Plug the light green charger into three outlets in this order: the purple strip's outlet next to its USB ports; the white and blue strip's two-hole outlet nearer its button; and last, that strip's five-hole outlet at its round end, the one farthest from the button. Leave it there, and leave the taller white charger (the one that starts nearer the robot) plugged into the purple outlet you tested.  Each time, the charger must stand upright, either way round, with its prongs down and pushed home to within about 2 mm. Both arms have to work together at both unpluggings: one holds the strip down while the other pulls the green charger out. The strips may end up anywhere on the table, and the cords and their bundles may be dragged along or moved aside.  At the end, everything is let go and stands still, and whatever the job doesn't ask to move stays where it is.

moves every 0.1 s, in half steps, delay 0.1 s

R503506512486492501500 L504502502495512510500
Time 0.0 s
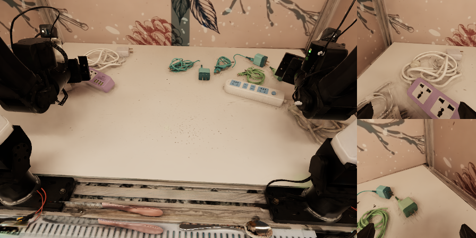C543 R594577388542517589589512456093 L418580396482519597598505518093

R505514522472482500500 L508504504487522519500
R506514532462476500493 L514504505481532527500
R502514538456470500493 L517498509482538531500
R494528536448466501493 L523500513480542533500
R492540531444464501500 L525506511478544535500
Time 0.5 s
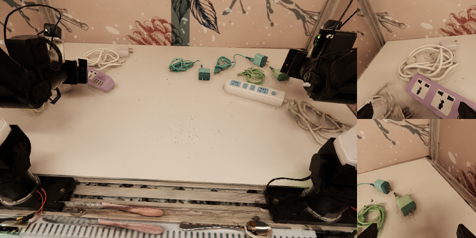C543 R597577394533533588593505464085 L419581396493526596598519502093

R491544527442462501494 L527510509476546535500
R491544525444462503500 L524510507476546535500
R493548522442462503494 L524508505476546535495
R491548519442464503500 L524508503476546535495
R491544517442464503495 L524508501476546535495
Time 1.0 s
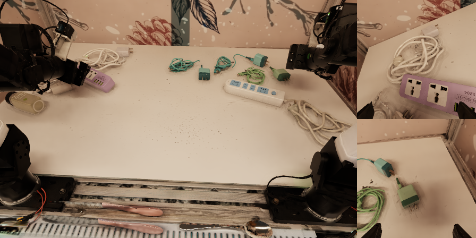C543 R598582401517560579598497482076 L422582398510541591589536473089

R493540514444464503500 L522508501476546535500
R495540512444464503495 L520508499476544535500
R496538508444464503500 L518508499478544533500
R494538506442464503494 L518512497476544533500
R494536502442466505500 L516516495474544534500
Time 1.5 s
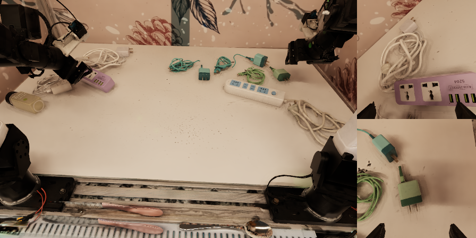C543 R600587409504581559600494502068 L425582400522555580570549448087

R494536500442466505494 L516520493472544534500
R494536494442466505500 L516520491472544534500
R491530482454474507500 L517520489472544532500
R488522471468482506500 L519520489472544532500
R484516463478490507500 L519520489472544532495
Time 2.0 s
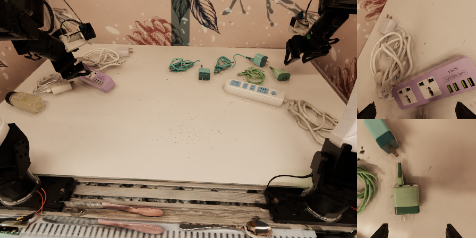C543 R601591414496593536598497519062 L426583401526571566544552427087

R489508475486494505500 L521518487472544532495
R491502486492496504500 L519518487472544534500
R494500492494496504500 L515518485470542534500
R496500496 L513518485470542534500
L511520483470542536500
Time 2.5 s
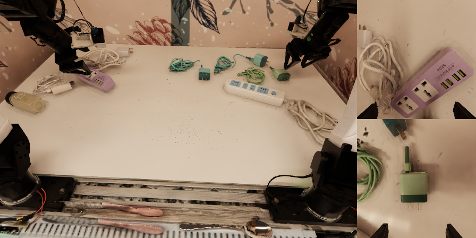C543 R600591411494595531598499521062 L430584403525584548513547412082

R498504498 L509520481470542536500
R500504498 L509518481470542536500
L507516482470540536495
L507516480468540536495
L505516480468540536500
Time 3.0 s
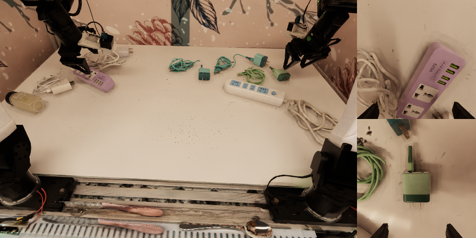C543 R599592410493595530598501522062 L433586404516594531482534408077

L505516478468540536500
L503516478466540536500
L503514476466540536500
L501514476466540538500
L501514474466540538500
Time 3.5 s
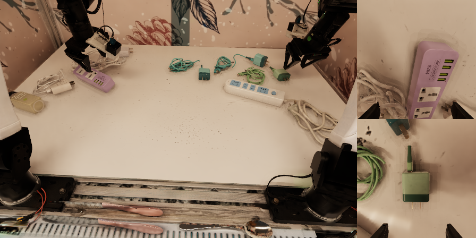C543 R599592410493595530598501522062 L436587406501599517454516412077

L496512472471528528500
L490508472477518517500
L486506471483508511500
L491504476486504507500
L495504482490502505500
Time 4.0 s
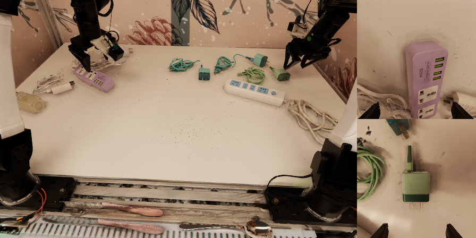C543 R599592410493595530598501522062 L436588404492599510443503418077

L495504482490502503500
L497504486492502502500
L497504490494502502500
L500502496
hold
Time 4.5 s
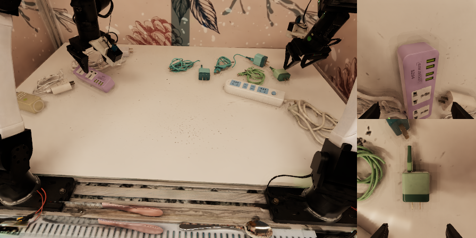C543 R599592410493595530598501522062 L435589402491599505442499418077

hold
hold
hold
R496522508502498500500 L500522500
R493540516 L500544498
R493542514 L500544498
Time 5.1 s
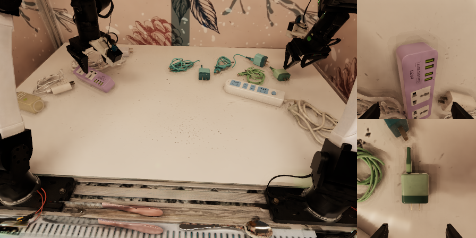C543 R600593412493595532598500522062 L435590402491599506442499418077

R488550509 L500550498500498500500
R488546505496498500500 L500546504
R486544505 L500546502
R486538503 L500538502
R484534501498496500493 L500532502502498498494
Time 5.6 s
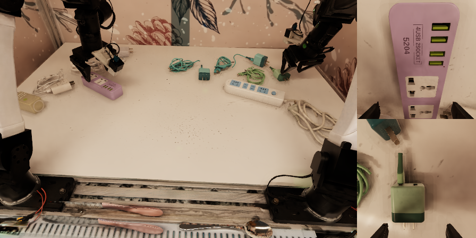C543 R601600415493595532598500522062 L435598402490599505442498418077

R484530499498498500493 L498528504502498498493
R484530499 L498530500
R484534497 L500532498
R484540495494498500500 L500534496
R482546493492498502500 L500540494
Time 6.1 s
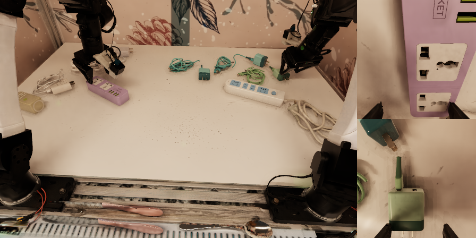C543 R600600417494593535597498522056 L435599403490599506442499418071

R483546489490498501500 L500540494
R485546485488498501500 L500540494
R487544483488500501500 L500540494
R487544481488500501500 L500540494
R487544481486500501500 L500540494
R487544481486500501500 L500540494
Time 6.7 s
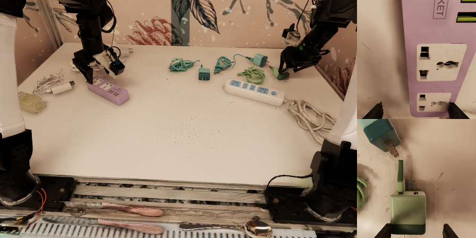C543 R600601418493593537597499523056 L435599403490599506442499418071

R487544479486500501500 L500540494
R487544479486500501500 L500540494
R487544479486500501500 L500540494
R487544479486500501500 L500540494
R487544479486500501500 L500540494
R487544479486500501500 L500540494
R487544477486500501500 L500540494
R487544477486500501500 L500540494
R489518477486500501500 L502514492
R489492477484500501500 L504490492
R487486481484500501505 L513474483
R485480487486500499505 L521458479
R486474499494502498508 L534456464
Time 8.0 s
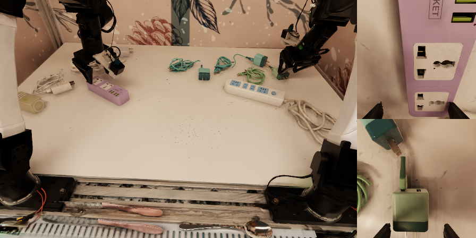C543 R599600417492594532597500524060 L435598401490599504442497419071

R488472505496502498506 L549454453
R492478502 L553454449
R496484500 L545464447
R496490496 L533476452502494500500
R496490496 L518484465502494500500
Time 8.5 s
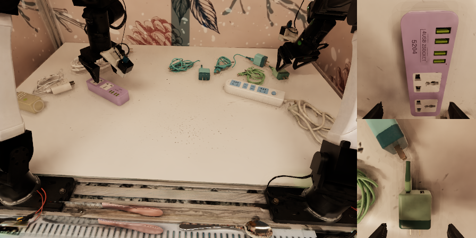C543 R598598418492595531597500524066 L445593394491599505440498420071

R496488498 L514484471502494500500
R496486500 L513482473504494498500
R496486500 L515480473504494498500
R498488500 L515482473504496498500
R500492500 L515482477504496498500
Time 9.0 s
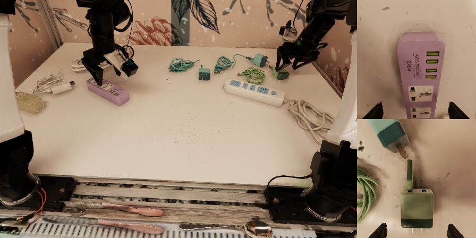C543 R597598418493595530597500523066 L448593390490599504440498420071

R502492500 L513484477
R502490502 L513484477
R500492502 L509484479
R500492502 L505484482
R500492502 L501484486
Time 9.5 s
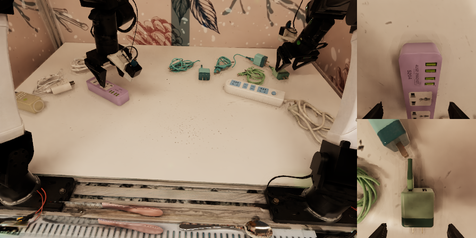C543 R597598418493595529597500523066 L451592389490599504440498420071

R500492502 L499484488
R500492502 L499486488
R500492502 L499486488
R500492502 L500486492
R500492502 L502492496
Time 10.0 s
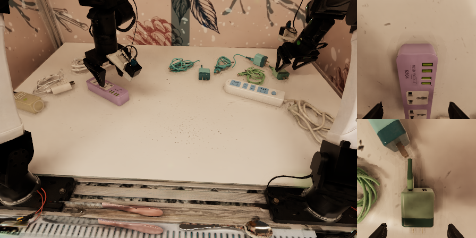C543 R597598418493595530597500523066 L451591387491599505442499419071

R500494502
R500496502 L500504498
hold
hold
hold
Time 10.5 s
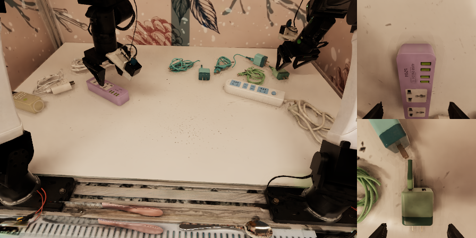C543 R597597418493595530597500523066 L451590387491599505442499419071

hold
R502512500 L500522500
R502520502500496500500 L500542500
R502522500 L502540502
R500532496 L503540510
R500542494 L505538516
R499548490494496502500 L503544512
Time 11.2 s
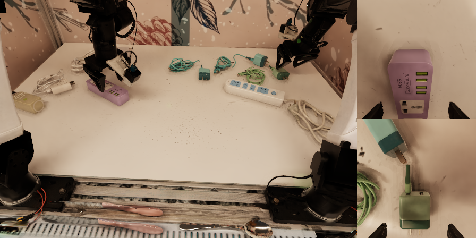C543 R598597419494594533597499523066 L450595386491599505442499419071

R497546488494496502500 L503538510
R497548488494496502500 L501538510500502500493
R497550488492496502500 L501536510498502500493
R497550488492496502500 L500538508
R497552488492496502500 L498538508
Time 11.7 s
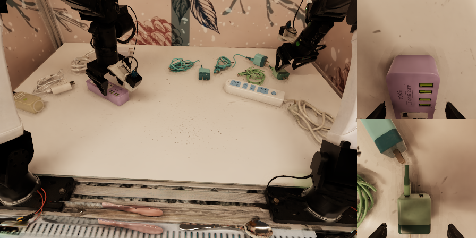C543 R598599420494594534597498523066 L451599386491599507442500419064

R497556486492496502500 L498538506
R497558484490496503500 L498536506
R497554484490496503500 L500530506
R497550486490496503500 L500524504
R497550484490496503500 L500522504
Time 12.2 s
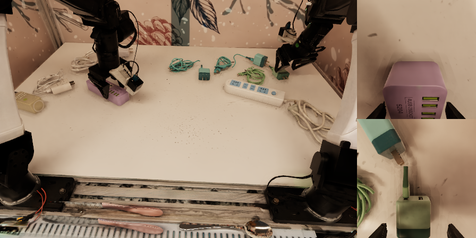C543 R598600420494593535597497523066 L451602387491599507442500419064

R497550484488496503500 L498520502
R497550482488496505500 L498520502
R497546484490498505500 L498520500
R497532486492498502500 L498518500
R496512494 L498510500
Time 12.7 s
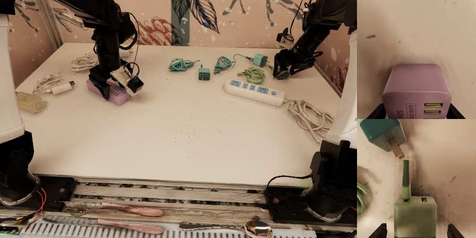C543 R597606418493595530597500524066 L451604387491599505441499419064

R498498504
R500494504
R500494504
R500496504
R500494504
R500496504
R500496504
R502494504
R502496504
R502496504
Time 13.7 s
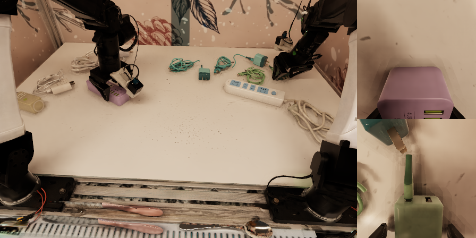C543 R597606418492595530597500525066 L450605387491599505441499419064

hold
hold
hold
hold
R500500498500500500460 L500500500500498500462
R500500498500500500460 L500500500500498500462
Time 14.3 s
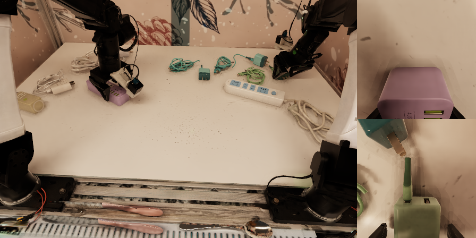C543 R597606418493595531597500525048 L450605387491599505441499419047

R500500498500500500471 L500500500500500500479
R498500498500500500479 L500500502502500500479
R500500498500500500479 L500500502502500500478
R500500498500500500479
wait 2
L511478487500496500490
L523456473500494500490
L538444460500492500490
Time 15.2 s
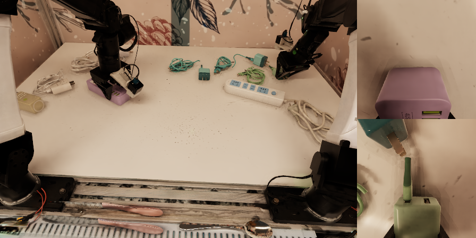C543 R597606418493595531597500525041 L451605386491599505442498418048

L549434451502490500490
L563438450504488500490
L567448452506484500490
L570460454506482500490
L570466454506480500490
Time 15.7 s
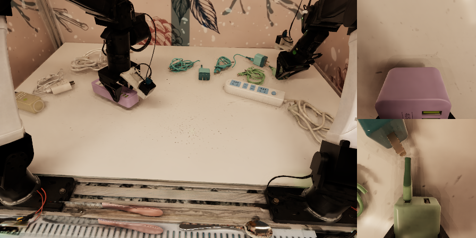C543 R597606418493595531597500525040 L462600376489599502445496416048

L572466456506478498490
L572466458508478498490
L574470458508478498490
L574474456506478498490
L574478454504478500490
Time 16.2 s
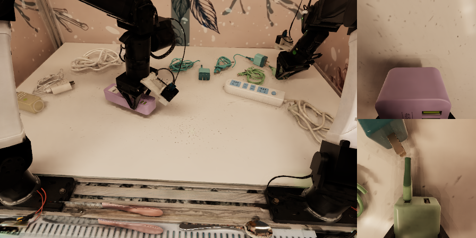C543 R597606418493595531597500525041 L476598366490599504453499412048

L572482454502478500490
L571488452500478502490
L569490450500478502490
L569492448500478502490
L567492448500478502490
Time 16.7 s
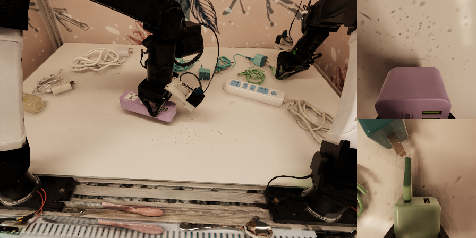C543 R597606418493595531597500525041 L491597357490599504461500408048

L559504451500478502490
L552516455500478502490
L540530460500478502490
L534538466502476500490
L529532478504482498490
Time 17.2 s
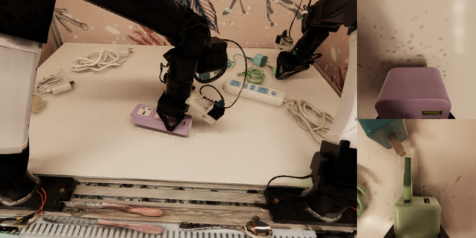C543 R597606418493595531597500525041 L500602348488599501472498404048

L521528487504488498490
L512518491502494500490
L506512494
L504504494502498502525
L504504494502500502525
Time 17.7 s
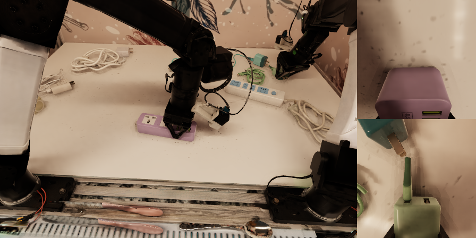C543 R597606418493595531597500525041 L502605348489599502477499403052

L504504494502500502520
L504504494
L502504494
L500504498
hold
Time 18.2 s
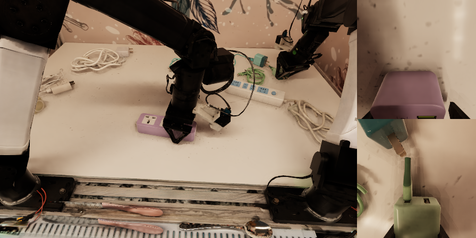C543 R597606418493595531597500525041 L503605346489599502477499403072

hold
R499474488504498500490 L502472500498494500500
R499446480510496499490 L504444500496488498500
R495422474516494499490 L504426504492480496500
R497402486526494497490 L500418506488474495500
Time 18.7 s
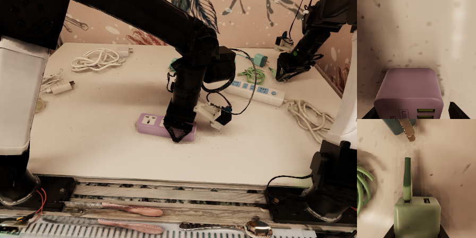C543 R595604412491596528596501526041 L504601347489599502480499402072

R486400499532494496490 L486430509482464495500
R474412501536492496490 L473438516478456495500
R454434505538490496490 L467446520476450493500
R438448507540490496490 L469446520473448491500
R423452516542488496490 L475444517475448489500
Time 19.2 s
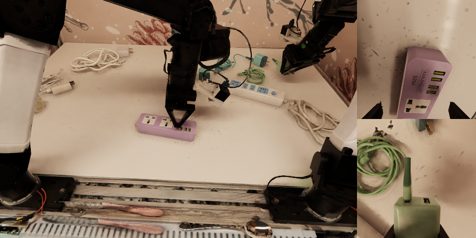C543 R590593403492592539595496530041 L500594351491599489506489401072

R419448525546490497490 L479442517475450487500
R423444528548494497490 L481442517475450487500
R427442528550496497490 L481440517475450487500
R427440528550498497490 L481440517475448485500
R427440528550498497490 L481440517475448487500
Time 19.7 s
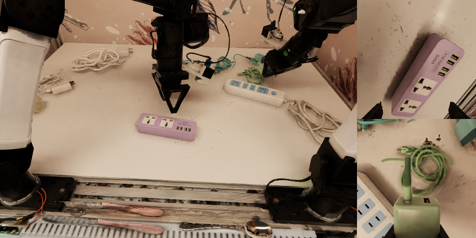C543 R572591398488585551591489540041 L496589357501597474536476410072

R427438528550500497490 L481440517475448487500
R427438528550500499490 L483436517477448485500
R429436526550502499490 L483438517477448485500
R429434526550502501490 L481438517477448485500
R427430524550502501490 L483434519477448485500
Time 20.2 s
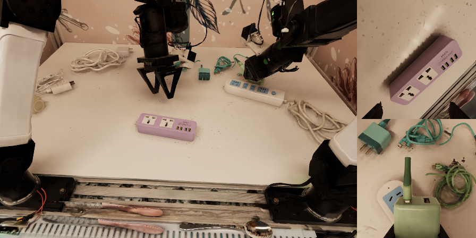C543 R555589393485576563587480545041 L490585362514592463562463430072

R425428524552502503490 L485430521479448485500
R423430522552504505490 L485428521479448483500
R423430520552504507490 L485430519479448483500
R423430518552504507490 L483428519479448483496
R423428518555504509490 L483426521481448485500
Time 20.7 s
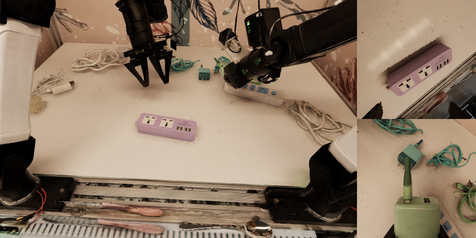C543 R538588388481565574582469548041 L486580368530586458578453460071

R423428516555504511490 L483422521481448485500
R423430512555504513490 L485422523483448483500
R422436510555504513490 L485422523483448483500
R420444506553504513490 L483424523481448483500
R420446504553502513490 L483424523481448483500
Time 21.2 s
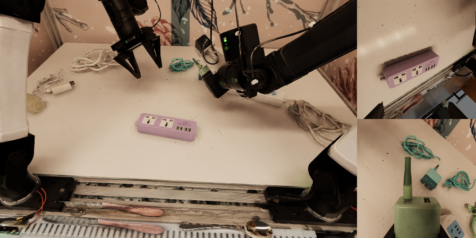C543 R522587382476550583577457548041 L481574374546580461585447492069

R418440505555502515490 L483426523481448485500
R418436503555502517490 L483424523481446485500
R418432499555502517490 L483424523483446485500
R446430507545504520490 L489434515489462485500
R452430507541506520490 L496448506495476486500
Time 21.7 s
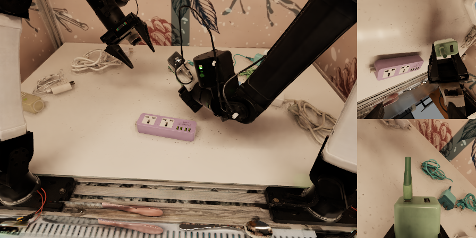C543 R506588377469534589571445545041 L477568380560573468580446525069

R454432507539506522490 L502460498499488488500
R448444501537504520490 L504466496501494490500
R456446502529504520490 L502466496503496490500
R463436510529504522490 L502466496505498490500
R465430514529506524490 L500470496506498492500
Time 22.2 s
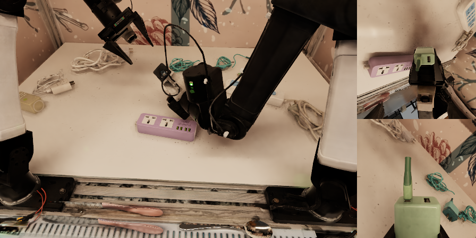C543 R500588375467524591569440540041 L477565380563571469577444530069

R463438510527504523490 L498478496504498496500
R464448506523504521490 L498492498
R468448506521504523490
R470448508521504523490 L498506500
R470450506519504523490 L498506500
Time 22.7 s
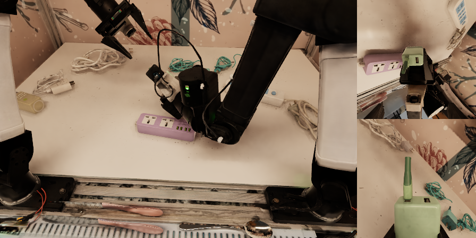C543 R495586374465517592568437537041 L477562379565570472576441529069

R470452506519504521490 L500506500
R476452507517504521490 L500506500
R482454509515506521490 L500506500
R489454511513506521490 L500506500
R489456511513506521490 L500504500
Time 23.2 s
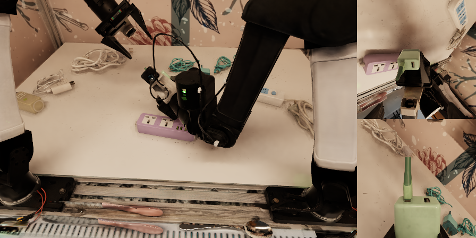C543 R493586373465514592568436536041 L477562379565570472576442529069

R487458511511506521490 L500504500
R487458511511506521490 L500504500
R488462509509504520490 L500504500
R494470504507502516490 L500504500
R500482502505502512490 L500504500
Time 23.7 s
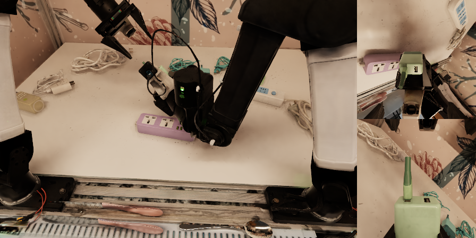C543 R492582374466508594573439532041 L477562379565570472576442529069

R500490500502500508490 L500504500
R498496500 L500504500
L500504500
hold
hold
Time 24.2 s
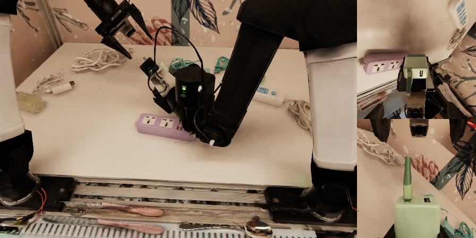C543 R492580375466505594575441530041 L477562379565570472576442530069

hold
hold
hold
L518520495
L535538490504500500500
L532534494
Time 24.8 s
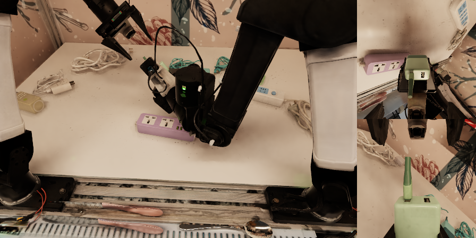C543 R492580375466505594575442530041 L478566378564570470576444532069

L540526498510498497494
L538512506516496495494
L536514504516496495500
L530500504516498495500
L529490508518498495500
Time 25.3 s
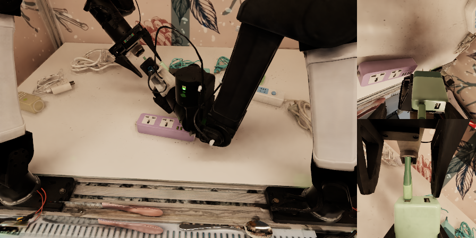C543 R492581375467506594575441530041 L484575376563571469577446534063

L526488505518500493500
R498494500 L524492501514500495500
R500494500 L522490501514500495500
R500494500 L520486503514500495500
R502494500 L518488503514500493500
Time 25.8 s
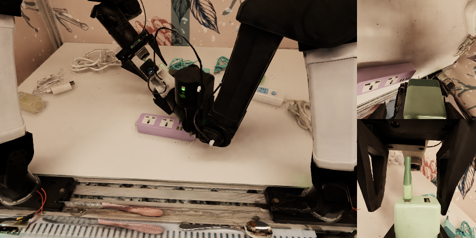C543 R492581374466507594574441531041 L487578375563572470577445533063

R502496500 L518486501514500493500
R502496500 L514484503514500493500
R502496500 L512476505514500493500
R502496500 L510472505512502493500
R502496500 L508472504512502495500
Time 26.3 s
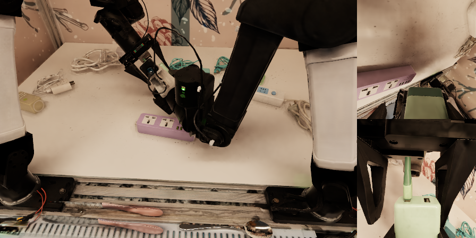C543 R492581374466506594575441531041 L488580375563572471577445533063

R502496500 L508472504512502495500
R502496500 L508472506514502493500
L508474504512502495500
L506480504508500496500
L502492504
hold
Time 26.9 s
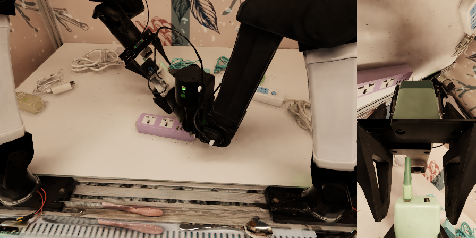C543 R492580374466506594575442531041 L489576375565572474576442530063

hold
hold
hold
L500502502500500500460
L500502500500500500460
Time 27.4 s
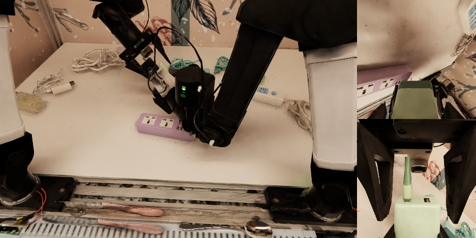C543 R492580374466506594575441531041 L490576375565572474576442530044

L500502500500500500474
L500500500500500500479
L500500500500500500479
L500500500500500500479
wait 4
R500502500500500500525
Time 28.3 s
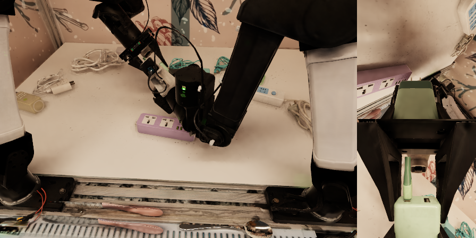C543 R492580374466506594575441531041 L490576375565571474576442530041

R500502500500500500525
R500502500500500500520
hold
R511502475
R521500451
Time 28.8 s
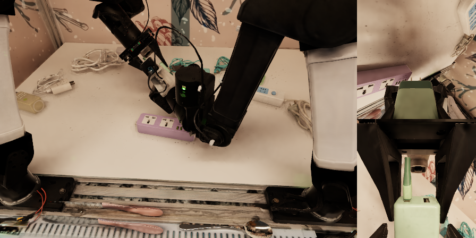C543 R492580374466506594575441531064 L490576375565572474576442530041

R539494444496500500500
R552486457492504502500
R571480484484506505500
R580490496476506503500
R582508505470504500500 L503506488505508512490
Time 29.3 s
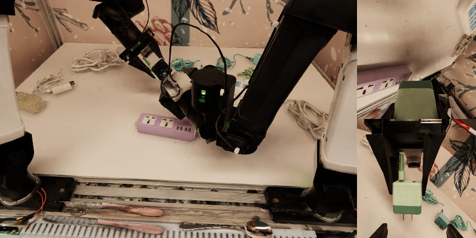C543 R502574365464508593576444534064 L490576375565572474576442530041

R583528511466502496500 L505510476509516522490
R577550514457496486500 L508512463514522531490
R573562512449490481500 L508512460516526535490
R569570514445484477500 L502514460518526539490
R563580515439480475500 L498516462518526539490
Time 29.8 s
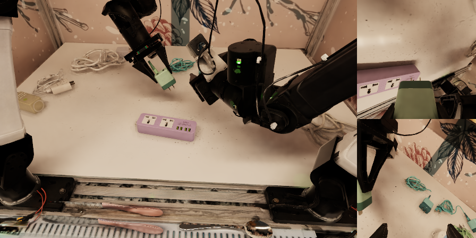C543 R520570370467522592577450540064 L493578369549583473587453516041

R557584515437476476500 L494516464520526541490
R551574513437474478500 L494516464520526541490
R551564511439472479505 L492516466520528543490
R550556507441472481505 L492518468518526543490
R550554507443470483500 L490522466519526545490
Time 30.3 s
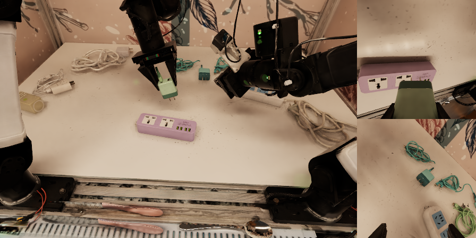C543 R536579378467553578569457558069 L495579361526594478596473495041

R552558503441470483500 L490528465517526547490
R554558501441470483500 L490540457515524545490
R554554501441472485500 L493544452514520543490
R556550499441472487500 L488536469510512534490
R558548499441474487500 L483528485505504526490
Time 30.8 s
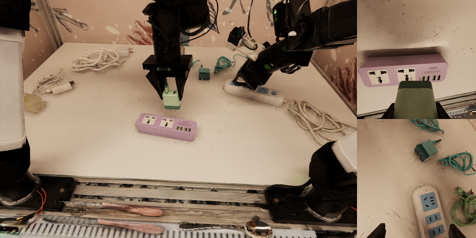C543 R550585385467577555558470576069 L499583351504599486597493476041

R556546493445476489506 L476524499501498520490
R549542485449478491506 L476520503501496516490
R539538480454480495500 L478518501499498514490
R523530475462486498500 L480518501497498512490
R517526475466488500500 L482516499497500510490
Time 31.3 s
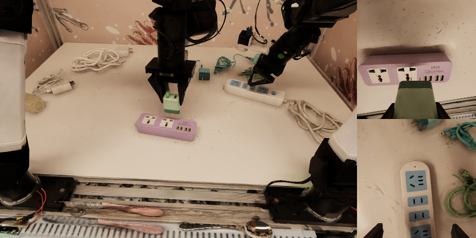C543 R561589390471589534549483586074 L498584351499599488597498476041

R515524475470490502500 L486512499498500508490
R519522483472492502500 L490506499
R519522485472494502500 L496502500
R517520485474496501500
R515520485474496501500
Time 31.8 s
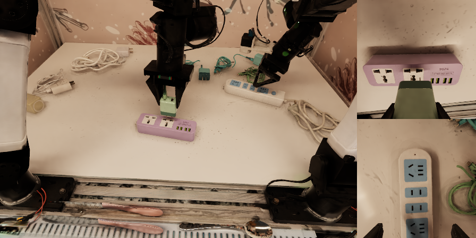C543 R564591390471592525545490589074 L496585351495599487597502476041

R517520483474496501500
R517520483476498499500
R513518481478498501500
R509518477480500501500
R507516478482500501500
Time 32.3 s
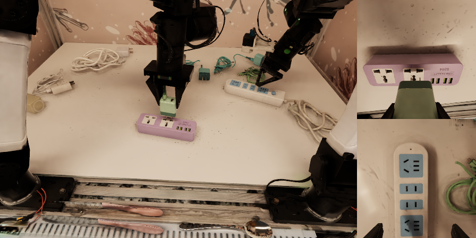C543 R566591391471594520543493590074 L496586351495599487597502476041

R507516480484500501500
R507516482484500501500
R507516482484502501500
R505514484486502501500
R503508488490500501500
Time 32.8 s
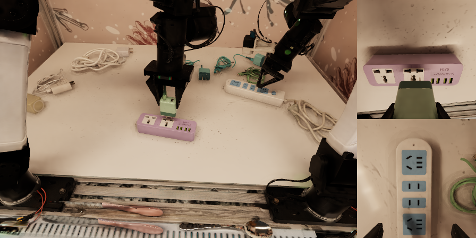C543 R567593389471594516543498590074 L496586351495599487597502476041

R500502492
R500500498
hold
hold
hold
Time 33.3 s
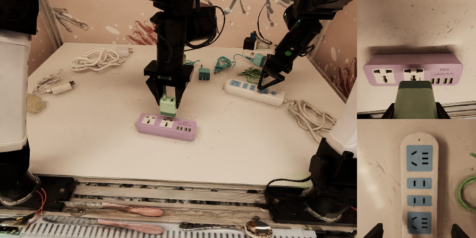C543 R567594388471595513543501590074 L496586351495599487597502476041

hold
R492514508 L498502504500498500490
R487526513 L496506506
R483536515502498500494 L494508508500496498490
R483538515502500500494 L496510508
R480536509 L496510506
R484530501 L500508504
R486528497 L500508500
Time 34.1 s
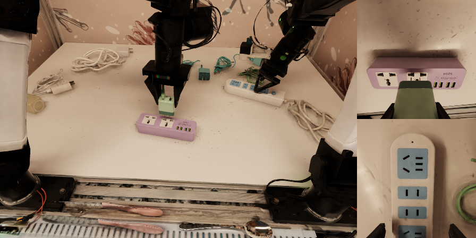C543 R565599391471595514542499591069 L495586353496599487598502478041

R486526497 L502510498
R486528497 L500510498
R484530497 L502510498
R484532495 L502510498
R486526495 L502510498
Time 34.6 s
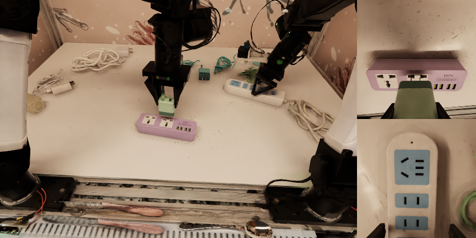C543 R564602392471595514542499591069 L495587353496599487598501478041

R488520495 L500508498
R490514495 L502508498
R490512493 L500506498
R490512493 L500506498
R489512491 L500506498
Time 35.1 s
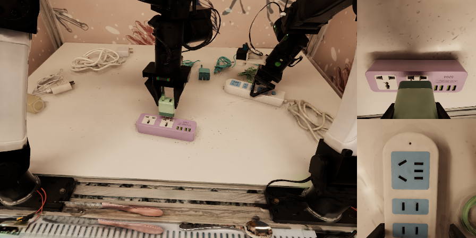C543 R564603392471595514542499591069 L495588353496599487598502478041

R492510492 L502502498
R496508494
R500504498
hold
hold
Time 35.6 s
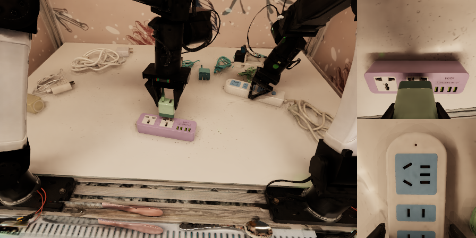C543 R563604391471595513543501590069 L495588353496599488598501478041

hold
hold
R500500500500500500460 L502498498
R500500500500500500460 L504498494
R500500500500500500477 L506498492
R500500500500500500479 L507498490
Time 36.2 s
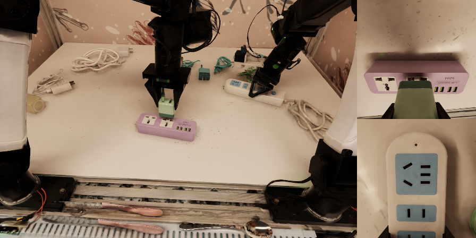C543 R563604391471595513543501590050 L495588353496599488598501478041

R500500500500500500479 L504498494
R500500500500500500479 L504498494
L504498494
L504498494
L504498494
L504498494
L504498496
hold
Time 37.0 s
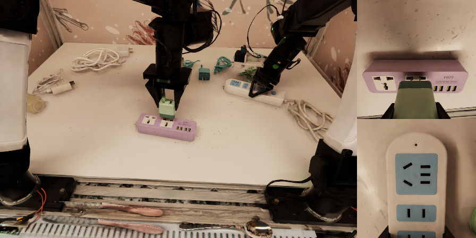C543 R563604391471595513543501590050 L495588352496599488598501478041

hold
hold
hold
L500506500
L500514500
L500518500
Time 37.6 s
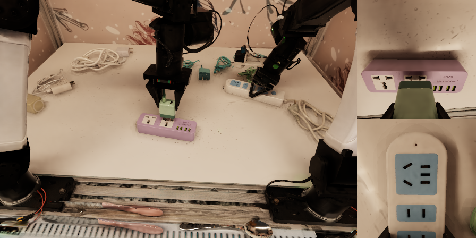C543 R563604391471595513543501590050 L495589352496599487598502479041

L500520502
L502520502
L502520502
L502522502
L500524502
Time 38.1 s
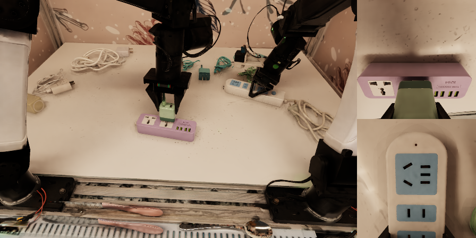C543 R563604391471595513543501590050 L495591352496599488598501479041

L500528502
L500530502
L502522502
L500520502
L500520500
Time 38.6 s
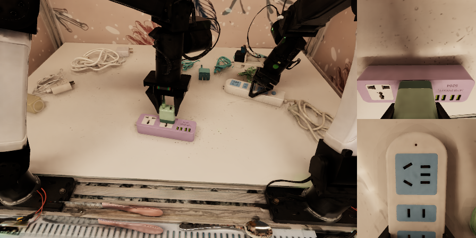C543 R563604391471595513543501590050 L495593352496599488598501479041

L500520500
L500520500
L500520500
L500520500
L500520500
L500520500
L500520500
R499498486500486500490 L500512500498500500523
R496496472500472500490 L500502500500500500523
R496496460500458500490 L500502500500500500518
R495496450500450500490
R495498444500444500490 L495486478
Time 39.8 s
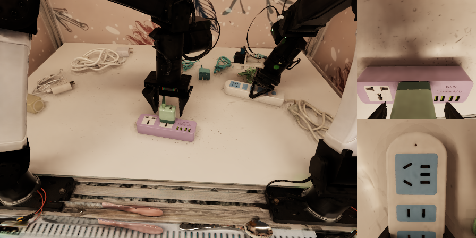C543 R562604389470595511532500595050 L496593352497599488598500479062

R495498438498444500490 L491472454
R497500438498446500490 L485460441
R499504440496450500490 L481448441
R499504452496464500490 L476454459507508488500
R500504462494476500490 L471470476513518481500
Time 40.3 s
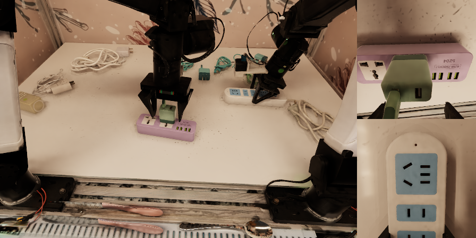C543 R561604382468595504505498600050 L494588342498599488597499477062

R502504470494484500523 L471484492519526473500
R503504474494488500523 L482490507524534467500
R503502476494492500519 L491492519528538462500
R503498484496494500500 L495492524530540460500
R509470489 L496492530530540458505
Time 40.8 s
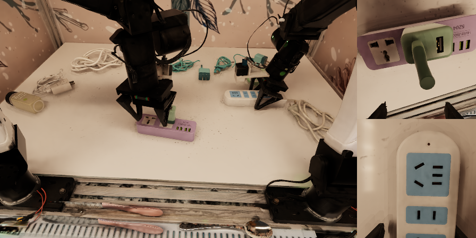C543 R561605379467595500499500600072 L485587338511599496591489460062

R518444495 L496490532530542458505
R514426495498504498500 L498490530532542456500
R508414500502510498500 L502488528532544456500
R481422487500526494500 L504488528532544456500
R459434478496540492500 L506486530532546456500
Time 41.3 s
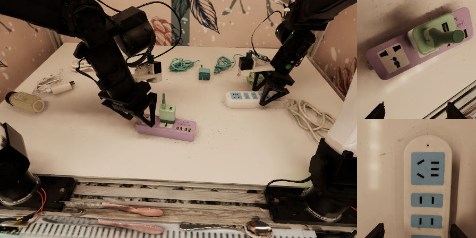C543 R563597377468595498501503600072 L479589340531595504577477440067

R440446471493550490500 L508488530534546456500
R432458464489556491500 L508488530534546456500
R434464464487562491500 L510486530535548454500
R436464470489566491500 L510484530535548454500
R436464472491568490496 L510484530537550452505
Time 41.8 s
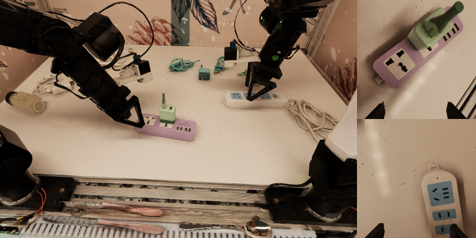C543 R549590370474597499526508596072 L475591343551586506557471423067

R436462472491568490500 L512484529537550452505
R438462471491568490500 L512486529539550452500
R438462473491570490500 L512486529539552452500
R437460476493570490500 L512490527539552452500
R435454482495570490500 L509492526541552452500
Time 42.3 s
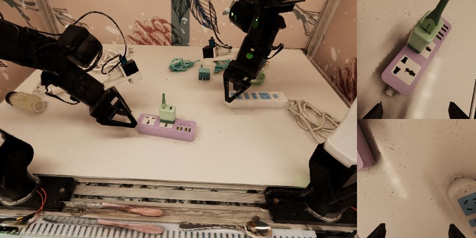C543 R535587361483598496555513582068 L472594347570571502532472410071

R431448486500570492500 L507490524541550452500
R431448486500570492500 L505490524543550452500
R431454482498570492500 L501490524543548450500
R431458482496570492500 L501486526545548449500
R431464482493570490495 L500480532547546447505
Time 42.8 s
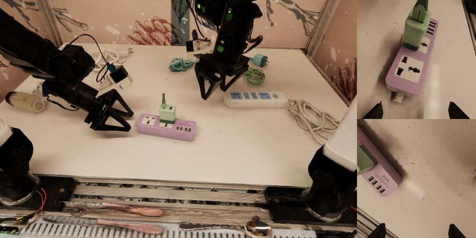C543 R520579354488599497580511559068 L470599350584554491503479402071

R433466480493570490495 L498480530545546449505
R435470484493570490500 L499480516534534460500
R437474487495568490500 L502478502524522471500
R442480499495568490500 L504474492515510479500
R446486507495566490500 L504476498509504483500
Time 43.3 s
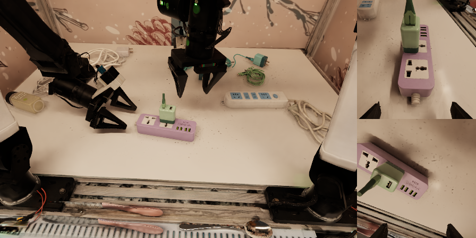C543 R507576349495600493596507528064 L469599354589542482482497402076

R465490512498552494500 L502480502505502486500
R469492514498548494500 L502482502505500488500
R469492512500542494500 L500486504503500490500
R463492514500540496500 L500490506502498494500
R470492510502530498500 L500494504
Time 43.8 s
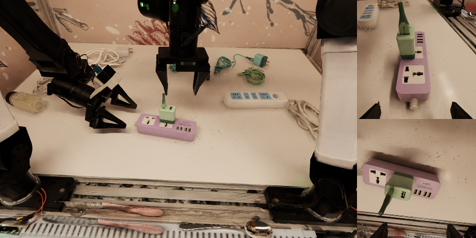C543 R501577351498599489600502502064 L470597353591537482481501402076

R476492507500528498500 L500498504
R476490509502526500500
R470492510502524500500
R470494508500524500500
R470494508500524500500
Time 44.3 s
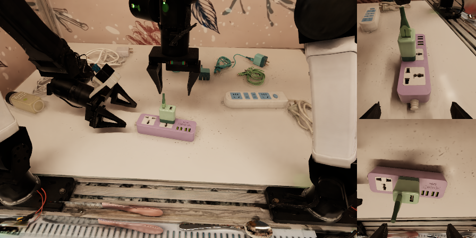C543 R498577352500599488599499489064 L470596354592536482481501402076

R474492507500522500500
R480492505500516502500
R484490503502512502500
R486492501502508504500
R486492503502506504500
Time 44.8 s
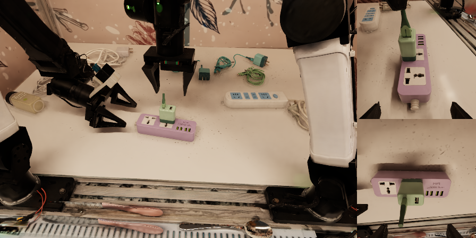C543 R497577352501599487598497482064 L470596354592536483481501402076

R484492503502506504500
R486492505502504504500
R490496503
hold
hold
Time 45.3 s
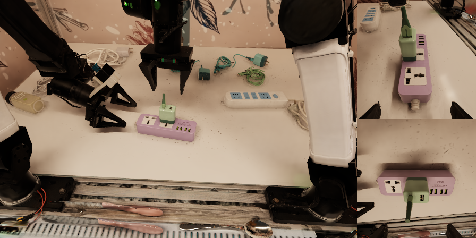C543 R495576353499599488598499480064 L470596354592536483481501402076

hold
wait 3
R498526498 L522512497
R498552494502498500500 L544524496500504500500
R500552494 L540524492
R498552496 L541526490500502500492
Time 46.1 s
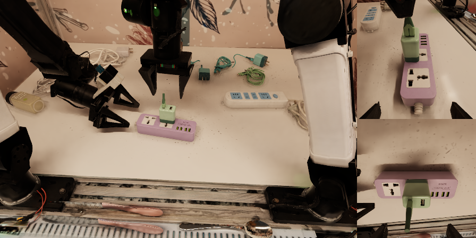C543 R495582351501599486598496481064 L474598354591536482479502402076

R492540506504500506500 L536528494498498500492
R496544506504500506500 L535530490496498502495
R498534506 L532524492
R498530506504500504493 L518520497
R498524506504500504493 L508516496
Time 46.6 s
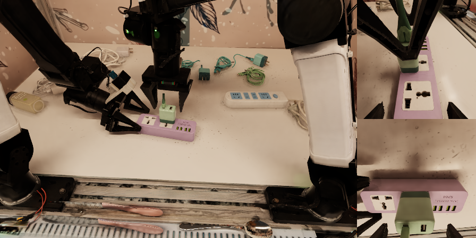C543 R494589351500599487598498481061 L479600354592536483481502402068

R502524504 L504516492
R504524502 L501516488
R504524502 L501516486
R504524502 L501516484
R506526502 L501514486
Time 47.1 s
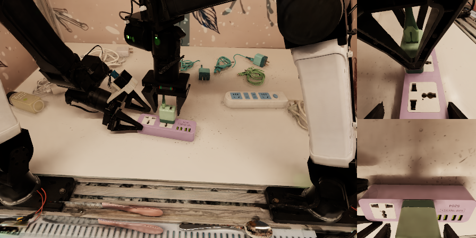C543 R494593352499599488598499481057 L480601354592536483482501402068

R506522500 L502508492
R506516502 L502504498
R506512502
R506510500
R508510500
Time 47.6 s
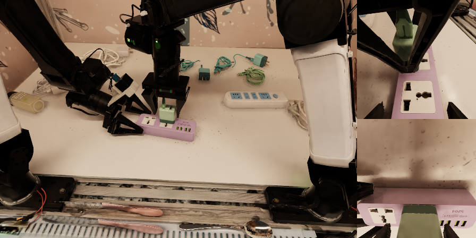C543 R494594352498599488598500481057 L480602353591537482481501402068

R508510500
R508510500
R506506500
R504502502
R502500504
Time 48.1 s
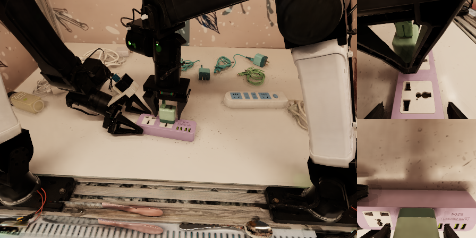C543 R494596351499599488598499481057 L480602353591537482481500402068

R502498504
hold
R500498500500500500461 L500500500500500500460
R500498500500500500461 L500500500500500500460
R500498500500500500479 L500500500500500500476
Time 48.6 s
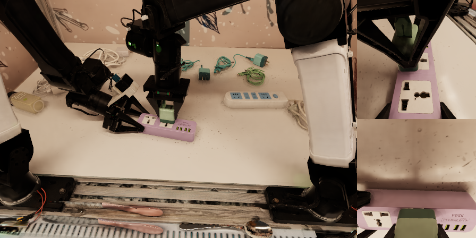C543 R494596351499599488598499481040 L480602353591537482481500402049

R500498500500500500479 L500500500500500500478
R500498500500500500479 L500500500500500500478
L500500500500500500478
L498508502502500506490
R500500500 L496518502503500512490
R500488500 L496518502503500512490
R500478500 L496516502503500512490
R500478500 L496516502503500512490
R498470500 L496516504503500512490
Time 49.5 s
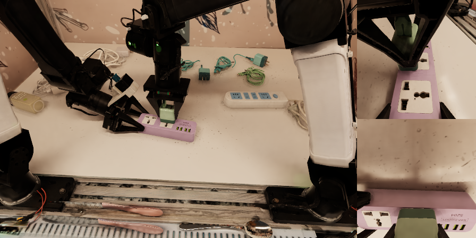C543 R495596351499599488598498481040 L480602353591537482480501402049

R498464500 L494516504503498512490
R496460502 L494516504503498512490
R496464504 L492516504501498510490
R498466502 L494514502501498510490
R498468502 L494514502502498508490
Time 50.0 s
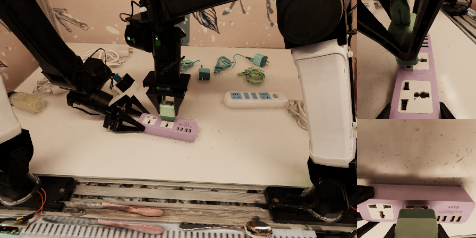C543 R495592351500599487598497481040 L480602353591538481480500402049

R498466502 L494514502502498508490
R496464502 L494514502502498508490
R496470502 L494514502502498508490
R498474502 L494512502502498506490
R498478502 L494512502502498506490
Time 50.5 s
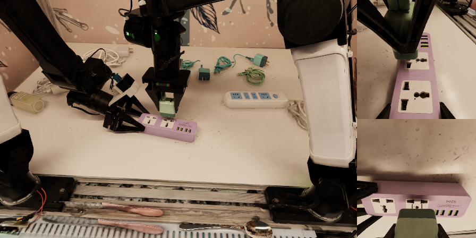C543 R495590351500599487598497481040 L480602353591538481480500402049

R498480502 L494512502502498506490
R496480502 L496512502502498506490
R496480502 L496512502502498506490
R496482502 L496512502502498506490
R498486502 L494512502502498506490
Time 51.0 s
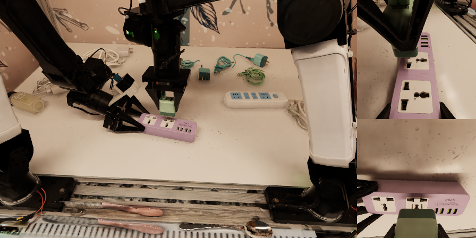C543 R495589352500599487598497481040 L480602353591538481480500402049

R500488502 L494512502502498506490
R500490502 L494512502502498506490
R498494500 L496512502502498506490
L496512502502498506490
L496512502502498506490
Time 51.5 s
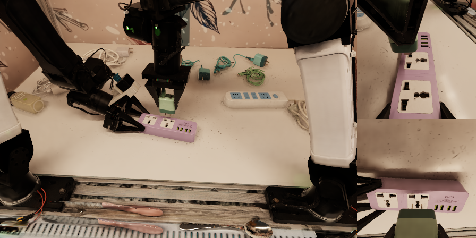C543 R494587352499599488598499481041 L480602353591538481480500402049

L494512502502498506490
R526492501 L498508502500498504523
R554484499 L500502502500500500523
R576482502500508500490 L502498500500500498518
R587488509498516498490 L508478496497502486500
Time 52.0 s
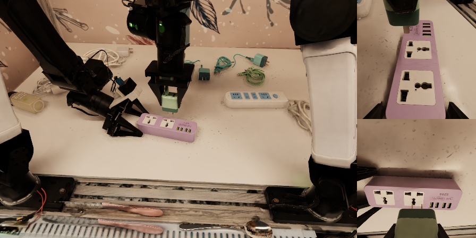C543 R500584352498599489598500479041 L479606353588545483481501402070

R581502519498528498490 L504452498495502486500
R575514524496536496490 L498424498495502486500
R574522528496544496490 L502406502495502486500
R570520532498550498490 L508390506497504480500
R568518534498554500490 L529398516499500478500
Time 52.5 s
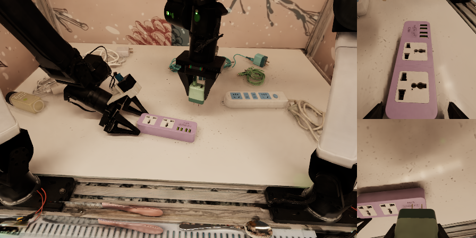C543 R516583358496599489590499457041 L478600353586549483480500402070

R566516534500556500490 L543414520497496478500
R566516534498556500490 L565430524495494480500
R566518532498554500490 L584436533497494478500
R566520532498554500490 L595438543501492476500
R566520530498554500490 L597440553503492476500
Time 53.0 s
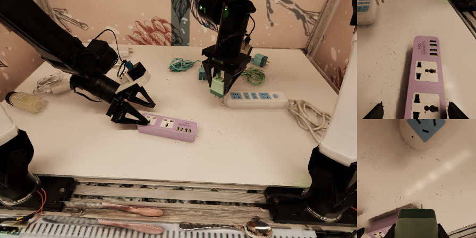C543 R531583366493599492569500428041 L486596356585551487485498401070

R566518530498556500490 L599444553501492476500
R566518530498556500490 L599444551501492478500
R566518530498556502490 L599442547501494476500
R566518530496556502490 L599440545501494478500
R564520530496556502490 L599442543501496478505
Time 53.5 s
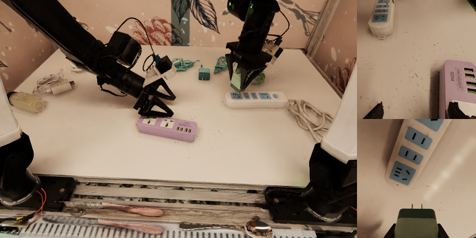C543 R546584374490599496540500408041 L501597365585553495494499400070

R562522531496554502490 L598442541501496478505
R556532531496554502490 L598444537501498478500
R552542531496554502490 L598446535499498478500
R529542520496540500490 L600444532499500478500
R513540509494524500490 L598444533499500478500
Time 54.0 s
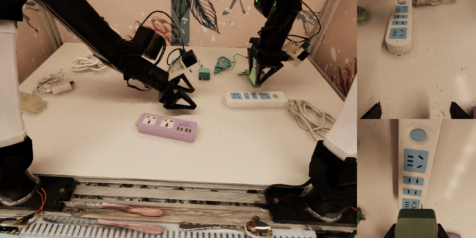C543 R559584380489599502507503400041 L516597374584555502502501400074

R500536498492512500490 L575444520499504478500
R498534496490506501490 L569452512499504478500
R498536494490504501490 L564460506497506478500
R498534494490504501490 L566464504497508478500
R498530492492502500490 L562464499499510478500
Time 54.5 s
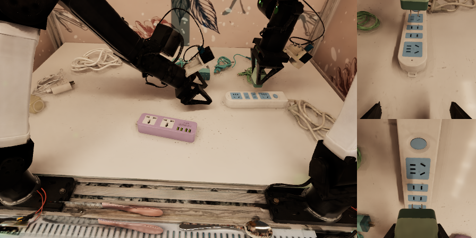C543 R559587381489599501503501400041 L526598379583556507507501400074

R498518494 L556462495499510476500
R498506498 L550458493501512474500
L550458493501514474500
L548456493501514474500
L548454493501514474500
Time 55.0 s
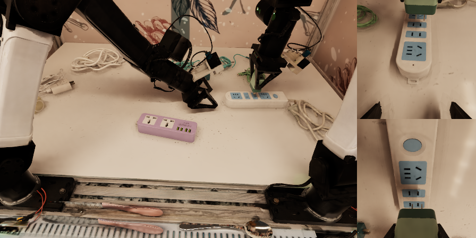C543 R559589380488599499502500400041 L529602379582557508509501400074

L548452491500514472500
L545452489498514472500
L541450490498516472500
L539444490499516474500
L537440490501516474500
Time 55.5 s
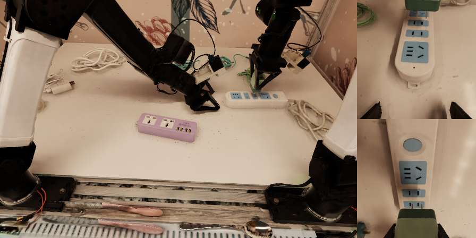C543 R559589380488599499502500400040 L531604380582557508509501400074

L537440488501516474500
L533444486499516474500
L533446484499516474500
L531448484499516476500
L527456482499516478500
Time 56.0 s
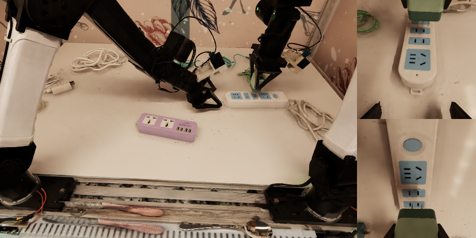C543 R559589380488599499502500400040 L533601381584553508509502400074

L519468481497514484500
L511480483497512490500
L503490486496508494500
L502494492498506498500
L500498496
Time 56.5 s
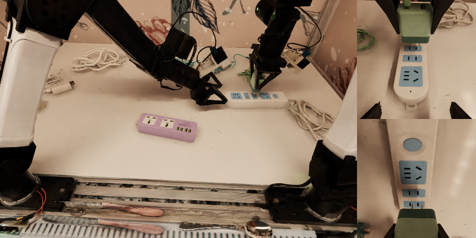C543 R559589380488599499502500400040 L536597379588547503503500400074

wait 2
L496504500
L496504500
L496504500
L496504500
hold
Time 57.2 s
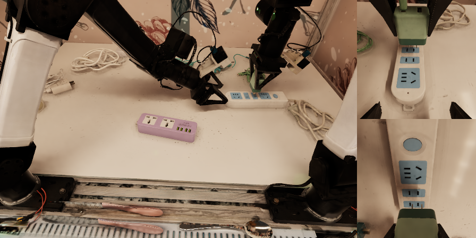C543 R559589380488599499502500400040 L536597378588547502502500400074

hold
hold
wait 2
R504504504 L507492514
R508508506 L513488525500502500500
R513512509 L527498525
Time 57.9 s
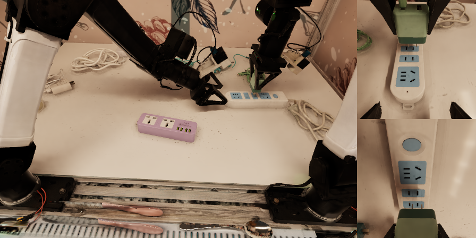C543 R559590380488599499502499400040 L537595379588547502502500400074

R515512513 L537518514
R513508513 L522542499494502504500
R511506513 L518556493492500506500
R509506512 L524546493494500504500
R509506510 L528534498
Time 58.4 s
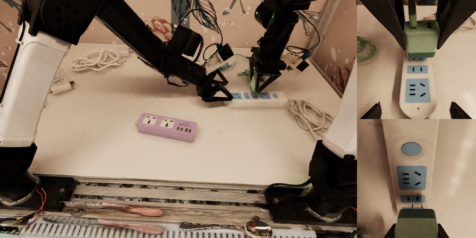C543 R560591380489599497502498400040 L541598381588547501501501400074

R509506510 L524524501
R509504510 L520522501498498500494
R507502510 L518522503498498500494
R507500510 L520524503
R509500510 L520526501
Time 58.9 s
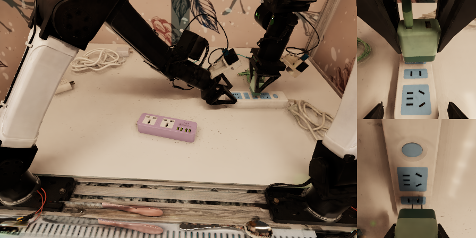C543 R560592380489599498503498400040 L545600381588548501500502400069

R506500508 L520526501
R504500506 L518522501
L514516501
L510512501
L508510502
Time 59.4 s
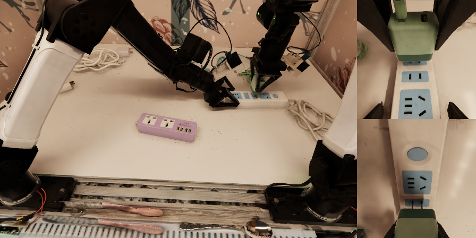C543 R561592381488599499503500400040 L546602381588548501500502400069

L508512502
L508510502
L506510502
L504508500
hold
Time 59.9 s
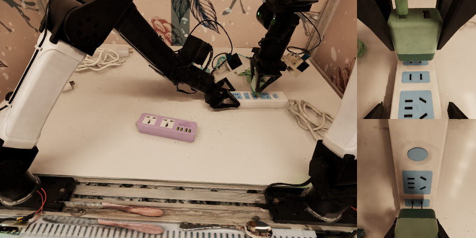C543 R561592381488599499503500400040 L547603381588548501501501400069

hold
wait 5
R502500500
R502506500
R502514500
R500520502 L500500500500500500460
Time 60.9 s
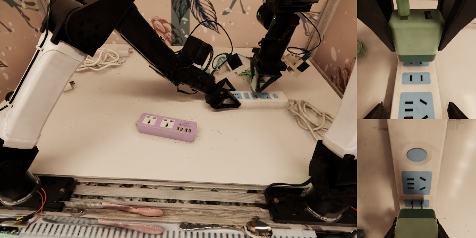C543 R561593381488599499502499400040 L547603381588547501501501400069

R500522502 L500500500500500500460
R500528502 L500500500500500500477
R500532500 L498500500500500500479
R500538500 L498500500500500500479
R500542500 L500500500500500500479
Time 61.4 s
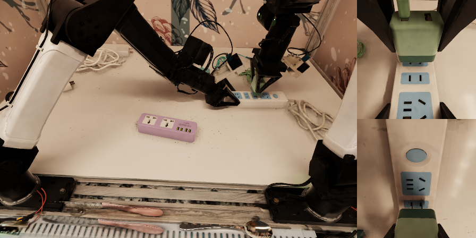C543 R561593381488599500502500400040 L547603381588547501501501400050

R500548500
R500552500
R498530500
R498522498
R498522496
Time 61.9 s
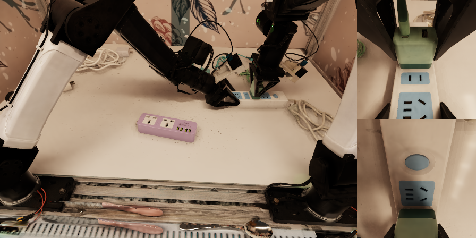C543 R561597381488599500502500400041 L547603381588547501501501400050

R498522496
R498522496
R498522496
R500522496
R498522496
R498522496
R498522496
R500510498 L496510500500500506490
R500500500500500500490 L494518502501500512490
R500490502 L494516502501500512490
R500478504 L494518500499500512490
R498478504 L494516500499498510490
R498470502 L494518498498498508490
R498466502 L494518498498498508490
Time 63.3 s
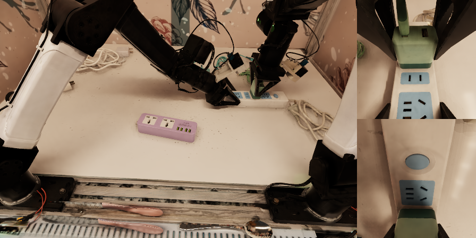C543 R562596382489599500502500400041 L548603381587549500500501400050

R498460502 L492518498498498508490
R496462504 L492518500498498508490
R496458504 L490520501498498508490
R494456504 L488522499496496508490
R494452504 L488522499496496508490
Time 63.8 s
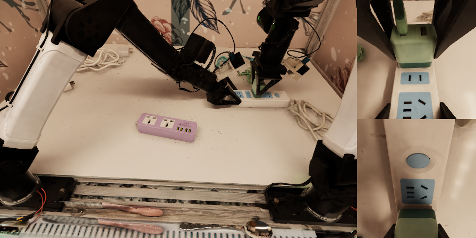C543 R562594381489599499502499400041 L548603381587549500499502400050

R494452502 L490516499496498504490
R496462502 L492514498
R496468504 L492514496
R496470506506500502490 L494514496
R494470508508498502490 L494514496
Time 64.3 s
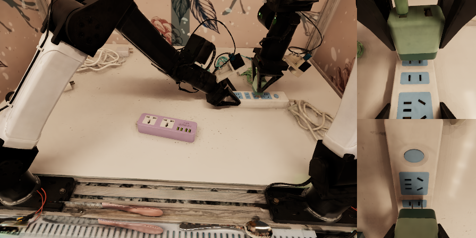C543 R562592381489599497502497400041 L548603381587550500499502400050

R495470510508498502490 L494514496
R495470512508498502490 L494514494
R497474510508500502490 L494514494
R498482506506500500490 L494512494
R500494500 L494512496
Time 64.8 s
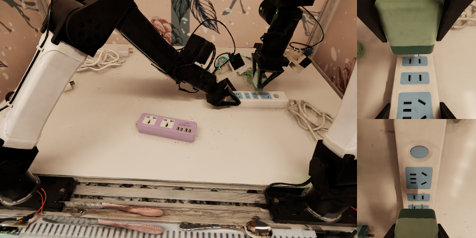C543 R562588382488599501502501400041 L548603381587550501500502400050

L494514494
L494512494
L494512494
L498508498498500502521
L500502500500500500521
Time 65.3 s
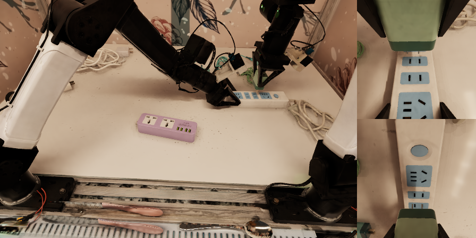C543 R562588382488599501502501400041 L548603381586550501500502400052

L500500500500500500518
L510478499504504492500
L498452498497496490500
L484426499493490490500
L470404500489482489500
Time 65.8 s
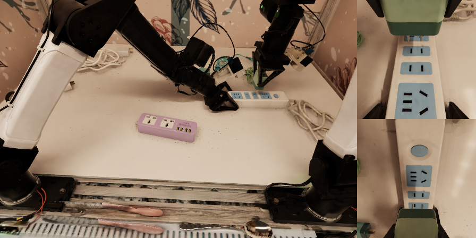C543 R562588382488599501502501400041 L545606381584554504504501400070

L464384502487478487500
R498502500500484500490 L463374514487472481500
R494500500500468500490 L464364528489466477500
R492500500500452500490 L458368536490460472500
R490500501500444500490 L454378539490456470500
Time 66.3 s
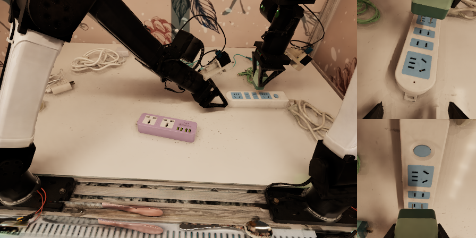C543 R561587382488599501511502401041 L533600380579560513526488404070

R488502499498440498490 L450388539488454469500
R488504495496438498490 L452388545490452466500
R488504495494438498490 L455384547492452466500
R490504495496438498490 L457380548494452466500
R490504493496438498490 L457380548496452466500
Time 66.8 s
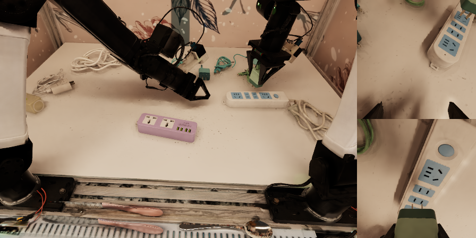C543 R559587383489599498544503410041 L517598383571564530556475421070

R490504493496438498490 L453386547496452466500
R490504495496436498490 L448394545494450468500
R490504497496436498490 L446400543492450470500
R490506495496436498490 L446402541490452470500
R490506493494438498490 L444406539490452470500
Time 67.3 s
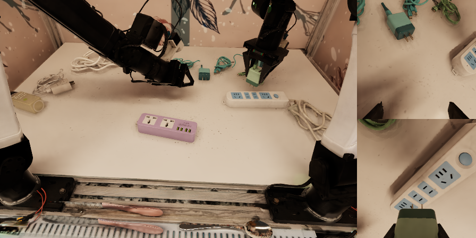C543 R557586383491599495572503431041 L503592389561565545577465447070

R490504495494438498490 L440410537488452473500
R490504495496438498490 L440414535489452475500
R490504495496438498490 L440418533489452475500
R490504493496438498490 L440420533489452475500
R484508497496436498490 L440422533491450476500
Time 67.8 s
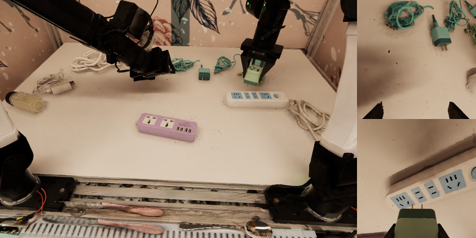C543 R555586383495600492592502460041 L487588393546571554588457481070

R480512497496436498490 L442422533491450476500
R468520498496438498490 L446420535493450476500
R458528498494438498490 L448414539495450474500
R468524500496454500490 L450414541497450474500
R482516501496472500490 L448418539495450474500
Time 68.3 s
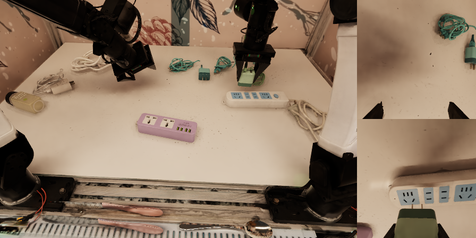C543 R549588382499599489600500495041 L472588395528579554588457518070

R496508502498486500490 L450424535495450476500
R498506502498492500490 L452430533495450476500
R498506502 L454438531495450478500
R498506502 L454444531495450478500
R498506502 L452450531495448480500
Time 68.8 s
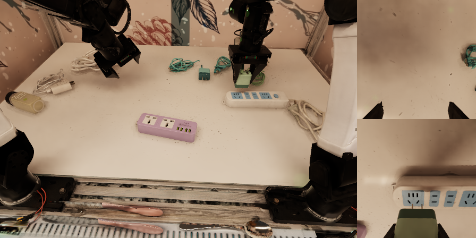C543 R549589382500599489600500500041 L459586397513586550576459550070

R498506500 L452458531493448480500
L452466529491448482500
L451470527489448483500
L451472527489448483500
L451472527489448483500
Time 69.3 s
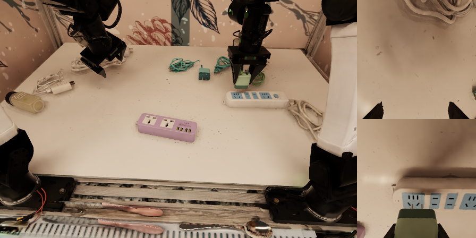C543 R548589382500599489600500501041 L447587398499592540554467577070

L451474525489448483500
L451476523489448485500
L451476523489448485500
L451478523489448485500
L449478523489446487500
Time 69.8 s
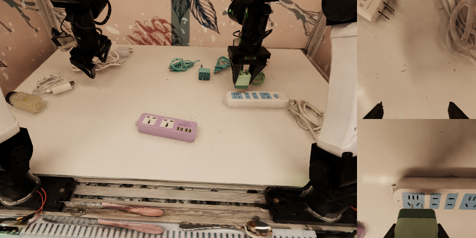C543 R548589382500599489600500501041 L434589400491597524525479595070

L449480519489446487500
L451482519487446487500
L451482517487448487500
L455482517487450487500
L463482512489456487500
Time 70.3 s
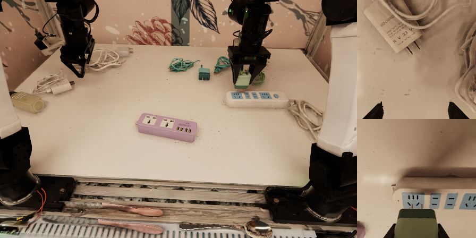C543 R549589382500599488600500501041 L422591402487599507492492599070

L473482512493462486500
L491478511499474486500
L497478512501476486500
L499476514503480488500
L495478518503478488500
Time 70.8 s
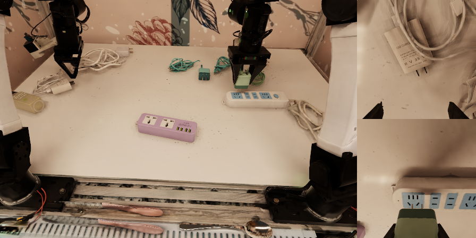C543 R549589382500599488600500501041 L416592402487599496476501597070

L493480518503480488500
L493480518503480488500
L493480516503480488500
L497478516503482488500
L503478516505486488500
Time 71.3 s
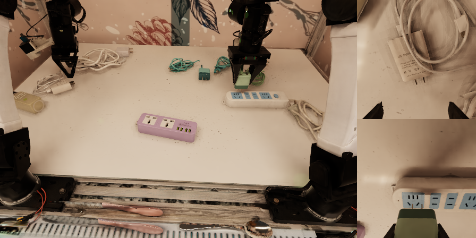C543 R549589382500599488600500501041 L412593402488599491467505594070

L509478516507490490500
L511478515509494489500
L513476517511494489500
L511476519511494489500
L509478518512496491500
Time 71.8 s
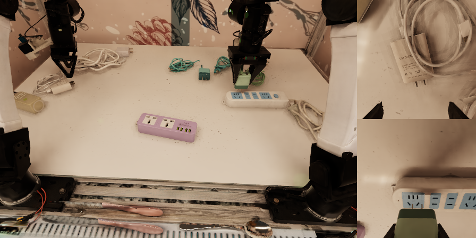C543 R549589382500599488600500501041 L413593402491599490464506593070

L505482514510496493500
L502488506506498496500
L502488506
L500488506
L500488506
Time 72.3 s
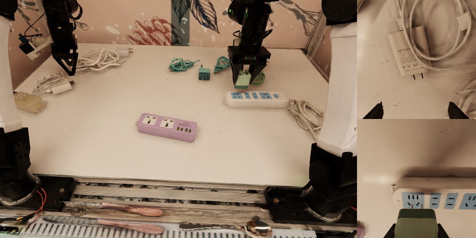C543 R549589382500599488600500501041 L413592403494599492463505593070

L498490504
L498490504
L498492502
L498496502
hold
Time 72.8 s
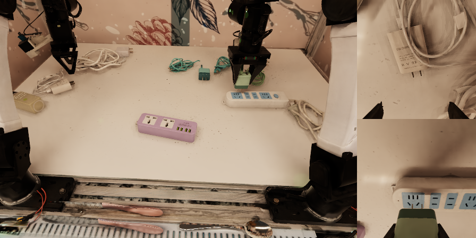C543 R549589382500599488600500501041 L413590404494600494463504593070

hold
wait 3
R498502500 L494522496500492502500
R494506502 L488542493500484502500
R492508502 L483560489498478502500
R488512505 L481566487498476502500
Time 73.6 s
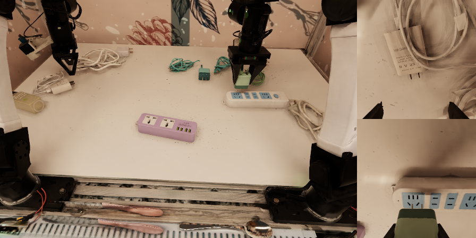C543 R548590382500599488600500502041 L412594403494600494458503591070

R490510505 L486548495500482502500
R492512506 L492546496500490502495
R494512506 L494544498500494502495
R496512506 L496544494
R496510504 L491540488
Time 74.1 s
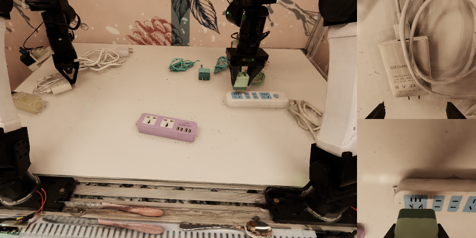C543 R547591382500599488600500502041 L410600403494600496452501588066

R498510500 L489538487
R498510500 L487536485
R498510500 L487530483
R498510498 L485524481
R498508496 L485522479494502502500
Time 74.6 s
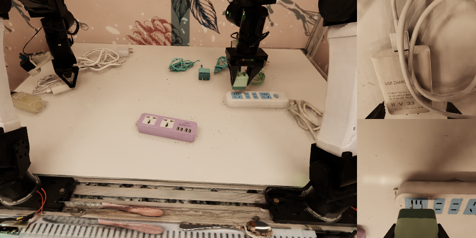C543 R547592383500599489600500502041 L409604402494600496451501587066

R500504498 L483518477494502502500
L487512481494502502500
L493508482
L495506486
L497506486
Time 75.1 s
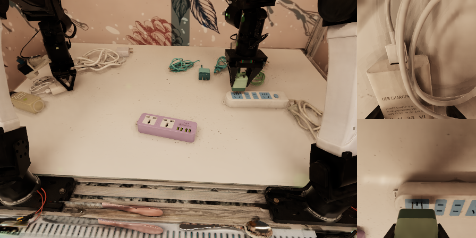C543 R547592383500599489600500502041 L407605401494600495450501587066

L497506486
L497506486
L497506488
L499504490
L500502494
L500500496
hold
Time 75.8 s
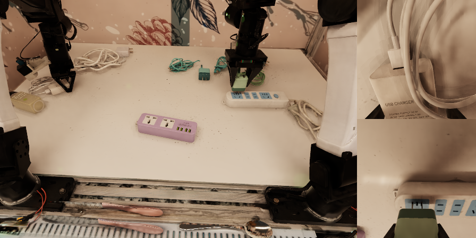C543 R547592383500599489600500502041 L406606400493600494451502587066

hold
R500508500 L496500494
R500516500 L493500490
R500520500 L494500492500500498460
R500524500 L496500496500500498460
R500522502 L498500502502500500475
R500520502 L502500504502500500476
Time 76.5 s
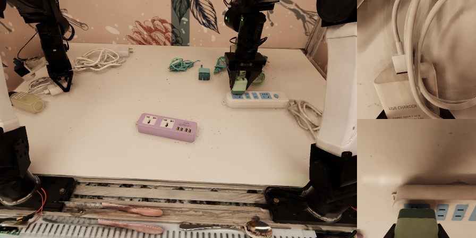C543 R547595382500599488600500502041 L405606398493600493451503587048

R500520502 L502500504502500500476
R500524502 L502500504
R500526502 L502500504
R500526502 L502500504
R500522502 L502500504
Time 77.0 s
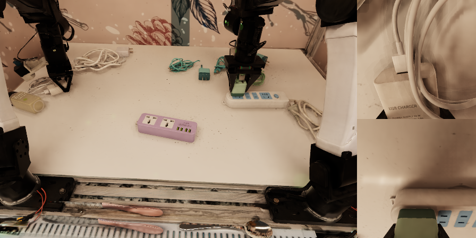C543 R547597382500599488600500502041 L405606398493600493451503587048

R500522500 L502500504
R500522500 L502500504
R500522500
R500522500
R500522500
R500522500
R500522500
R500522500
R500522500
R500512500500500500520 L510472497502508506490
R500502500500500500520 L520446495505518512490
R500502500500500500517 L528424490505524520490
L533412484503528524490
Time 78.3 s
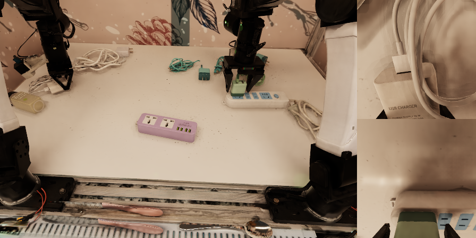C543 R547597383500599489600500501059 L408600399489599499456496590048

R500472500 L533424476502530528490
R500444500 L528438470498530530490
R500418502 L528454468498534534490
R500404502 L530464468498536538490
R502400496 L532472470500540540490
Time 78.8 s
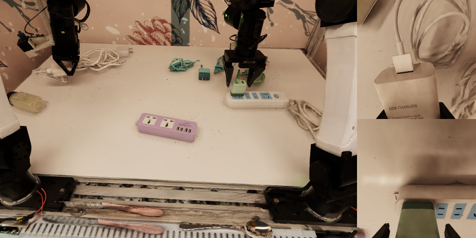C543 R547590384500599489600500501060 L418588396475596508477486596048

R503398488 L533474476504540542490
R489404481496502506500 L531476484508540544490
R476414473495504512500 L530476490512540543490
R454430463491506521500 L532474494514540543490
R436438458488508529500 L532472496514540543490
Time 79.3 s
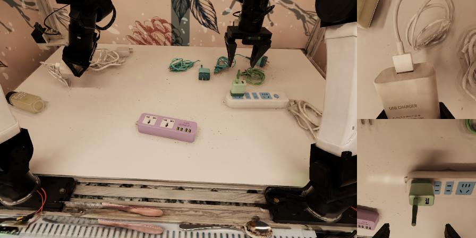C543 R545575384496599488600504500060 L428585391459589521508480598048

R422440458488510535500 L532470496514540543490
R418438461490512537500 L534470498515540545490
R416438463490514539505 L534468496515540545490
R416436463492514538505 L534468498517540545490
R414432465492514540500 L536466496517540545490
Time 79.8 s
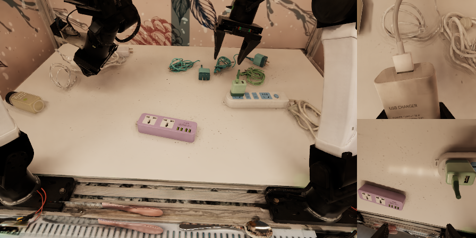C543 R531569378477595481597522492064 L439582388450576540539478590048

R414426467494514542500 L536464498519538545490
R414420467496514544500 L538464498519538545490
R414418467496514544500 L538464500519538545490
R412418469498514544500 L540466498519540545490
R412420469498512544500 L542466500519540545490
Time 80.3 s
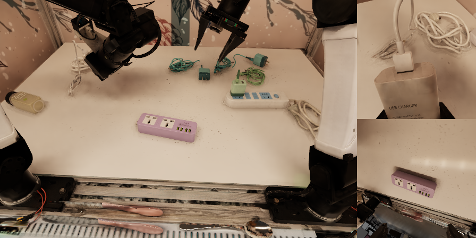C543 R517561373456587477590541482064 L449579384448562560566484574048

R437438478500510534500 L544468500521540545490
R461454486501506524500 L546468499521540545490
R480468493503504516500 L548470499522538543490
R488472495503502512500 L550470499522538543490
R492474494505500510500 L552472501524538541490
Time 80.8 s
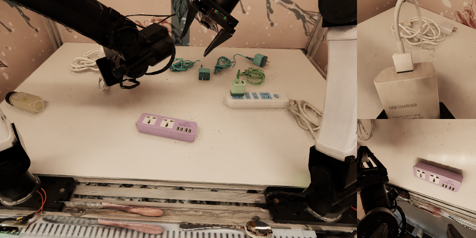C543 R510556370446581477584549477064 L459578381456546577586497550048

R492476494505500510500 L554474501524538541490
R494478494506500508500 L556474501524538539490
R496482496504500506500 L562472501526538537490
R498490496 L564470498526538535490
L566468498526538533490
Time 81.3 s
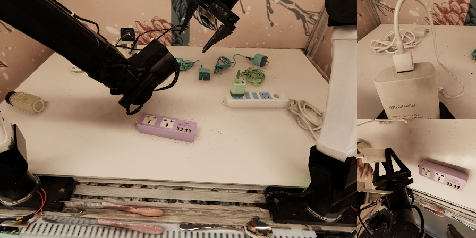C543 R509553369443579479582553478064 L468580377472531591596518523048

L568466498526538531490
L570470498526536531490
L572476496524536531490
L572482494522538531490
L570480492520538527490
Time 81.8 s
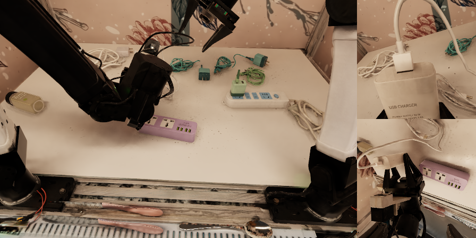C543 R509553369443579479582553478064 L479580375491518598592539501048

L564480492517536521490
L558482495515532515490
L544484496511524509490
L538490496510520507490
L534494494508520506490
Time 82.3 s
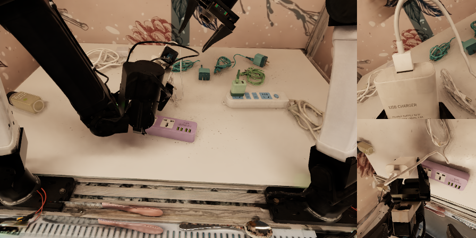C543 R509553369443579479582553478064 L486578374506512599585551489048

L534498494508520506490
L534500494506520506490
L536498494506518506490
L536500492506518506490
L530500492506514504490
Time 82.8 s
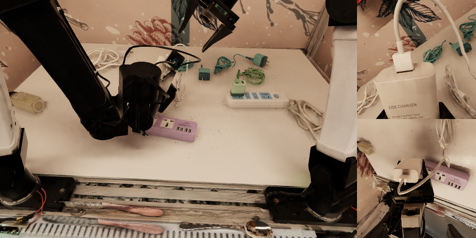C543 R509553369443579479582553478064 L490579373514511598580558482048

L522500497504512500490
L518498497504508496490
L514496499504506494490
L512496499504504494490
L512496499504504494490
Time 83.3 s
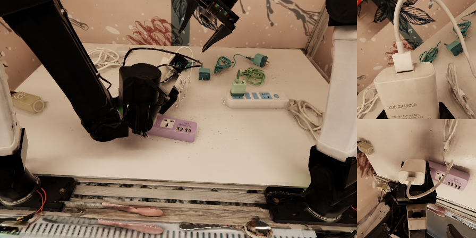C543 R509553369443579479582553478064 L491579372517510598578559480048

L510498499504504494490
L508496500502502496490
L506494500
L504494500
L504494500
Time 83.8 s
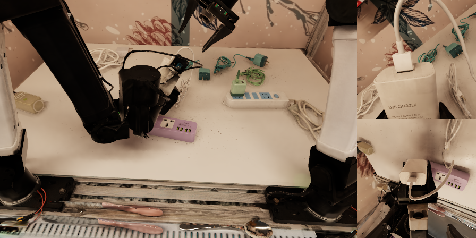C543 R509553369443579479582553478064 L492579372518509598578559480048

L502496502
L502496502
L502496502
L502496502
L502496502
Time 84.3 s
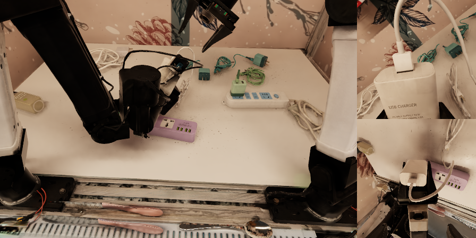C543 R509553369443579479582553478064 L492579372518509598579558480048

hold
hold
hold
hold
hold
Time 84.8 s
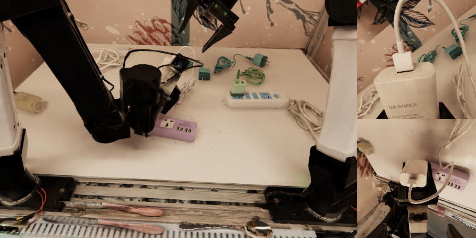C543 R509553369443579479582553478064 L493579372518509598579558480048

R482512499498498492500
R462526496495496482500
R450538497495494480500
R452540501497496480500
R476522505499502486500
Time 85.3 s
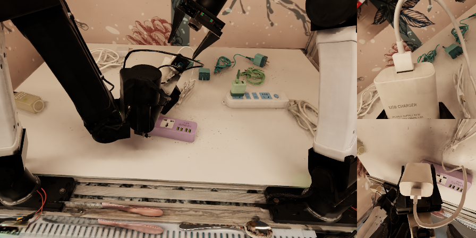C543 R501560368451583473587545480064 L493579372518509598579559480048

R487518515504504494500
R491518519506504498500
R487522519506504500500
R489524515
R489524513
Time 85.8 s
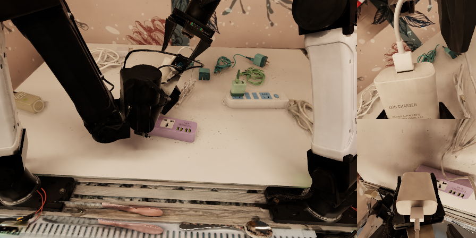C543 R498564369453585474588542479064 L493579372518509598579558480048

R491522513
R491520513
R491520511
R491520511
R490520509
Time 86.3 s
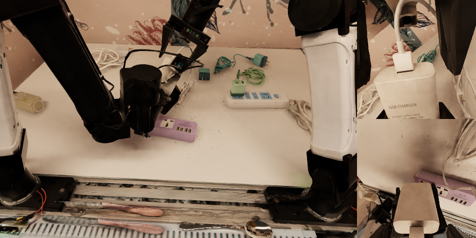C543 R497568371453585474588542479064 L493579372518509598579558480048

R492516508
R494510506
R496506506
R498504504
R498504502
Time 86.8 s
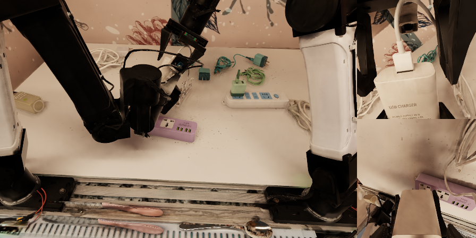C543 R496570372453585475588542479064 L493579372518509598579558480048

hold
hold
hold
hold
R500500500498500500460
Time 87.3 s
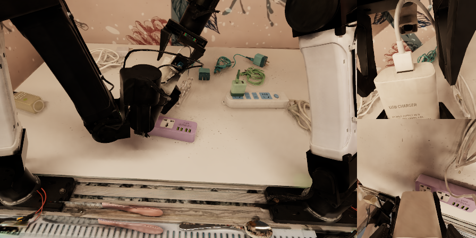C543 R496570372453585475588542479064 L493579372518509598579558480048

R502500500498500500460
R500500500498500500477
R500498500500500502478
R500498500500500502478
R500498500500500502478
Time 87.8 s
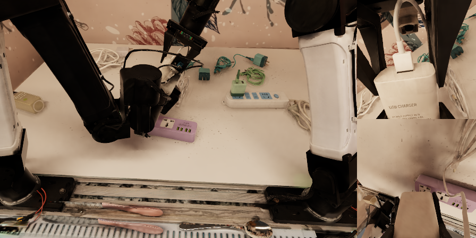C543 R496570372454585475588542479045 L493579372518509598579558480048

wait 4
L500500500500500500522
L500500500500500500522
L500500500500500500518
R498494502
R498492502 L492502472
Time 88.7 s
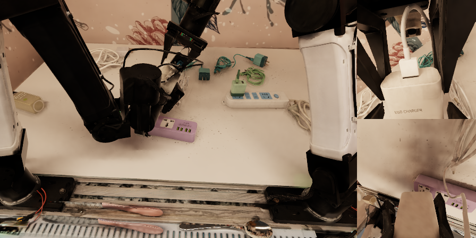C543 R496571372454585474588542478045 L493578372518509598580557480068

R498492502 L487500447
R498492502 L469498442494500502500
R498492502 L445504453490496505500
R498492502 L419506483482492507500
R498492502 L408512497479492511500
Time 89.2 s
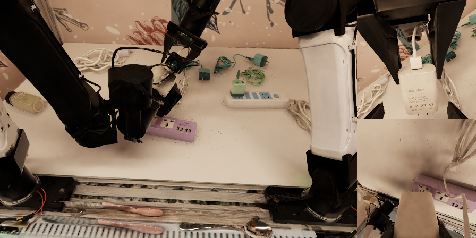C543 R496571371454585474588542478045 L489572364522509597581553477068

R498494502 L402520505473496514500
R498494502 L402532509471498518500
R500496502 L408548507465504520500
L414556505463508518500
R501508482503500484490 L418564505458518508500
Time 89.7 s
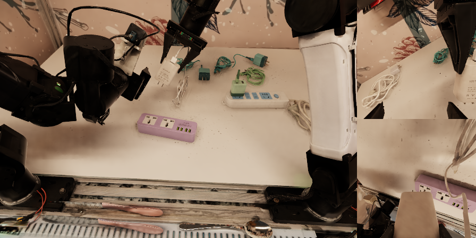C543 R496571372453585475588542479045 L471564367519516597585546475068

R500518464506502468490 L422568504454526499500
R503528450509504453490 L430572502451532491500
R507532440511506445490 L444574497447538485500
R519534443511508441490 L461578490447544483500
R529530454511510445490 L479574485449544481500
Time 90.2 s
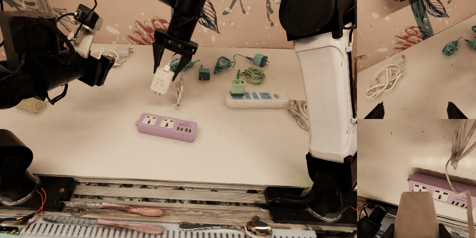C543 R492575363471593478595525481045 L449564374527528592588531465068

R534526464509512449490 L497558480455544478500
R534526470508510460490 L509536479465542480500
R531526474506508468490 L511520483473536481500
R529526476504506472490 L509514485479530483500
R527524478505504476490 L507512488481524487500
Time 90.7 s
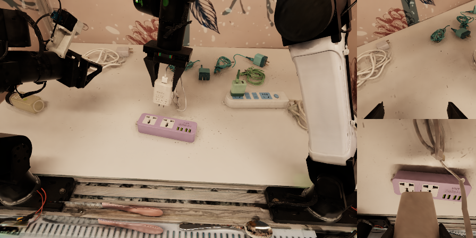C543 R492578357487597481597509478045 L444570373544540581584513448068

R525518481505504480490 L503512490483520489500
R525518479505502480490 L502510492485516489500
R523516481505502482490 L498510494485514491500
R519512485507502484490 L498510494487512491500
R519508489507502488490 L502510494490512493500
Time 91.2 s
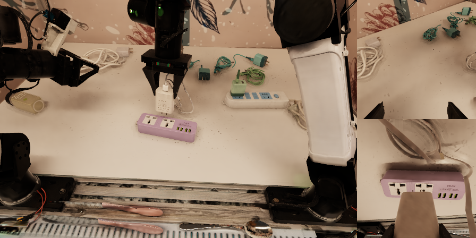C543 R493581353493598481597502477045 L442571374551542575581505442068

R520504495507500490490 L506510492492510494500
R520500497505500490490 L508508494492508496500
R520498499508500492490 L506508494492504498500
R520498499506500492490 L504510496492504498500
R520498499506500492490 L502510496492502498500
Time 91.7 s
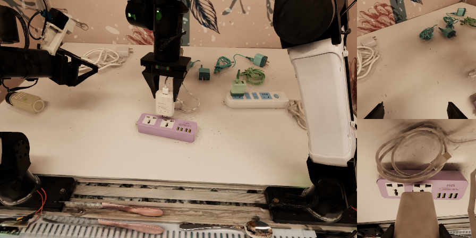C543 R494582353495598481597501476045 L442571373554542573580503440068

R516496499506500492490 L502510496494502498500
R512498497504500494490 L500506498
R510500495
R508502496
R504500498
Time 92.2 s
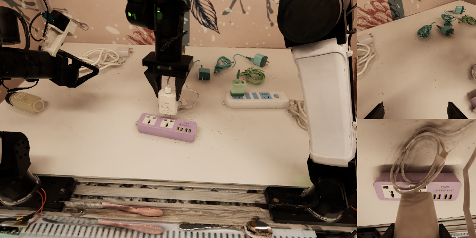C543 R495581353498599484597498477045 L443572373555544571579501439068

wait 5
R496504500
R496506498
R494510496
R494514494
R494518494
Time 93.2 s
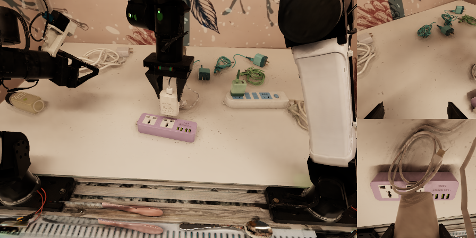C543 R496582352499599484597497476045 L443572373555544571579500439068

R494520496
R494514500
R494508502
R494506502
R496506500
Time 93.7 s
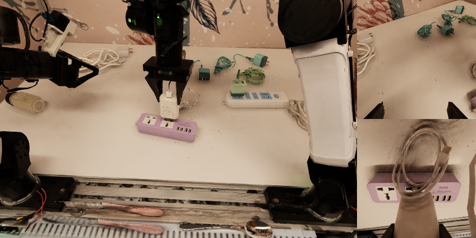C543 R496583352499599483597497476045 L443572373555544571579500439068

R496506500
R496506500
R496502500
hold
hold
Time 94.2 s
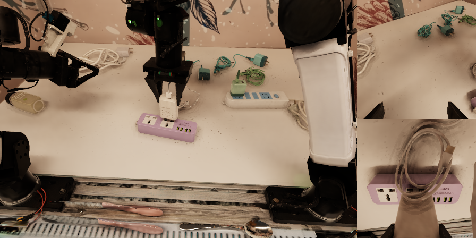C543 R495584352498599484597498476045 L443572373555544571579500439068

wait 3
R498500498
R498500498
R498508498
R498516498
R500520500
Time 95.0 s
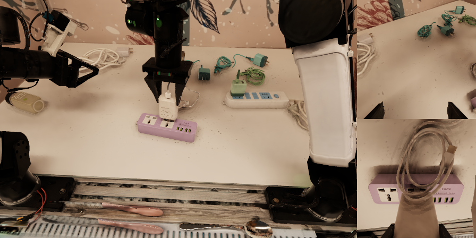C543 R495585351498599484597498477045 L443572373555544571579501439068

R498520500
R498518500
R498518502
R500520502
R498526502
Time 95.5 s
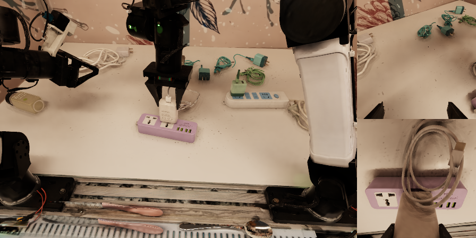C543 R495587351498599484597499476045 L443572373555544571579501439068

R498530502
R498534502
R498534502
R498534502
R498532502
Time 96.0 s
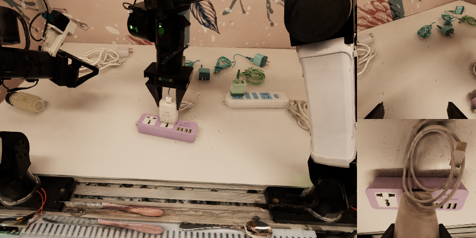C543 R495587351497599485597500476045 L443572373555544571579501439068

R500532500
R500532500496500496490
R500532500496500494490
R500532500496500494490
R500532502496500494490
R500530500496500494490
R500530500496500494490
R500528500
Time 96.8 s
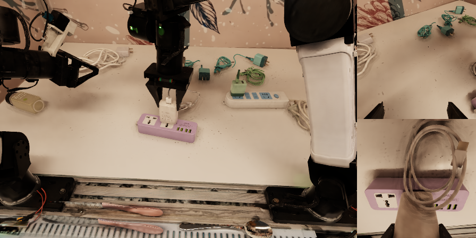C543 R495589351497599485597500476045 L443572373555544571579501439068

R500520500
R502520500
R502512500498500498522
R502504500500500500522
R502502500500500500518
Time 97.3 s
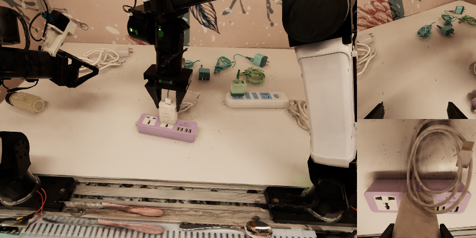C543 R495590352497599485597500476066 L443572373555544571579501439068

R500492500
R500462502
R500436500
R502410500502500504500
R506396498504500506500
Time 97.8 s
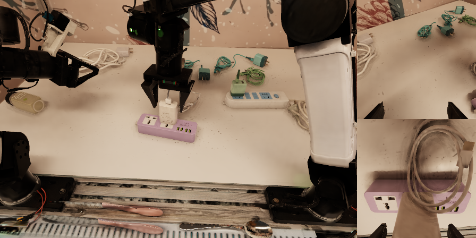C543 R494586352496599486597501476066 L443572373555544571579501439068

R520394491507500510500
R527388486511500517500
R537384486517500525500
R543388490520500529500
R558410493520498529500
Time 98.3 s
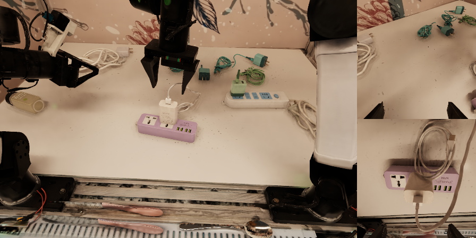C543 R497570350487599492597511477066 L443572373555544571579501439068

R562428503522498531500
R554446507519498525500
R537454508519496523500
R517460509517494519500
R514470507513494515500
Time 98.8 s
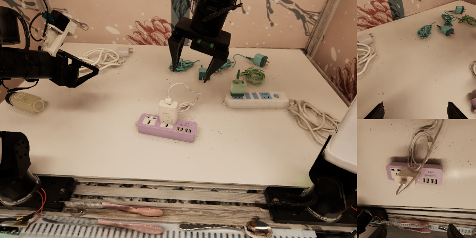C543 R508562349475597500594524477066 L443572373555544571579501439068

R514470507511496515500
R516468507513496515500
R518464507513496515500
R514464505513496513500
R510468505511496511500
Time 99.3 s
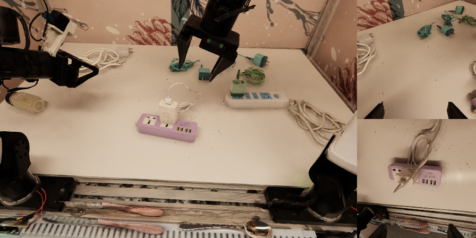C543 R511561349470595503593530478066 L443572373555544571579501439068

R504474506509496510500
R504476506508496508500
R504476506508496508500
R504476506508496506500
R502478504506498506500
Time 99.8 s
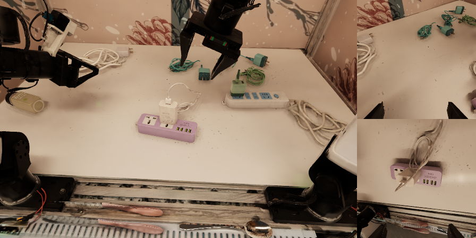C543 R511559349468595505593532479066 L443572373555544571579501439068

R500484502504498504500
R498490502
R498492504
R498492504
R498492502
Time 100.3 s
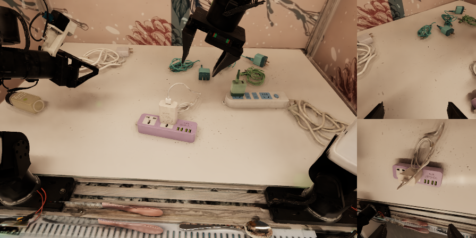C543 R512558349467594506592533481066 L443572373555544571579501439068

R498496502
hold
hold
hold
hold
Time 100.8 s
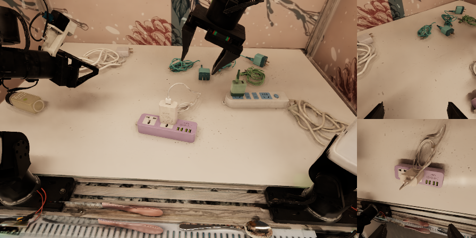C543 R511557350467594506592534481066 L443572373555544571579501439068

hold
hold
hold
hold
hold
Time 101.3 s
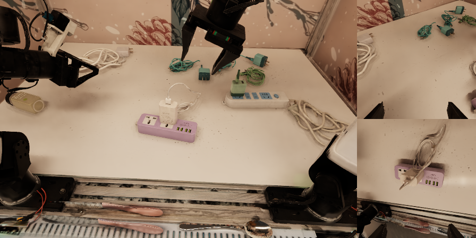C543 R511557350467594506592534481066 L443572373555544571579501439068

hold
hold
hold
hold
hold
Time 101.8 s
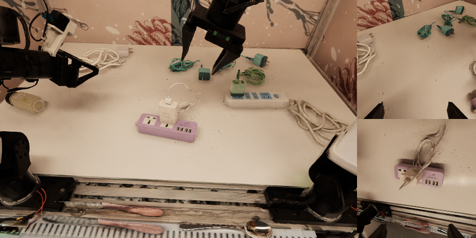C543 R511557350467594506592534481066 L443572373555544571579501439068

done
